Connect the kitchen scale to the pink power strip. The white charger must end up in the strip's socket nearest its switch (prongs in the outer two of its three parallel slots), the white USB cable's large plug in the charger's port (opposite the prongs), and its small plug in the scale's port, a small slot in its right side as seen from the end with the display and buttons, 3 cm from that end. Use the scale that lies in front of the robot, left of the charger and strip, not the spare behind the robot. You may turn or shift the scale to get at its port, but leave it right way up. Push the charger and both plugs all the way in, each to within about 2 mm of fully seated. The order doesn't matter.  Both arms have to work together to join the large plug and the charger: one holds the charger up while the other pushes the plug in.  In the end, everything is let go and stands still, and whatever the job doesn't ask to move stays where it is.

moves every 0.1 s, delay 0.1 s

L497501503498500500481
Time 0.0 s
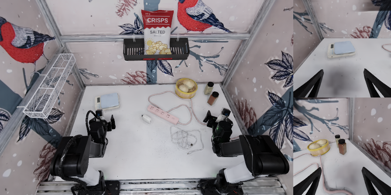C550 R605687376528518594595510469095 L434693375491528596600503509090

L493501507496500500481
L491501510495501499471
L489498514495501499480
L488498515494502500470
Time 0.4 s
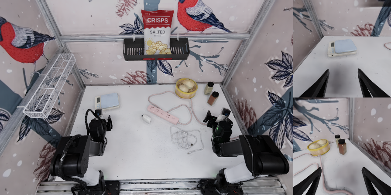C550 R605687376528518594595510469095 L432694377490533594600503509057

L488500516493502500480
L485502518491503500471
L484505520489503499481
L482509521486503499471
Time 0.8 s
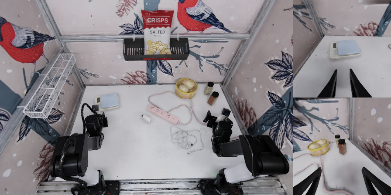C550 R605687376528518594595510469095 L426693383491540591600502509012

L483512520485504499480
L479515522482504499494
L476517524480504499500
L476517523480504498500
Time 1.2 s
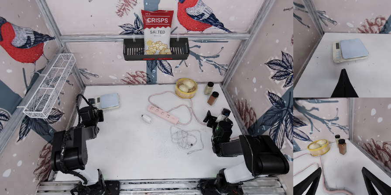C550 R605687376528518594595510469095 L419695391492551586600502508000

L476518522480504498500
L477521520479505498500
L478522519480505498500
L486518510484504498500
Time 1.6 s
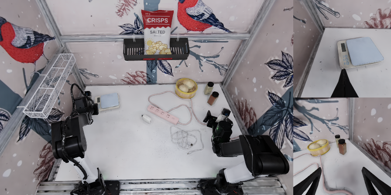C550 R605687376528518594595510469095 L409698401494564577600502506000

L490516505486504498500
L492514504487503498500
L489511509489503498500
L489509508490502498500
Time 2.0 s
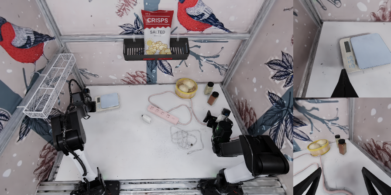C550 R605687376528518594595510469095 L405701404497573568600501504000

L491509505492502498500
L493508503493502499500
L494508503493502499500
L493507504494502499500
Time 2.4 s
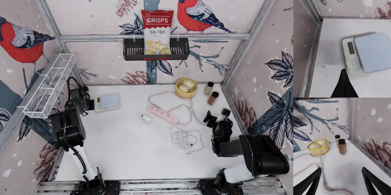C550 R605687376528518594595510469095 L403703406498577564600500503000

L492505505494502499500
L493505504495502499500
L496504502496501499500
L498504500497501499500
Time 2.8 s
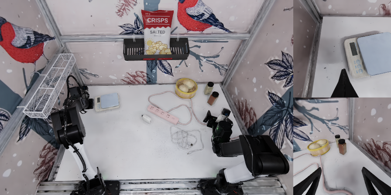C550 R605687376528518594595510469095 L401703407498579561600500503000

L499504500
L499503501
L498502502
L498501502
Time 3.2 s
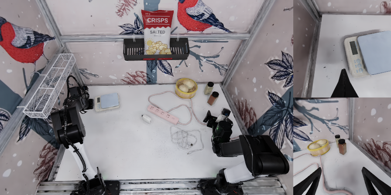C550 R605687376528518594595510469095 L402704407499580560600500503000

L499501502
hold
hold
hold
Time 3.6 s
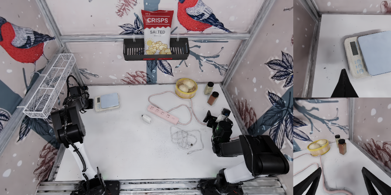C550 R605687376529518594595510469095 L401704407499580560600500502000

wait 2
L501514499
L503529497
L503529496
L510533495
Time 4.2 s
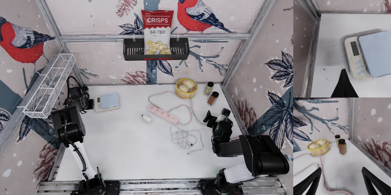C550 R605687376529518594595510469095 L402711406500581559600499502000

L515527498
L527516499502496501500
L538510497501491501500
L532504497500491501500
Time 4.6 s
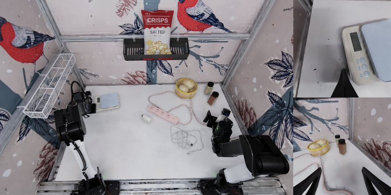C550 R605687376529518594595510469095 L408717406499582558600499502000

L500500500500500500500
L500500500
L498499500
hold
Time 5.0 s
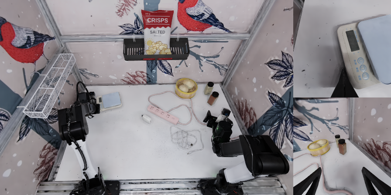C550 R605687376529518594595510469095 L409717406499581558600499503000

L503501500
L503502499
L503501499
L503501499
L502501499
L510498498500498500500
L519496497501495501500
L531495495500492501500
L539492494500490500500
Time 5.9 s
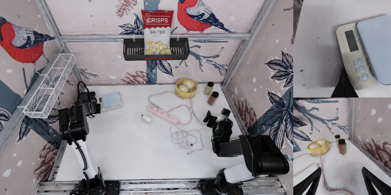C550 R605687376528518594595510469095 L412717406497582558600501505000

L545492494499492499500
L545492494500494499500
L528492494500494499500
L525485495501497499500
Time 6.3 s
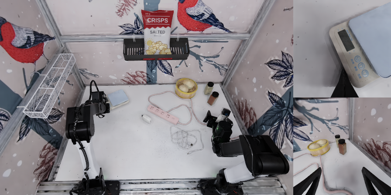C550 R605687376528518594595510469095 L428717406496582556600500506000

L525477497501500500500
L513459503502500500500
L500442510505500500500
L485443526509498500500
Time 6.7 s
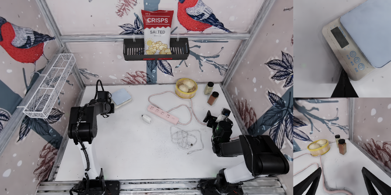C550 R605687376528518594595510469095 L434714406498584554600500504000

L478453536511497501500
L475472536509497501500
L481490525505498501500
L485504519502499500500
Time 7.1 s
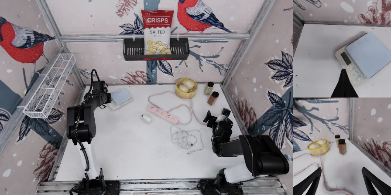C550 R605687376529518594595510469095 L427701419496577564600500507000

L488506515
L487499519503499500500
L487494519504499501500
L489494515504499501500
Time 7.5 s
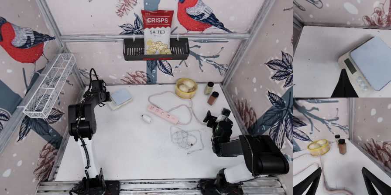C550 R605687376528518594595510469095 L424703424496577564600500507000

L491495513504499501500
L492497511503499501500
L491496511503499500500
L490495512504499500500
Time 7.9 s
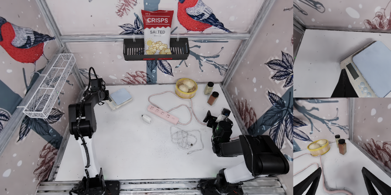C550 R605687376528518594595510469095 L423703427496575566600500507000

L490495511504499501500
L492495508503499501500
L494495507
L495495506
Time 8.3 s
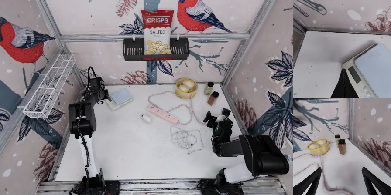C550 R605687376528518594595510469095 L422703428495575566600500507000

L496495505
L496496504
L496496504
L496496504
L496496503
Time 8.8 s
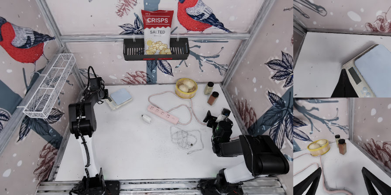C550 R605687376528518594595510469095 L421702429495574567600500508000

L497497502
L498498501
hold
hold
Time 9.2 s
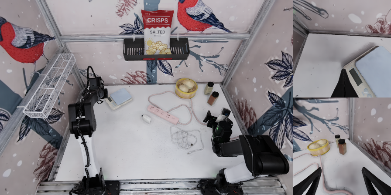C550 R605687376528518594595510469095 L421702429495573568600500508000

hold
hold
L501504514
L502508529500501500500
L502512540
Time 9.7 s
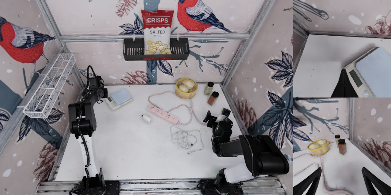C550 R605687376528518594595510469095 L420701437494571570600500508000

L504515524497501499500
L505528510495501499500
L506538503494501499500
L507539500495501499500
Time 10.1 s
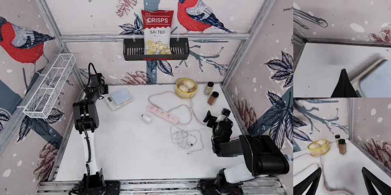C550 R605687376528518594595510469095 L419706442494571570600500508000

L509539495497501499500
L514523489498502500500
L517512486500504500500
L520501486500512500500
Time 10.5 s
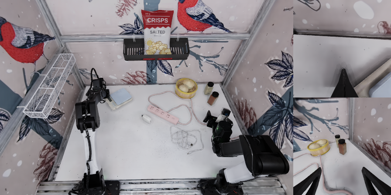C550 R605687376528518594595510469095 L419715441495571570600501507000

L523502481497519500500
L525503481496525499500
L524504480495528499500
L526505477495530498500
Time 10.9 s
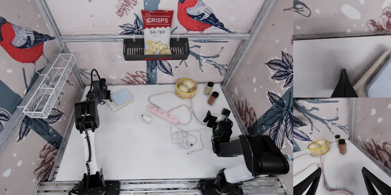C550 R605687376528518594595510469095 L424715440508570571599503487000

L525505473494530498500
L527506469493531498500
L528506465492531498500
L531506456488528500500
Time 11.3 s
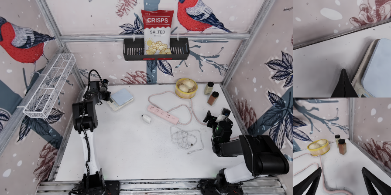C550 R605687376529518594595510469095 L427714437525570567592505461000

L533507449484525501500
L534507441482515502500
L533507437481507502500
L529506448484503501500
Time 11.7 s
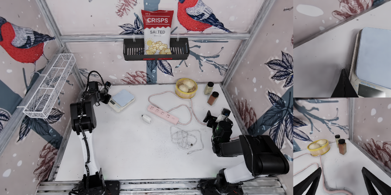C550 R605687376529518594595510469095 L432715426530576557586503450000

L531504455490498500500
L530497460496492499500
L522494467498492499500
L526493470498489498500
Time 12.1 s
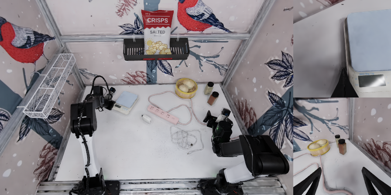C550 R605687376529518594595510469095 L440717413528581552587500451000

L528493474500486498500
L522493477500487498500
L528492476499486498500
L530492477499483498500
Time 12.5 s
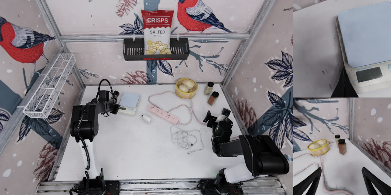C550 R605687376529518594595510469095 L448717407522581555592501462000

L523492480499485498500
L526486479498485499500
L526479480498483499500
L518480482498486499500
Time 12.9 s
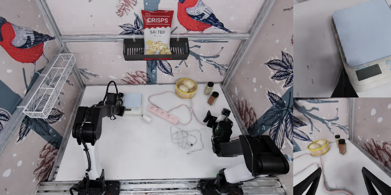C550 R605687376529518594595510469095 L456716403515582556596501472000

L515464489499488499500
L509453497500490499500
L517459506502489499500
L527467514505488499500
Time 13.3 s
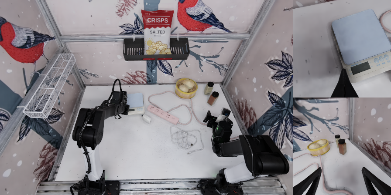C550 R605687376529518594595510469095 L463705404511580559598501480000

L536481515505488499500
L527494506501491499500
L522504509500489500500
L522508511500488500500
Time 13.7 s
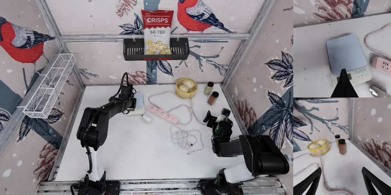C550 R605687376529518594595510469095 L474701408510576564599501484000

L528505517502486500500
L523502511501489500500
L525500510502490500500
L524500511502488500500
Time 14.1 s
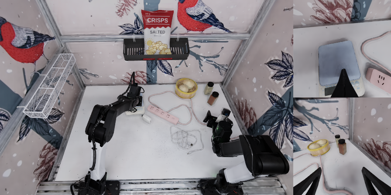C550 R605687376529518594595510469095 L485701415505573568600500492000

L526501516502487501500
L518504510501488501500
L517506505500490501500
L512506502499491502500
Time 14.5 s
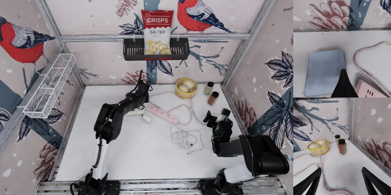C550 R605687376529518594595510469095 L493701421500570571600500500000

L511504505500491502500
L510504503500492502500
L508505500499493502500
L506506499499494502500
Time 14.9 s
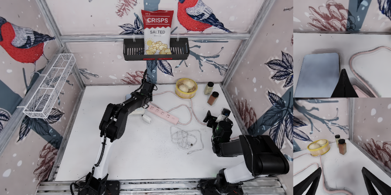C550 R605687376529518594595510469095 L497700424497568573600500505000

L504506499499494502500
L504506498498494502500
L505505498498495501500
L506505498499495501500
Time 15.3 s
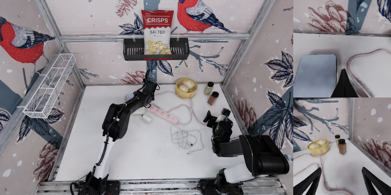C550 R605687376529518594595510469095 L499700426495568573600499508000

L503506496498496502500
L501507495498496502500
L499507494498497502500
L498506494498497502500
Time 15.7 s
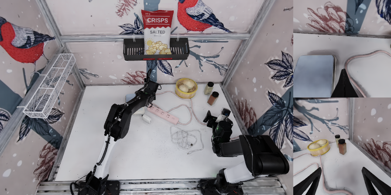C550 R605687376529518594595510469095 L500701426494568573600499509000

L498506494498497502500
L499506494498497502500
L499505495498498502500
L500504496
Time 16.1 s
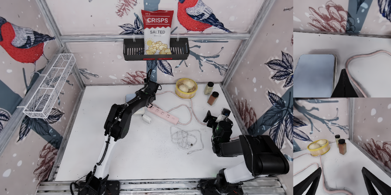C550 R605687376529518594595510469095 L500701425492568573599501510000

L499502498
hold
hold
hold
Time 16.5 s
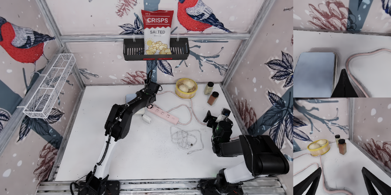C550 R605687376528518594595510469095 L500702424491569572599502511000

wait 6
L502503516506500500500
L504507531512499501500
L505520540513499501500
L505532539510500502500
L498535527503500501500
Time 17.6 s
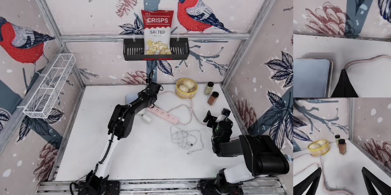C550 R605687376528518594595510469095 L503708433491562578599500511000

L492531516498500501500
L484514507
L480502504
L473501503498500499500
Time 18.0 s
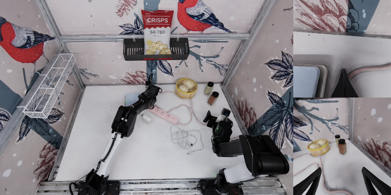C550 R605687376528518594595510469095 L501716437489563577599501513000

L465501503496498499500
L455497502493496499500
L446498499491494500500
L443498491488492499500
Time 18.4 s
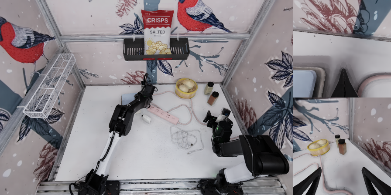C550 R605687376528518594595510469095 L488717440486565575598500519000

L443498484487492499500
L445498479488488498500
L448497477490485498500
L449497475492482497500
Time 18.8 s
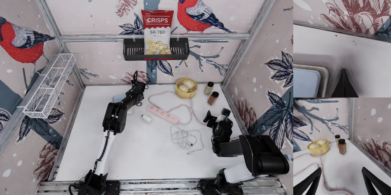C550 R605687376528518594595510469095 L471717437478571567595501531000

L449496474494481498500
L448496469492482497500
L447496466490483497500
L446493464489484496500
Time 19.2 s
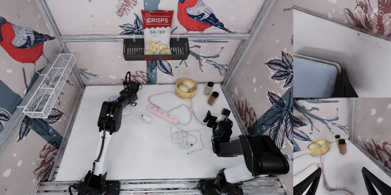C550 R605687376528518594595510469095 L458717431470576558589500546000

L448489462489484496500
L465467470491491496500
L481446479494499497500
L481447483496516498500
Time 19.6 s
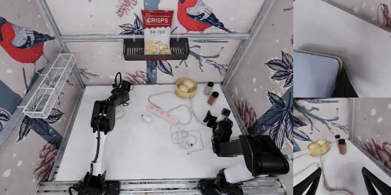C550 R605687376528518594595510469095 L446712424466581548584503554000

L474454485499531498500
L463470481498542498500
L458483483498548499500
L464488488500553499500
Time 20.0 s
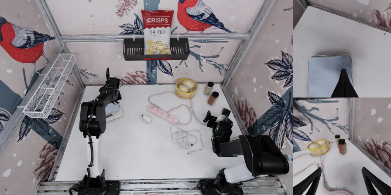C550 R605687376528518594595510469095 L433705418481584550595503531000

L475488488501557498500
L483484488502556498500
L487480487503554498500
L494479489504546498500
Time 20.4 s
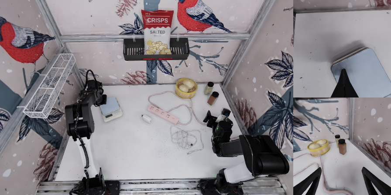C550 R605687376528518594595510469095 L417704414508586551598501483000

L499483491503539497500
L508496491501528497500
L513506490498519496500
L515508490497513495500
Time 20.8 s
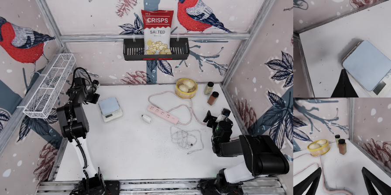C550 R605687376528518594595510469095 L414700414518584550593503462000

L513505493498509495500
L511501496500506496500
L510499497500505496500
L508500497500504497500
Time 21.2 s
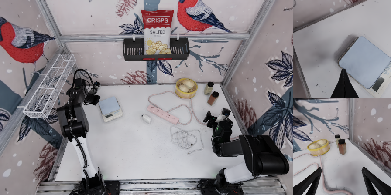C550 R605687376528518594595510469095 L416701413523585548590500457000

L505500497500502498500
L503500498
L501500499
L500501498
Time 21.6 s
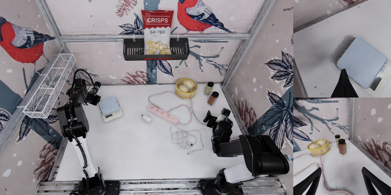C550 R605687376528518594595510469095 L417701412525584548589499455000

hold
hold
hold
L499498501
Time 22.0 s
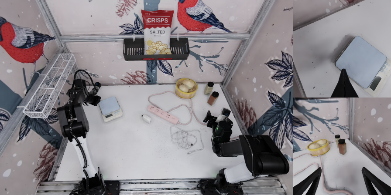C550 R605687376528518594595510469095 L417702412525585547589498455000

L499497501
L499497501
L499497501
L499497501
L499497501
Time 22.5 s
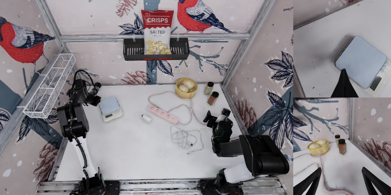C550 R605687376528518594595510469095 L417702412525585547589498455000

L499497501
L499497501
L499497500
L499497500
L499497500
L496499514503493500500
L493502529505486499500
L491504541507479498500
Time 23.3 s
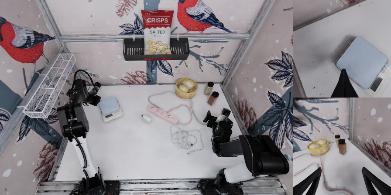C550 R605687376528518594595510469095 L416701415521583551592500462000

L490507549508476498500
L489515553507475497500
L487522551506474496500
L488534540505478497500
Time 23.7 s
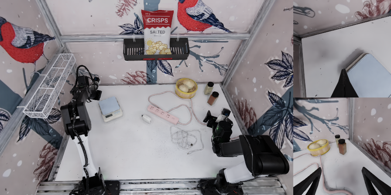C550 R605687376528518594595510469095 L414701428512579560598501480000

L490543528503483498500
L494544513502489499500
L498543503501493499500
L503535493499497499500
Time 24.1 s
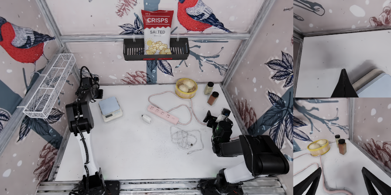C550 R605687376528518594595510469095 L413711432505577564600500493000

L506525488498500500500
L510513485496505501500
L514507479493510501500
L519507468487514502500
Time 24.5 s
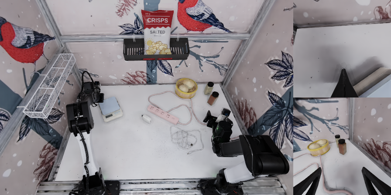C550 R605687376528518594595510469095 L414714428505578562600501491000

L523508459483518502500
L526508454481521503500
L528509451480522503500
L530511449482522503500
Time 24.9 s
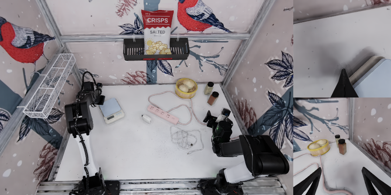C550 R605687376528518594595510469095 L419712418511586551597503474000

L531512446484522502500
L532513448491523499500
L531513453497524496500
L532509457503521493500
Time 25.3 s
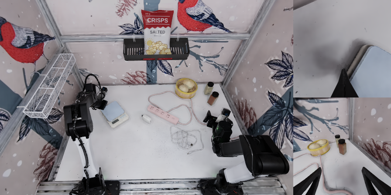C550 R605687376528518594595510469095 L427714404519589542590501456000

L531502465508517492500
L524496480509512493500
L513469498509508495500
L504448510508505496500
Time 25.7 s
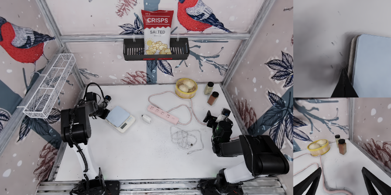C550 R605687376528518594595510469095 L432714395527586542586498448000

L502454510505504497500
L503466508504503498500
L503487500500503498500
L504502495497503498500
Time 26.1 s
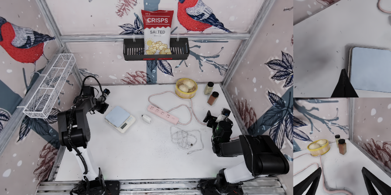C550 R605687376528518594595510469095 L433702398529583548585502447000

L503503496497503498500
L503502498498502498500
L502501500
L501501502
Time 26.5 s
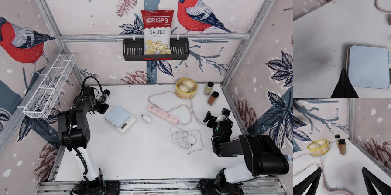C550 R605687376528518594595510469095 L434702397531584545584499445000

L500501503
L499503502
L499505500
L499506499
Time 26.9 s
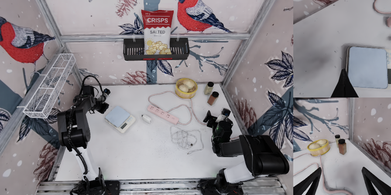C550 R605687376528518594595510469095 L434701398531583546583499445000

L499505499
L499503500
hold
hold
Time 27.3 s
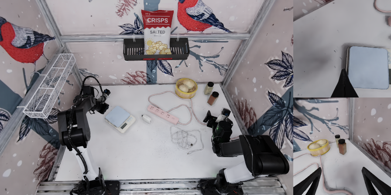C550 R605687376528518594595510469095 L434702397531584545583499445000

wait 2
R495500496496497498487 L507498498500504502514
R490500492491494496487 L514496497500508503510
R483500487486490494474 L524494495499513506523
R477504483480486492481 L530491493499517508515
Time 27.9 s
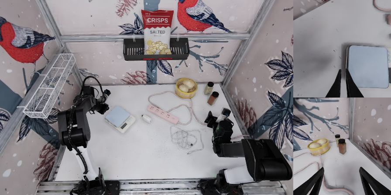C550 R604684374527520594595507471074 L435702397532584543581499441017

R472513482475484490471 L536489492499520509525
R471517481471483489480 L535489490499521510517
R467522476466480487475 L538488487499525513523
R465524471462477486485 L543488485498529515514
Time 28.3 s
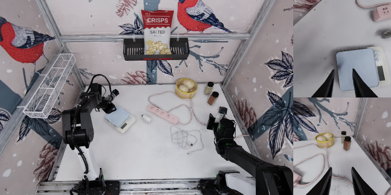C550 R596683370515535592599494486039 L447699396534587536566504425048

R463526467459475484491 L548489483498532516511
R464529464457475483500 L548492481497534517500
R466531461457475483500 L544500479495534518500
R470531459457475482500 L540504478494534519500
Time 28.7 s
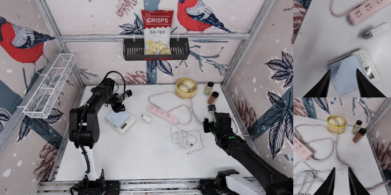C550 R584685364502563578597479515030 L465694393533591525536513407059

R473531458458475482500 L536507478494534519500
R475529459459475483500 L534507478494534519500
R477528460460475483500 L532508479494534519500
R478526460460475483500 L531509479495534519500
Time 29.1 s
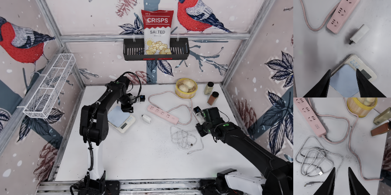C550 R573694355500590545583475550030 L481695390523596512495513401059

R479525461461475484500 L529511479495534519500
R481524462461475484500 L526513479495535519500
R485523464464477485500 L521514481495533519500
R487521465466478486500 L518514482495531518500
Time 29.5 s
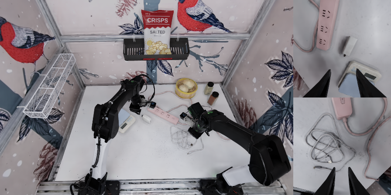C550 R566701349506598516567484572030 L492697388514599506464511407059

R492515468471482488500 L511512483495525516500
R495510472475485490500 L506509485495521514500
R500504477482490494500 L499505487496513511500
R502500481487494496500 L494503489496508508500
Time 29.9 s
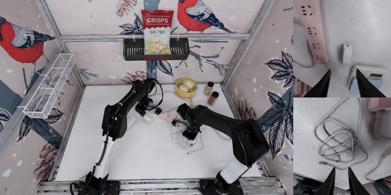C550 R563706345515599497554494584030 L497700386504600502443504418059

R503498483491496497500 L492502490497504506500
R503497486492497498500 L494502491497502505500
R502497487493498498500 L495502492497502505500
R502497488493498498500 L495502492497501504500
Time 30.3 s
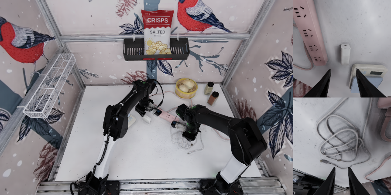C550 R563706344516599495552496585030 L496700385501600501441501419059

R502498489494499498500 L497502493498501504500
R502499491495499498500 L499502495
R502500493497499499500 L500502497
R501500497 L500502498
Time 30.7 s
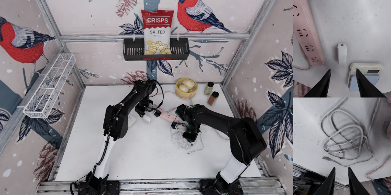C550 R564705341517598491551499586030 L496700384499600500441499420059

hold
hold
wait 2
R499511501 L501510501500500500494
R499520501500499500500 L501518502501501500494
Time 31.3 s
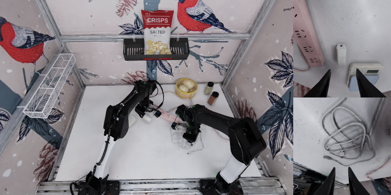C550 R563706341517598491551499586030 L496701384498600499440498420055

R499526501500498499500 L502524503
R500527500 L502523504
R499519502 L504512507503502499500
R499514503501499500495 L504510506503501499488
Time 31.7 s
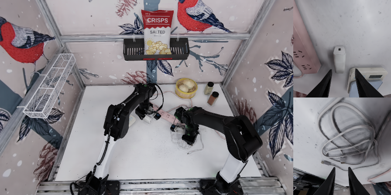C550 R563712341518598489550500587029 L495707384497600499440497420051

R500513502501499500495 L503511504503501499488
R502514500 L502513502502501499494
R502514499 L502512501
R502513499 L503508503
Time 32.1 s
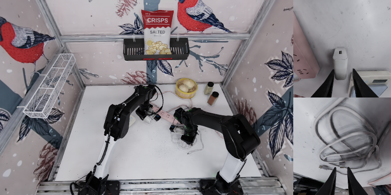C550 R563714342518598490549500587026 L495711384497600499440497420042

R502513499 L504507504
R502512499 L503507503
R503510498 L503504503
R503508498 L502503501
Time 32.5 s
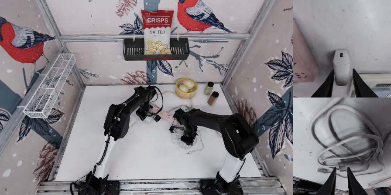C550 R562716342518598490549500587026 L495713384498600500440498420042

R503507498 L502502501
R503506498 L502501500
R503506498 L502501500
R503505498
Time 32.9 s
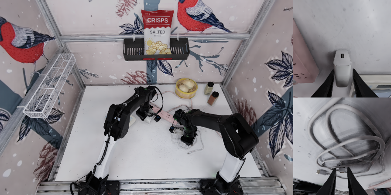C550 R563717341518598490549500587026 L496713384498600500440499420042

R502503500
L502498501
L501497501
L501497501
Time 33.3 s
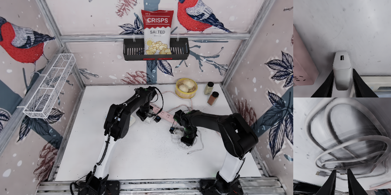C550 R563718341518598490549500587026 L496714384498600500439499421042

L500497501
L500497500
L500497501
L500497500
L500497500
L500497500
L500497500
L500498500
L500498500
L500498500
L500498500
L500498500
L500498501
L500497501
L500497501
L501497502500500500482
R501500501 L502497503500500500482
R501500501500500500474 L502497503500500500466
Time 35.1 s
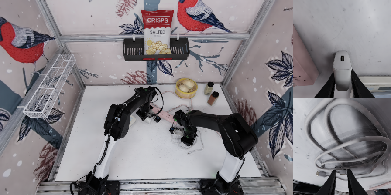C550 R563718341518598490549500587019 L496713385498600501439499421026

R501500501500500500474 L502499503500500500474
R500499501500500500488 L501502501500500500475
R500499501500500500488 L501503500499500500475
R500499501501500500488 L500503500499500500475
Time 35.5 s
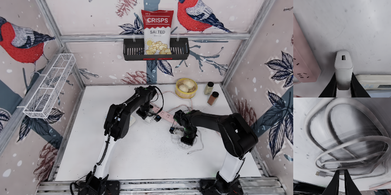C550 R563718341518598490548500587013 L496712385498600501439500421026

L501503500
L501503500
L500503501
L501503501
L500504500
L500505499
L499507498
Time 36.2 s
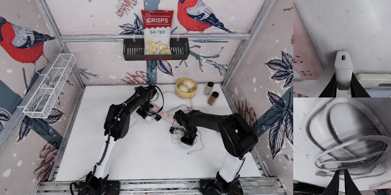C550 R563718341518598490548500587013 L497712386499600502439501421026

L499506498
L499505499
L500503499
hold
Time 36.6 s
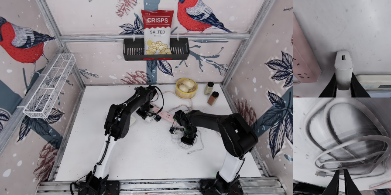C550 R563718341518598490548500587013 L496713385498600501439499421026

hold
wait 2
R500494500 L500485500
R500489500 L500470500
R500480500 L501458488496493494490
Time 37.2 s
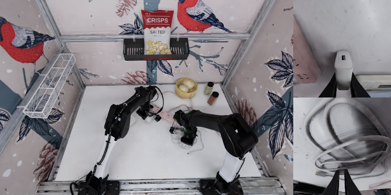C550 R563718341518598491548500587013 L497710385498600501439499421026

R500473500 L501455474491485489490
R498468501 L499464456484477483490
R498467501500501501490 L500463448483471478490
R497468500499502501490 L501464448483467475490
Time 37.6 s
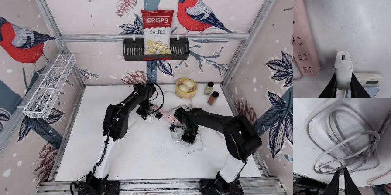C550 R562709343517598492549499587013 L496702372513598485454492411026

R495469500499504501490 L508466454484465472490
R492471501500506502490 L517470461485464471490
R489472502500507503490 L523473464485464470490
R485473502501509505490 L528474468485464470490
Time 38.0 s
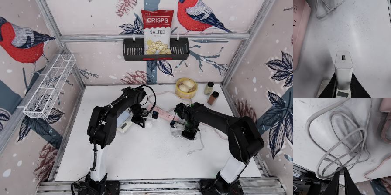C550 R561702345516599493553497585013 L497698356540588476484481403026

R481474503501509506490 L530472471485464469490
R479475503502510507490 L531471474485463469490
R477476503502510507490 L531470476485463468490
R477476504502511507490 L535470481486464468490
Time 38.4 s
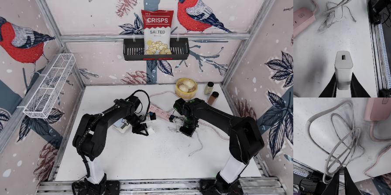C550 R556695347510599496560497580013 L502696343566572481514463408026

R476476505502511507490 L540469485486464467490
R477477505502511508490 L545468490487465467490
R477479505501511507490 L546466492487465466490
R477481505501511507490 L546462496488464465490
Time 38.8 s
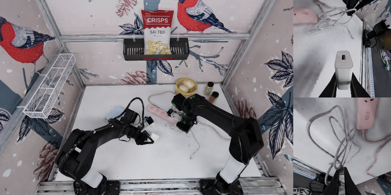C550 R550688350503600500568498573013 L511696333583555494533442425026

R476481506501511507490 L545459497488462464490
R475483506501511507490 L549457499488459463490
R475484506500511507490 L552454502488456461490
R475485506500511507490 L555451506487453458490
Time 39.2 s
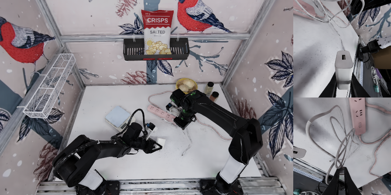C550 R545683352498600504575499567013 L522697326590543508539429442026

R475484507501511507490 L553453508485450457490
R477485506501511506490 L549452516485451457490
R478486505501510506490 L542447527487452457490
R484492501500508505490 L532441545493461463490
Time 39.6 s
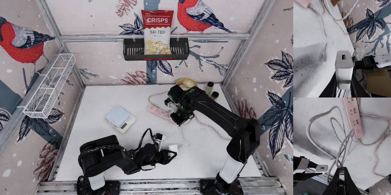C550 R540677354493599508581501559013 L541699319590530533540414468026

R489498498499505504490 L523442553498471469490
R493501496498503503490 L511452545500481477490
R494502496 L506466534501488484490
R494502496 L501475521501492489490
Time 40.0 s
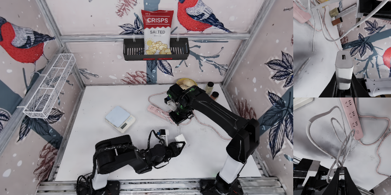C550 R539676354492599508584502555013 L549690332585515551529407478026

R495501496 L499478512502495490490
R495500496 L498479508502496491490
R495500497 L497480508502496491490
R495500497 L497480508502496491490
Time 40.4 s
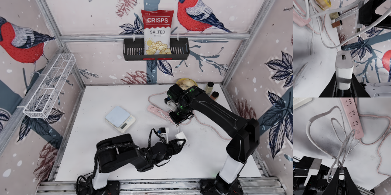C550 R539677354492599507584503555013 L549690333584514552529407478026

R495500497 L497480508502496491490
R496500498 L498480507503496492490
R498500499 L499482504503497493490
L500485502502498494490
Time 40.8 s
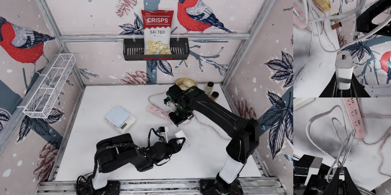C550 R538677353490599506583505555013 L549687335583511554526406478026

L500489501501499496490
L501493500
L501496499
L501497499
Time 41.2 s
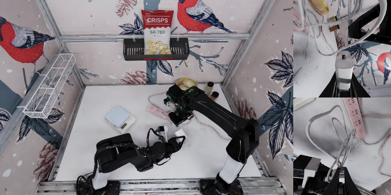C550 R538677353490599506583505555013 L548685335583507556523405478026

L501498499
L501498499
L500498499
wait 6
L500502499
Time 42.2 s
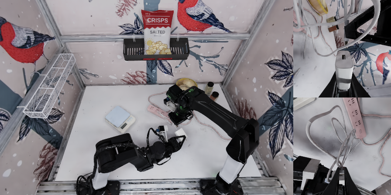C550 R538677353490599506583505555013 L549684335583506556522405478026

L500503499
L500503499
L500502499
hold
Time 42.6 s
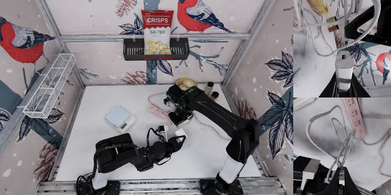C550 R538677353490599506583505555013 L549684335583507556523405478026

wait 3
R499501497501499500490
R498501495501498500490
R496501493
R496502493
R498504493501498500490
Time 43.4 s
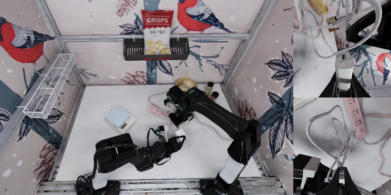C550 R537677351490599507583505556013 L549684335583507556523405478026

R501504494
R500502497
R498500499
R497501500
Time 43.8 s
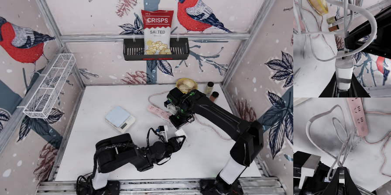C550 R538678350489599507582505556013 L549684335583507556523405478026

R498501499
hold
hold
hold
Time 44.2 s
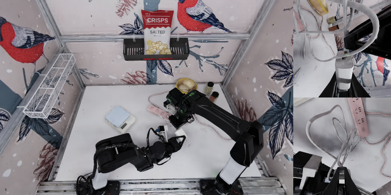C550 R537678350489599507582505557013 L549684335583507556523405478026

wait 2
R500501500
R501503501499500500490
R502504500
R502504499
R503504497
R504503497
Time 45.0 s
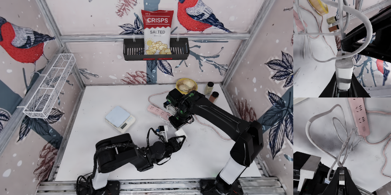C550 R538680349490599506582505557013 L549685335583507555523405478026

R506502494499500500490 L498499503501499500490
R509503491497500498490 L497496505501498499490
R511505487495500496490 L495494510502496498490
R514506482492500495490 L493491513502493497490
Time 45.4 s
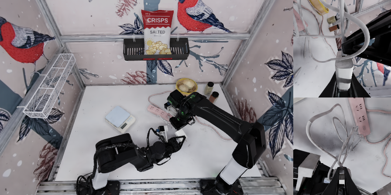C550 R539680348489599507582505557013 L548685335583508555523405478026

R520508475489500492490 L489487520503490496490
R524509468485500489490 L484483526503487494490
R528510463482500487490 L480479532504484493490
R531510459480500486490 L477476537505481492490
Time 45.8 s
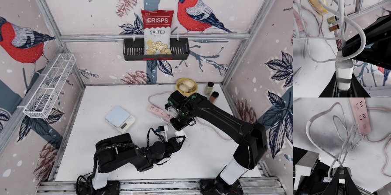C550 R539680347489599507582505557013 L548685335583508555523405478026

R531510459480500486490 L477476536505481492490
R531510459481500486490 L477476536505481492490
R524508468484500489490 L483481528504486494490
R519507475488500491490 L487485521503489495490
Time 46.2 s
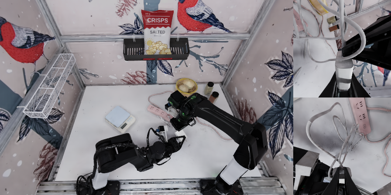C550 R539680347489599507582505557013 L548685335583508555523405478026

R516506480490500493490 L490488517503491496490
R513505484492500494490 L492490514502493497490
R511504488493500495490 L494492511502494497490
R509503490495500496490 L495493508502496498490
R507502493496500497490 L497494506501497498490
R505501495497500498490 L498496504
R503501497498500499490 L499497502501499499490
R502500500499500499490 L500498500
R501499501500500500490 L501499499501500500490
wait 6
R503493499499500500517
R504486498500500500517
R507483493496499498532
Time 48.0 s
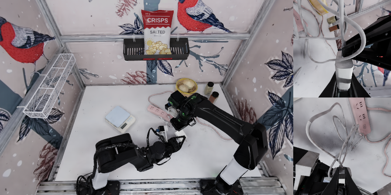C550 R540679346490599506582505557032 L548685335583508556524405478026

R508481489493499496518
R509493487491499495521
R509507486489498493512
R508517487488498493507
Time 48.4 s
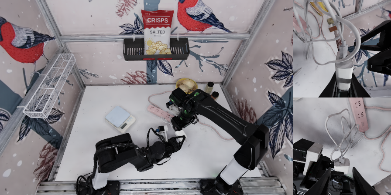C550 R542675344493600502582505557057 L548685335583508556524406477026

R504520491490499495500
R502520494492499497500
R501520495494499498500
R499519497495499499500
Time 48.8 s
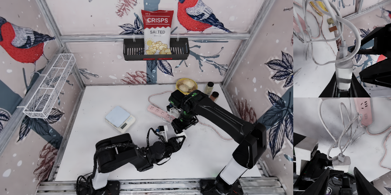C550 R543678342496600498582504558057 L548685335583507556524406477026

R498519499496500499500
R497518500
R497516500
R497513501
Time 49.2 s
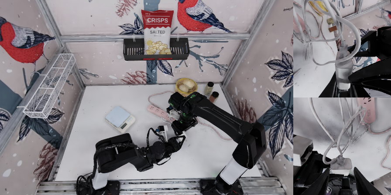C550 R543681342497600497582505558057 L548685335583507556523405477026

R497511500497500500500
R498510499497500500500
R498510499497500500500
R498509499497500499500
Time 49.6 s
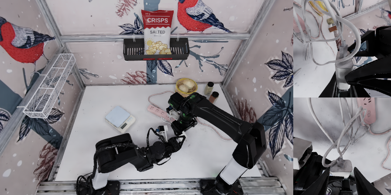C550 R543681342496600497582505558057 L548685335583507556523405477026

R499508498497500499500
R499507498497500499500
R500504498
R501502497
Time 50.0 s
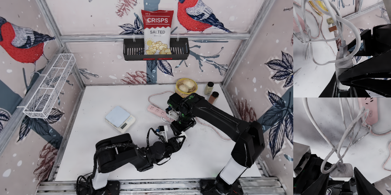C550 R542683342496600496582505558057 L548685335583507555523406477026

R501501497
R501500497
R501500497
R502500498
R502500498
R501500498
R501500498
hold
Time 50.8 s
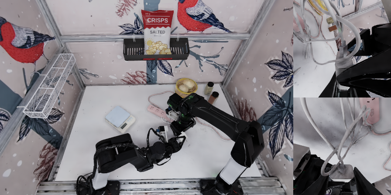C550 R543683342497600495582506557057 L549685335583507555523406477026

R501500499499500500473
R501500499499500500473
R500500501500500500484
R499500501500500500485
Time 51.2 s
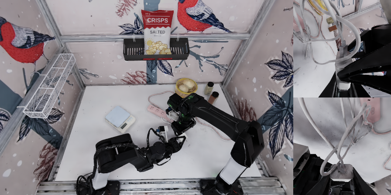C550 R543683341497600494582506557046 L549685335583507555523405478026

R499500501500500500485
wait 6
L500500500500500500514
L500499500500500500513
L500499500500500500511
R500497501
R500496501
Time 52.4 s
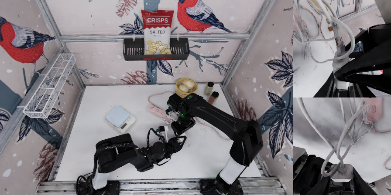C550 R543684341498600493582506557046 L549685335583507555523405477037

R500496501
R500496501 L499501501500500500512
R500496501 L499500500500500500512
R500497501 L492500496500500500507
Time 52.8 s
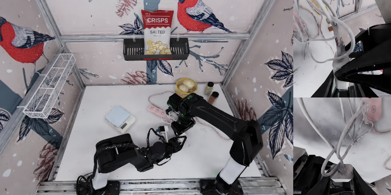C550 R543684342498600493582506557046 L549684335583507555523405477048

R500497501 L485500491
R500497501 L468501484500501503500
R500497501 L453501477501503506500
R499496509506503503490 L448505487505510518483
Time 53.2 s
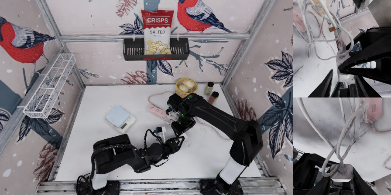C550 R543684341498600492582506557046 L539683332583508556525406476045

R499496517511506504490 L449511500508515529483
R498495527517510505490 L454522509509520539484
R499497535521514505490 L458540504508525547493
R500499540523516505490 L464557498505529553500
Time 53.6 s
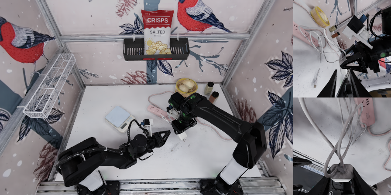C550 R543681345493600503585504553046 L524676341582517554542417463026

R500500544524518505490 L467559497503531555500
R499498547525518506490 L469555498502531553500
R499496549526519507490 L468550499502531552500
R499495548526518507490 L469550501502530551500
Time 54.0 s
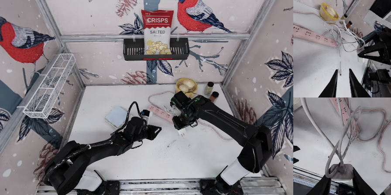C550 R543681355491596525593499538046 L514684352573554542568453443026

R499494546526518507490 L470554504500529551500
R498493541523515506490 L471553504499527548500
R498492537520513505490 L472548505500524545500
R498492529515510504490 L475540501499520538500
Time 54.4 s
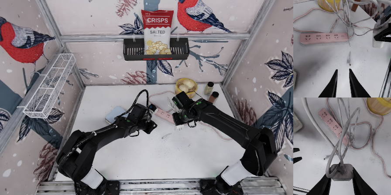C550 R543681362491591540596498527046 L509692360555576535568484428026

R499494522512507503490 L478533499498516532500
R500496516509505502490 L482526492496511522500
R500498513507504501490 L486521487494507514500
R500498512507503501490 L489518484493505509500
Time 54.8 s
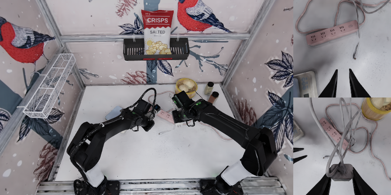C550 R543680365491589544597498524046 L506697363541585533561502421026

R500497512507503501490 L492516485493503506500
R500497510506503501490 L494514486493502505500
R499496508504502501490 L495514486493502504500
R499497506503501501490 L496513488494502503500
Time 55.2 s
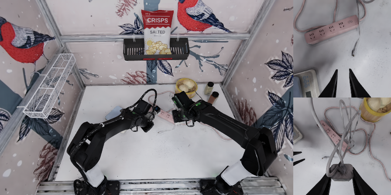C550 R543680367492587548598497521046 L505698362539587530559502420026

R500498503 L497510490495501502500
L498507493497501502500
L499504495
L500503497
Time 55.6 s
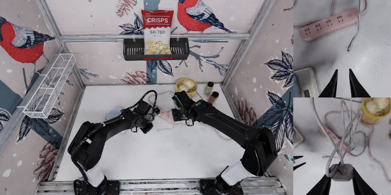C550 R543679368491586550598498521046 L503700360536589527559501419026

R500502498 L500502498
R500502498 L500502498
L500501499
hold
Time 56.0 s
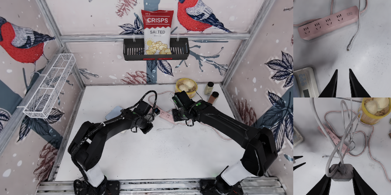C550 R543679368492586550598497521046 L503700360536589527559501419026

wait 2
L507504502495506500500
L514507505491511500500
L521507509488516500500
L523502511487518499500
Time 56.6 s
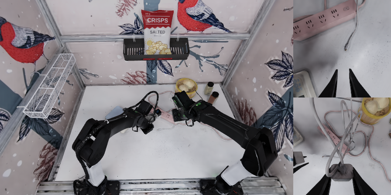C550 R543679368492586550598497521046 L507705361536592516552495415026

L521499509487520499500
L520500505486521499500
L512500499489515500500
L509501496488514500500
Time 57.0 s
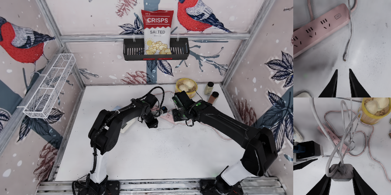C550 R543679368492586550598497521046 L514707366538592498535484408026

L507500495488513501500
L510499500489513500500
L506499498492509500500
L502499495492508500500
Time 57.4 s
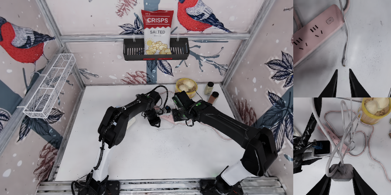C550 R543679368492586550598497521046 L518708367537592487524477406026

L502498495492507500500
L506497500493507499500
L506498500492507500500
L505499498491508500500
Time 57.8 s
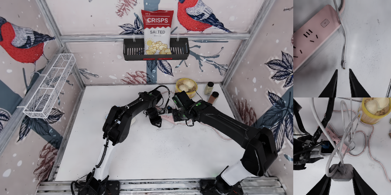C550 R543679368492587549598497521046 L520709368536591480518472405026

L503498497492506500500
L499497494494504500500
L497496492495502501500
L498495494496501500500
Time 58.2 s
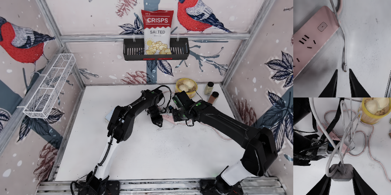C550 R543679368492587549598497521046 L520710368534591475514469406026

L499495497
L500495498
L500496499
L499498499
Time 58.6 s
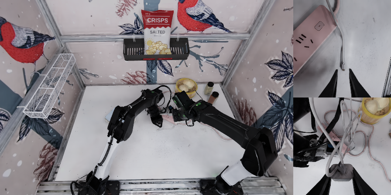C550 R543679368492587549598497521046 L521708367534590473513467406026

hold
hold
hold
hold
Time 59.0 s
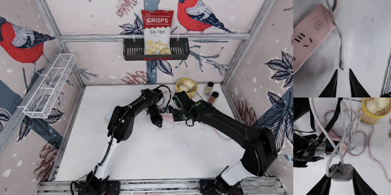C550 R543679368492587549598497521046 L520708367534590472513466407026

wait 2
L501507499501500502500
L501513497501499503500
L501517497501499504500
L500520496500498505500
L499517497500498505500
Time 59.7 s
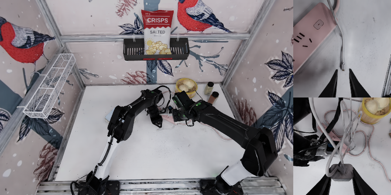C550 R543679368492587549598497521046 L520711367534590473514467407026

L500516496501498505494
L501516495501499504494
L501517495500499504500
L502515496501499504500
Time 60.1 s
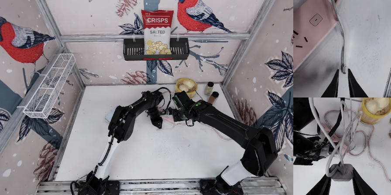C550 R543679368492587549598497521046 L521714366533590473515467407021

L502515496501499504500
L501513496501499504500
L500511496500499503500
L498509496500499503500
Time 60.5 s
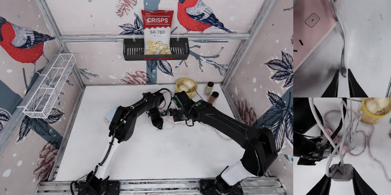C550 R543679368492587549598497521046 L522715366533591473515467407021

L498509496500499503500
L498508496500499503500
L498507497500499503500
L498505498500499503500
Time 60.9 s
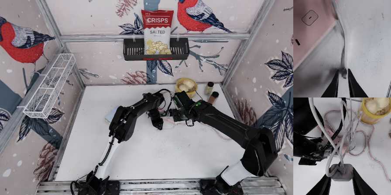C550 R543679368492587549598497521046 L521716366532591473516467407021

L499503499
L500502499
hold
hold
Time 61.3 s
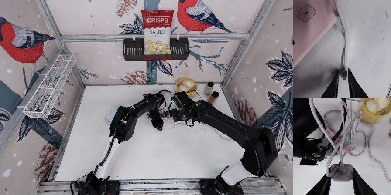C550 R543679368492587549598497521046 L521717365530592474516468407021

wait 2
L500500498
L500499497
L500500497500500500493
L500500497500500500493
L500500496500500500482
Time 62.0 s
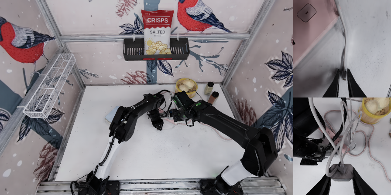C550 R543679368492587549598497521046 L521717366531592474517468407014

L499500496499500500486
L499499496499500501490
L500499496499500501490
L499499496499501501490
L499499496
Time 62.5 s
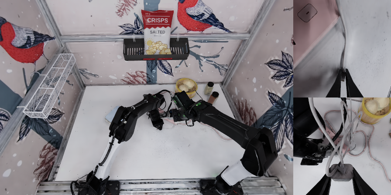C550 R543679368492587549598497521046 L522717365531592474517468407010

L499499496
L499499496
L499499496
L499499497
L499499497
L499499497
L491487499501498501490
L483475501502496502490
L468469518506486506490
L459463539513477508490
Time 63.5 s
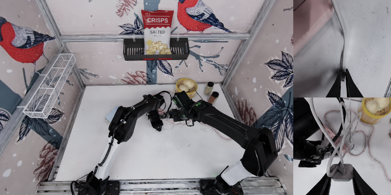C550 R543679368492587549598497521046 L518717363527592472520467408010

R496498512506507499490 L452462556518470509490
R491496524513513498490 L447464566521466510490
R487496539522522496490 L447471568523464510490
R481497551529529495490 L448478567523464511490
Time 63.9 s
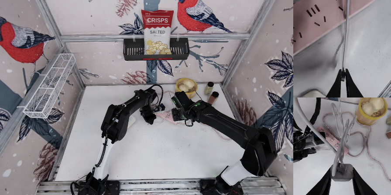C550 R541680372500582558599493510046 L500711378518598494553486417010

R483497554534534495490 L449483566523465512490
R487493553538537496490 L449485568524465512490
R493493544541539496490 L462493554521473508490
R497494536542540496490 L474502541518481504490
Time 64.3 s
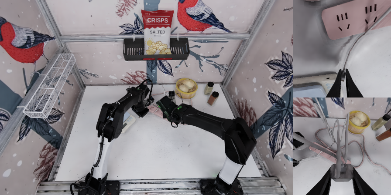C550 R536684383522565573598487483046 L488711390505599510574503432010

R501503526538535496490 L486506528513489501490
R504511517534531497490 L492505520510493500490
R507515510525522498490 L496495521510495498490
R505516507518514498490 L497492521509496498490
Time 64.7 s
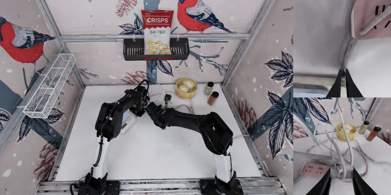C550 R536691389546542578588493452046 L485716392501599515578508438010

R502512505513508499490 L497489519508497498490
R501511503510505498490 L497488518508497498490
R502511500506504497490 L497488518507497498490
R503511499504503495490 L497488517507497499490
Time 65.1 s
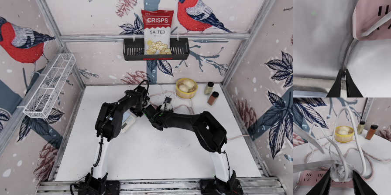C550 R535692390548538579586499449046 L485716393502599516578509438010

R503509499503503495490 L496489515506497499490
R503508498503503495490 L498489513506498499490
R503508498502503494490 L500490510504499499490
R504508498502503494490 L502491506503500499490
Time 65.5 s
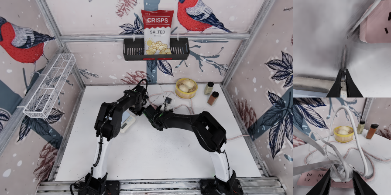C550 R535693391548537580586500448046 L484716395501598520580511441010

R503507498502502495490 L503492504
R502502498502501497490 L502495501
R501498499 L501496499
L501497499
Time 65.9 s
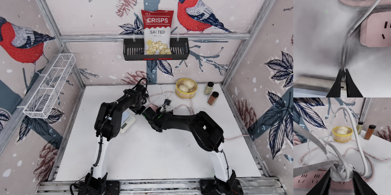C550 R536695390551533579585497447046 L484715397502598521580511441010

L501497498
L501497499
L501498498
L501499498
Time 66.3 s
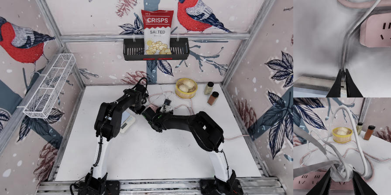C550 R536695390551533579584498447046 L484714397502598522580512441010

hold
hold
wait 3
R500500501498501500490
R501501502497503500490
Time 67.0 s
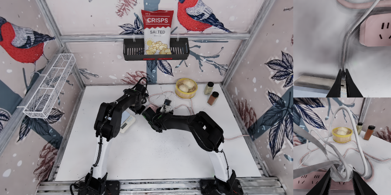C550 R536695390551533579585497447046 L484714396502598522580512441010

R501503502497503500490
R500507503
R501511501
R501513501
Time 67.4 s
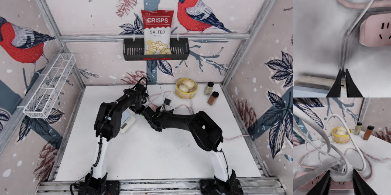C550 R536695390553534578584496445046 L484714396502598522580512441010

R501513502
R500512502
R500516501
R501519501498500501490
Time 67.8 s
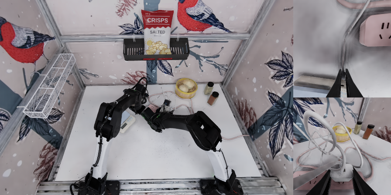C550 R536697390553534578583495445046 L484714396502598522580512441010

R501525499495499501490
R502530497493499501490
R502536495490498501490
R502541492487497500490
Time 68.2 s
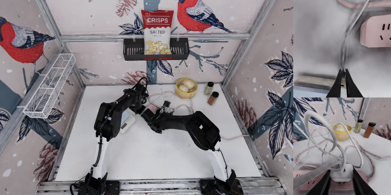C550 R536700390553534578583495445046 L484714396502598522580512441010

R503548489484497500490
R504554487481496499490
R504553487481496499490
R503548488482496499490
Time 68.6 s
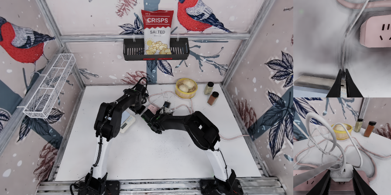C550 R536701390553534578583496445046 L484714396502598522580512441010

R503536492487497499490
R502524496491498500490
R501511499496500500490
R501498502500501500490
R501499502
R501500502
R501500502
R501500502
R501500502
R501500502
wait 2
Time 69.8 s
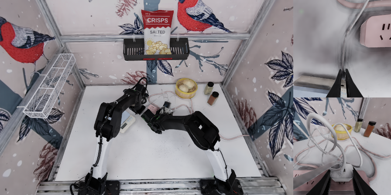C550 R536700390553534578583496445046 L484714396502598521580511441010

hold
hold
hold
hold
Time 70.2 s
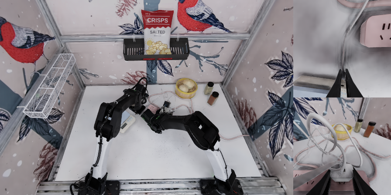C550 R536700390553534577583495445046 L484714396502598521580511441010

hold
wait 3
R499500500500500501517
R499500500500500501517
R499499499500500501514
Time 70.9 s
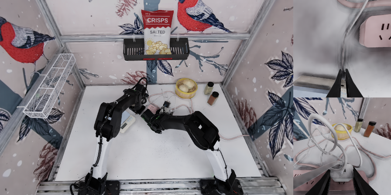C550 R536700390553534577583496445061 L484714396502598521580511441010

R499500497
R491496485500499500494
R483491474499499500494
R480489470
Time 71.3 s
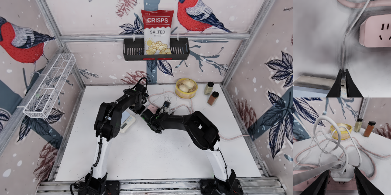C550 R533699387552535578583497445056 L484714396502598521580511441010

R473491467498494500481
R474498466496490498481
R485501475496492497489
R483503477495489498481
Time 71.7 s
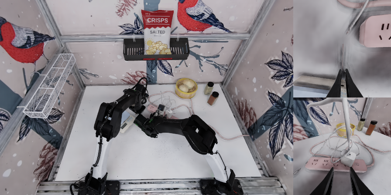C550 R524698379546536581588496452033 L484714396502598521580511441010

R479501479494486500482
R470502476492481501477
R459498475492477503486
R467495482495482504495
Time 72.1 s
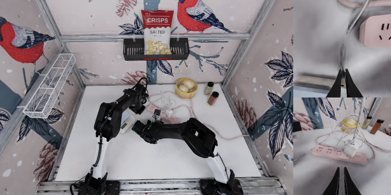C550 R516701373533542585594491468003 L484714396502598521580511441010

R466496484494481504496
R464499484494480504500
R471498485495483504500
R464498482494481504500
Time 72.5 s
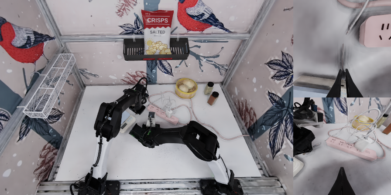C550 R508703369520547586598491482000 L484714396502598521580511441010

R460499482493479504500
R468497485495483504500
R464498484494481504500 L499500500502500502491
R460500483494479504500 L499500500504500505491
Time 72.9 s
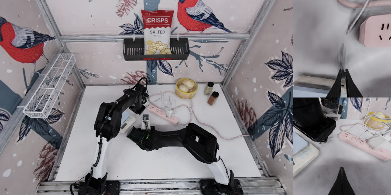C550 R499705366506552585600491498000 L484714396502598521580511441010

R467500485495482504500 L499499500505500505491
R464501484495481504500 L499495503507499506491
R464503485494481504500 L501491504508499506491
R464504485494482504500 L500490505509499506491
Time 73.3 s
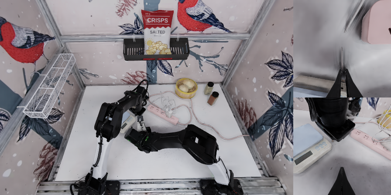C550 R489706362491557581599494516000 L483716395496597524578518441010

R471503488496486503500 L499491505507499504491
R472503489497487503500 L499492505506499504491
R474504490497488503500 L499491506506498503491
R475505490497488503500 L499492505506498503491
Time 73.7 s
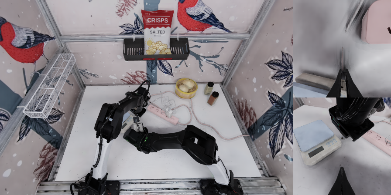C550 R484708361482560578597495525000 L483716395492596527578523441010

R476504491497489503500 L500492503506499503491
R477503491498490503500 L500492503505499503491
R478502491498491503500 L500491504505499502491
R479502491498492503500 L500491505505499502491
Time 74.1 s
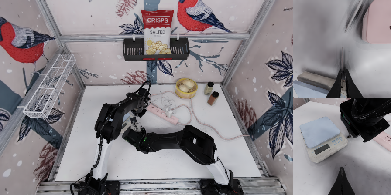C550 R481709360478562576595496531000 L483716395490595529577526441010

R480502491498492503500 L500491504505499502491
R482501492498492503500 L500491504505499502491
R486501493499494503500 L501492503504499501491
R488500494499495503500 L500495503503499501491
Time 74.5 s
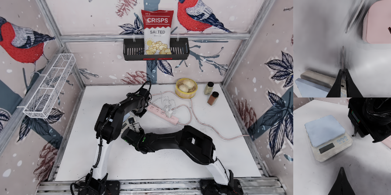C550 R478709359475563573594497535000 L483714396488594532577529443010

R489499494500496503500 L500498502
R489499494500496503500
R490499495500496503500
R491500495500497502500
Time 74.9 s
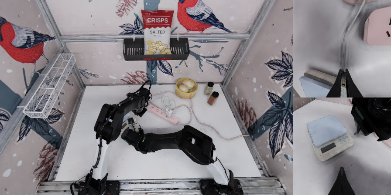C550 R477709358473563573593498537000 L483714396487593533577530444010

R494500497
R497501498
hold
hold
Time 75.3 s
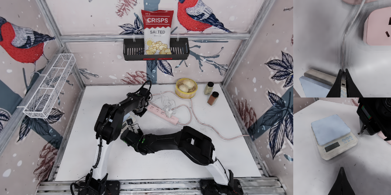C550 R475710357471563572592499538000 L483714396487593533577530444010

R500498501
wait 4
R487502496500499500500 L499502499
R473503492 L499502498
R465505488501498500500 L498502497
R465511486500498498500 L498503497
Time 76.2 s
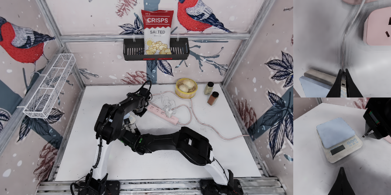C550 R466708356466561572591502541000 L483714396487594533577530444010

R471514489500499497500 L497502496
R476514495500501497500 L498500497
R490511499500502496500 L498499498
R497512506500503496500 L499497499
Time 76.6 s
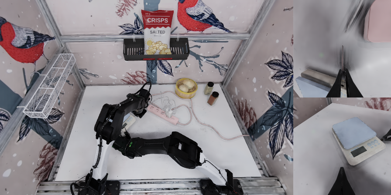C550 R454711353463560571589502545000 L482716394487594532577530443010

R501513510500503496500 L499495500501500498491
R499514514501503497500 L499495499
R502515514500503496500 L498496499
R503514513500503496500 L498496498
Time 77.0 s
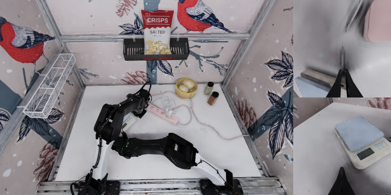C550 R451714354463560571589502545000 L482715394487594532577530443010

R506511514500503496500 L499497499
R508509515500502497500 L500498499
R510509516500502497500 L499499498
R509509515500502497500 L499499498
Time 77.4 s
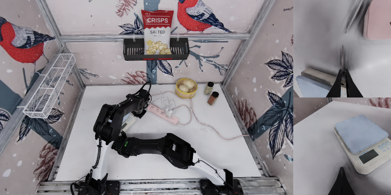C550 R451715357465560572590501544000 L482715393487594533577530443010

R507509512 L500499498
R505508509
R504506506
R504505505
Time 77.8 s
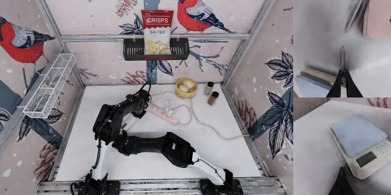C550 R452716358466561572590500543000 L482715393488594533577530443010

R504504505
R504505505
R504505505
R504504503
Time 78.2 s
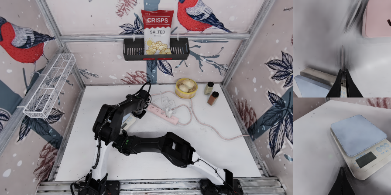C550 R452716359466561572590500543000 L482715393488594533577529443010

R502502501
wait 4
R502501501 L497499500499501501491
R503500502 L496499500
R502500502 L496499500
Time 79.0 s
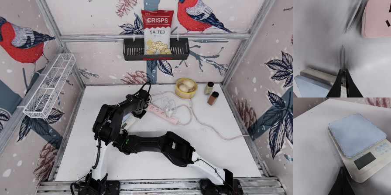C550 R453717360467561572591499543000 L482715393489594533577529443010

R502500501 L496499500
R502500501 L496499500
R502500501 L496499500
R502500501 L497499500
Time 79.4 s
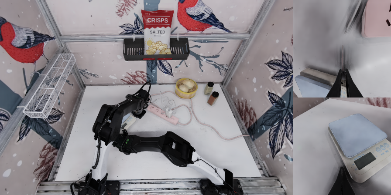C550 R453717360467561572590499543000 L481715393489594533577529443010

R502500501 L498499500
R502500501
hold
hold
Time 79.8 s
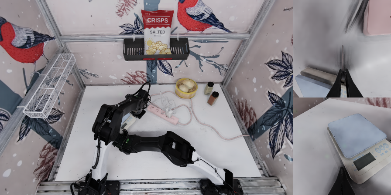C550 R453717360467561572591499542000 L481715393488594532576529442010

hold
L501498501
L501498501
hold
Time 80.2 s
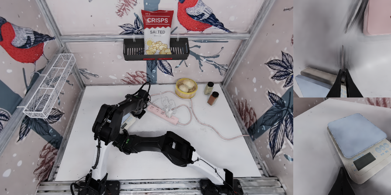C550 R453717360467561572591499542000 L481715393488594532576529442010

hold
L501499502
hold
hold
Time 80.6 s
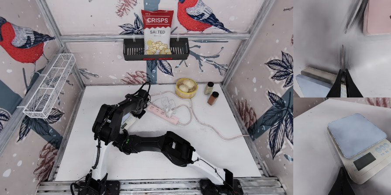C550 R453717360467561572591499542000 L481714393488594532576529442010

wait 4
L499501500
L498501498
L497502497
L496502496
L493504491499499501491
L490507487497499503491
R505500505501502499500 L486511482494499504491
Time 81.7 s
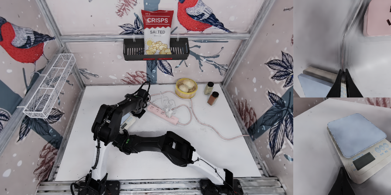C550 R453717360467561572591499542000 L481714393489594533577529443010

R510500511502504498500 L482513478492499506491
R517500519503507497500 L477514472490498508491
R524501526504509495500 L473515468487498510491
R530501531505511494500 L471516465486498511491
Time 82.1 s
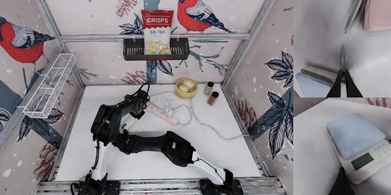C550 R453717360467561572591499542000 L479715391488594531576529442010

R535501536506513493500 L469518463484498512491
R534501535506513494500 L470518463484498512491
R533501535506513494500 L470518463484498512491
R525501526504510496500 L476515471488498509491
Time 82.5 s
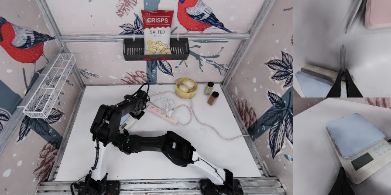C550 R454717360467561572590498543000 L479714391488594531577529443010

R518501520503508497500 L480513476490499508491
R513500516503506498500 L484511481492499506491
R510500512502505498500 L487509485494499505491
R507500510502504499500 L490508488496499504491
R505500508501503499500 L492507491497499503491
R504500506501502500500 L494506493498500502491
R502500504 L495506494498500502491
R501500503500501500500 L496505496499500501491
R499499501 L498504498500500501491
R497499499500500501500 L500503500501500500491
R497499499 L500503500
R498499500 L500503500
R498499500 L499503499
R498499501 L499503499
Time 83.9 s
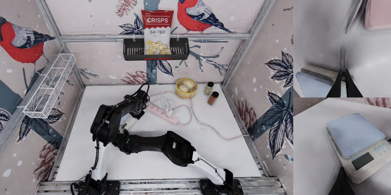C550 R454717360467561572590498543000 L479714391488594532577529443010

R498500500 L499503499
R498499501 L499503499
R498499500 L499503499
R498499501 L499503498
R498499501 L499503498
R498499501 L499503498
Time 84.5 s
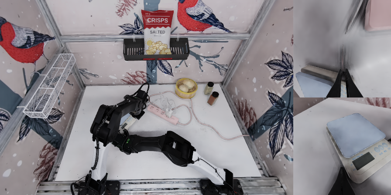C550 R454717360467562572590498543000 L480714391488594533577529443010

R498499501 L499503498
R498499501 L499503498
R498499501 L499503498
R497499500 L499503498
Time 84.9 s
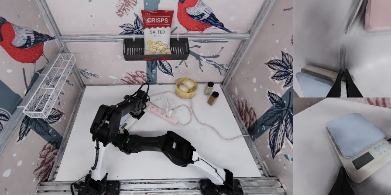C550 R454717360468562572590498543000 L480714391488594533577530443010

R497499501 L499503498
R498499501 L499503498
R498500501 L499503498
L499503498
L499503498
L499503498
L499503498
L499503498
L499503498
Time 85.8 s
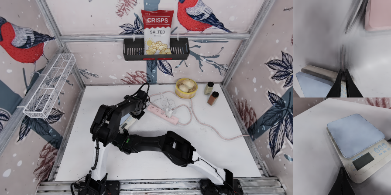C550 R453716361467561572591499542000 L480714391488594533577530443010

L499502498
R500502500 L499502498
R501502500 L499502498
R501502500 L499502498
R501502500 L499500499499500500514
R501502500 L499498499499500500511
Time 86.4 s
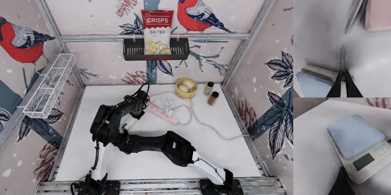C550 R453716361467561572591499542000 L479715391488594533577530443016

R500493494500500499514 L501485500499500500509
R500484488500500499507 L503469504
R514471486500500499519 L494451499501500499508
R528458484500501499513 L486436492502500499508
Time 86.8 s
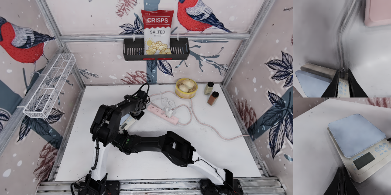C550 R455717358468563571590498543016 L478711389486595529576529442026

R540444483501501500528 L475426484504500498516
R541433484502501503519 L469421480504500498512
R527444490503501504510 L477444484503501498506
R514463494503501503500 L489471489
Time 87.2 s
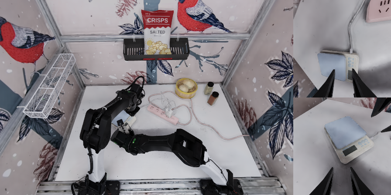C550 R465702355467562571590500543039 L469690385487593534577531445039

R506482497 L499493494
R507494497 L502500496498502499500
R507494497 L504498499
R507494497 L505496501
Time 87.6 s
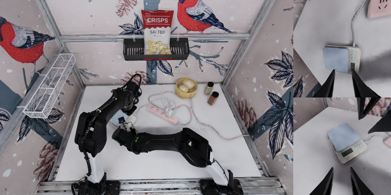C550 R466701355467562571591500542039 L468690383487594532577530443039

R506493497 L504496502
R503490497 L502496502
R501488498 L502496503
R500490499 L502495503
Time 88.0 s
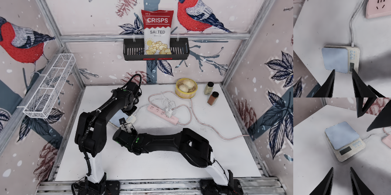C550 R467701354468562572591498542039 L469690383488594532577529443039

R500495500 L501495503
L501495503
R500504500 L501495503
R500504500 L501496502
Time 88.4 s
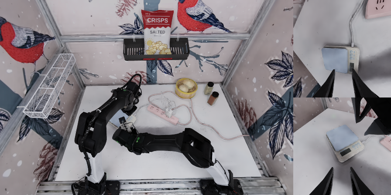C550 R467698354467561572591499542039 L469690383488594532577529443039

R500503500 L500497502
R500503500
R500503500
R500503500
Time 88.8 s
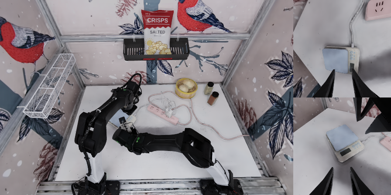C550 R467698354467561572591499542039 L469689384488594533577530443039

R500503500
R500503500
R500503500
R500503500
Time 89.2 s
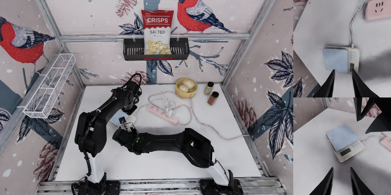C550 R467698354467561572591499542039 L469689384488594533577530443039

R500503500
R500502500
R500502500
R500503500
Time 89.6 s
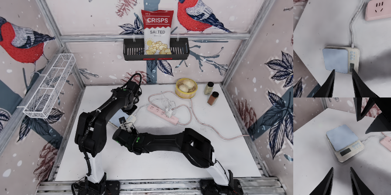C550 R467698354467561572591499542039 L469689384488594533577530443039

R500502500
R500502500
R500502500
R500502500
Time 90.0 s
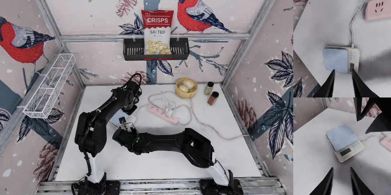C550 R467698354467561572591499542039 L469689384488594533577530443039

R500502500
R500502500
R500502500
R500502500
R500502500
done
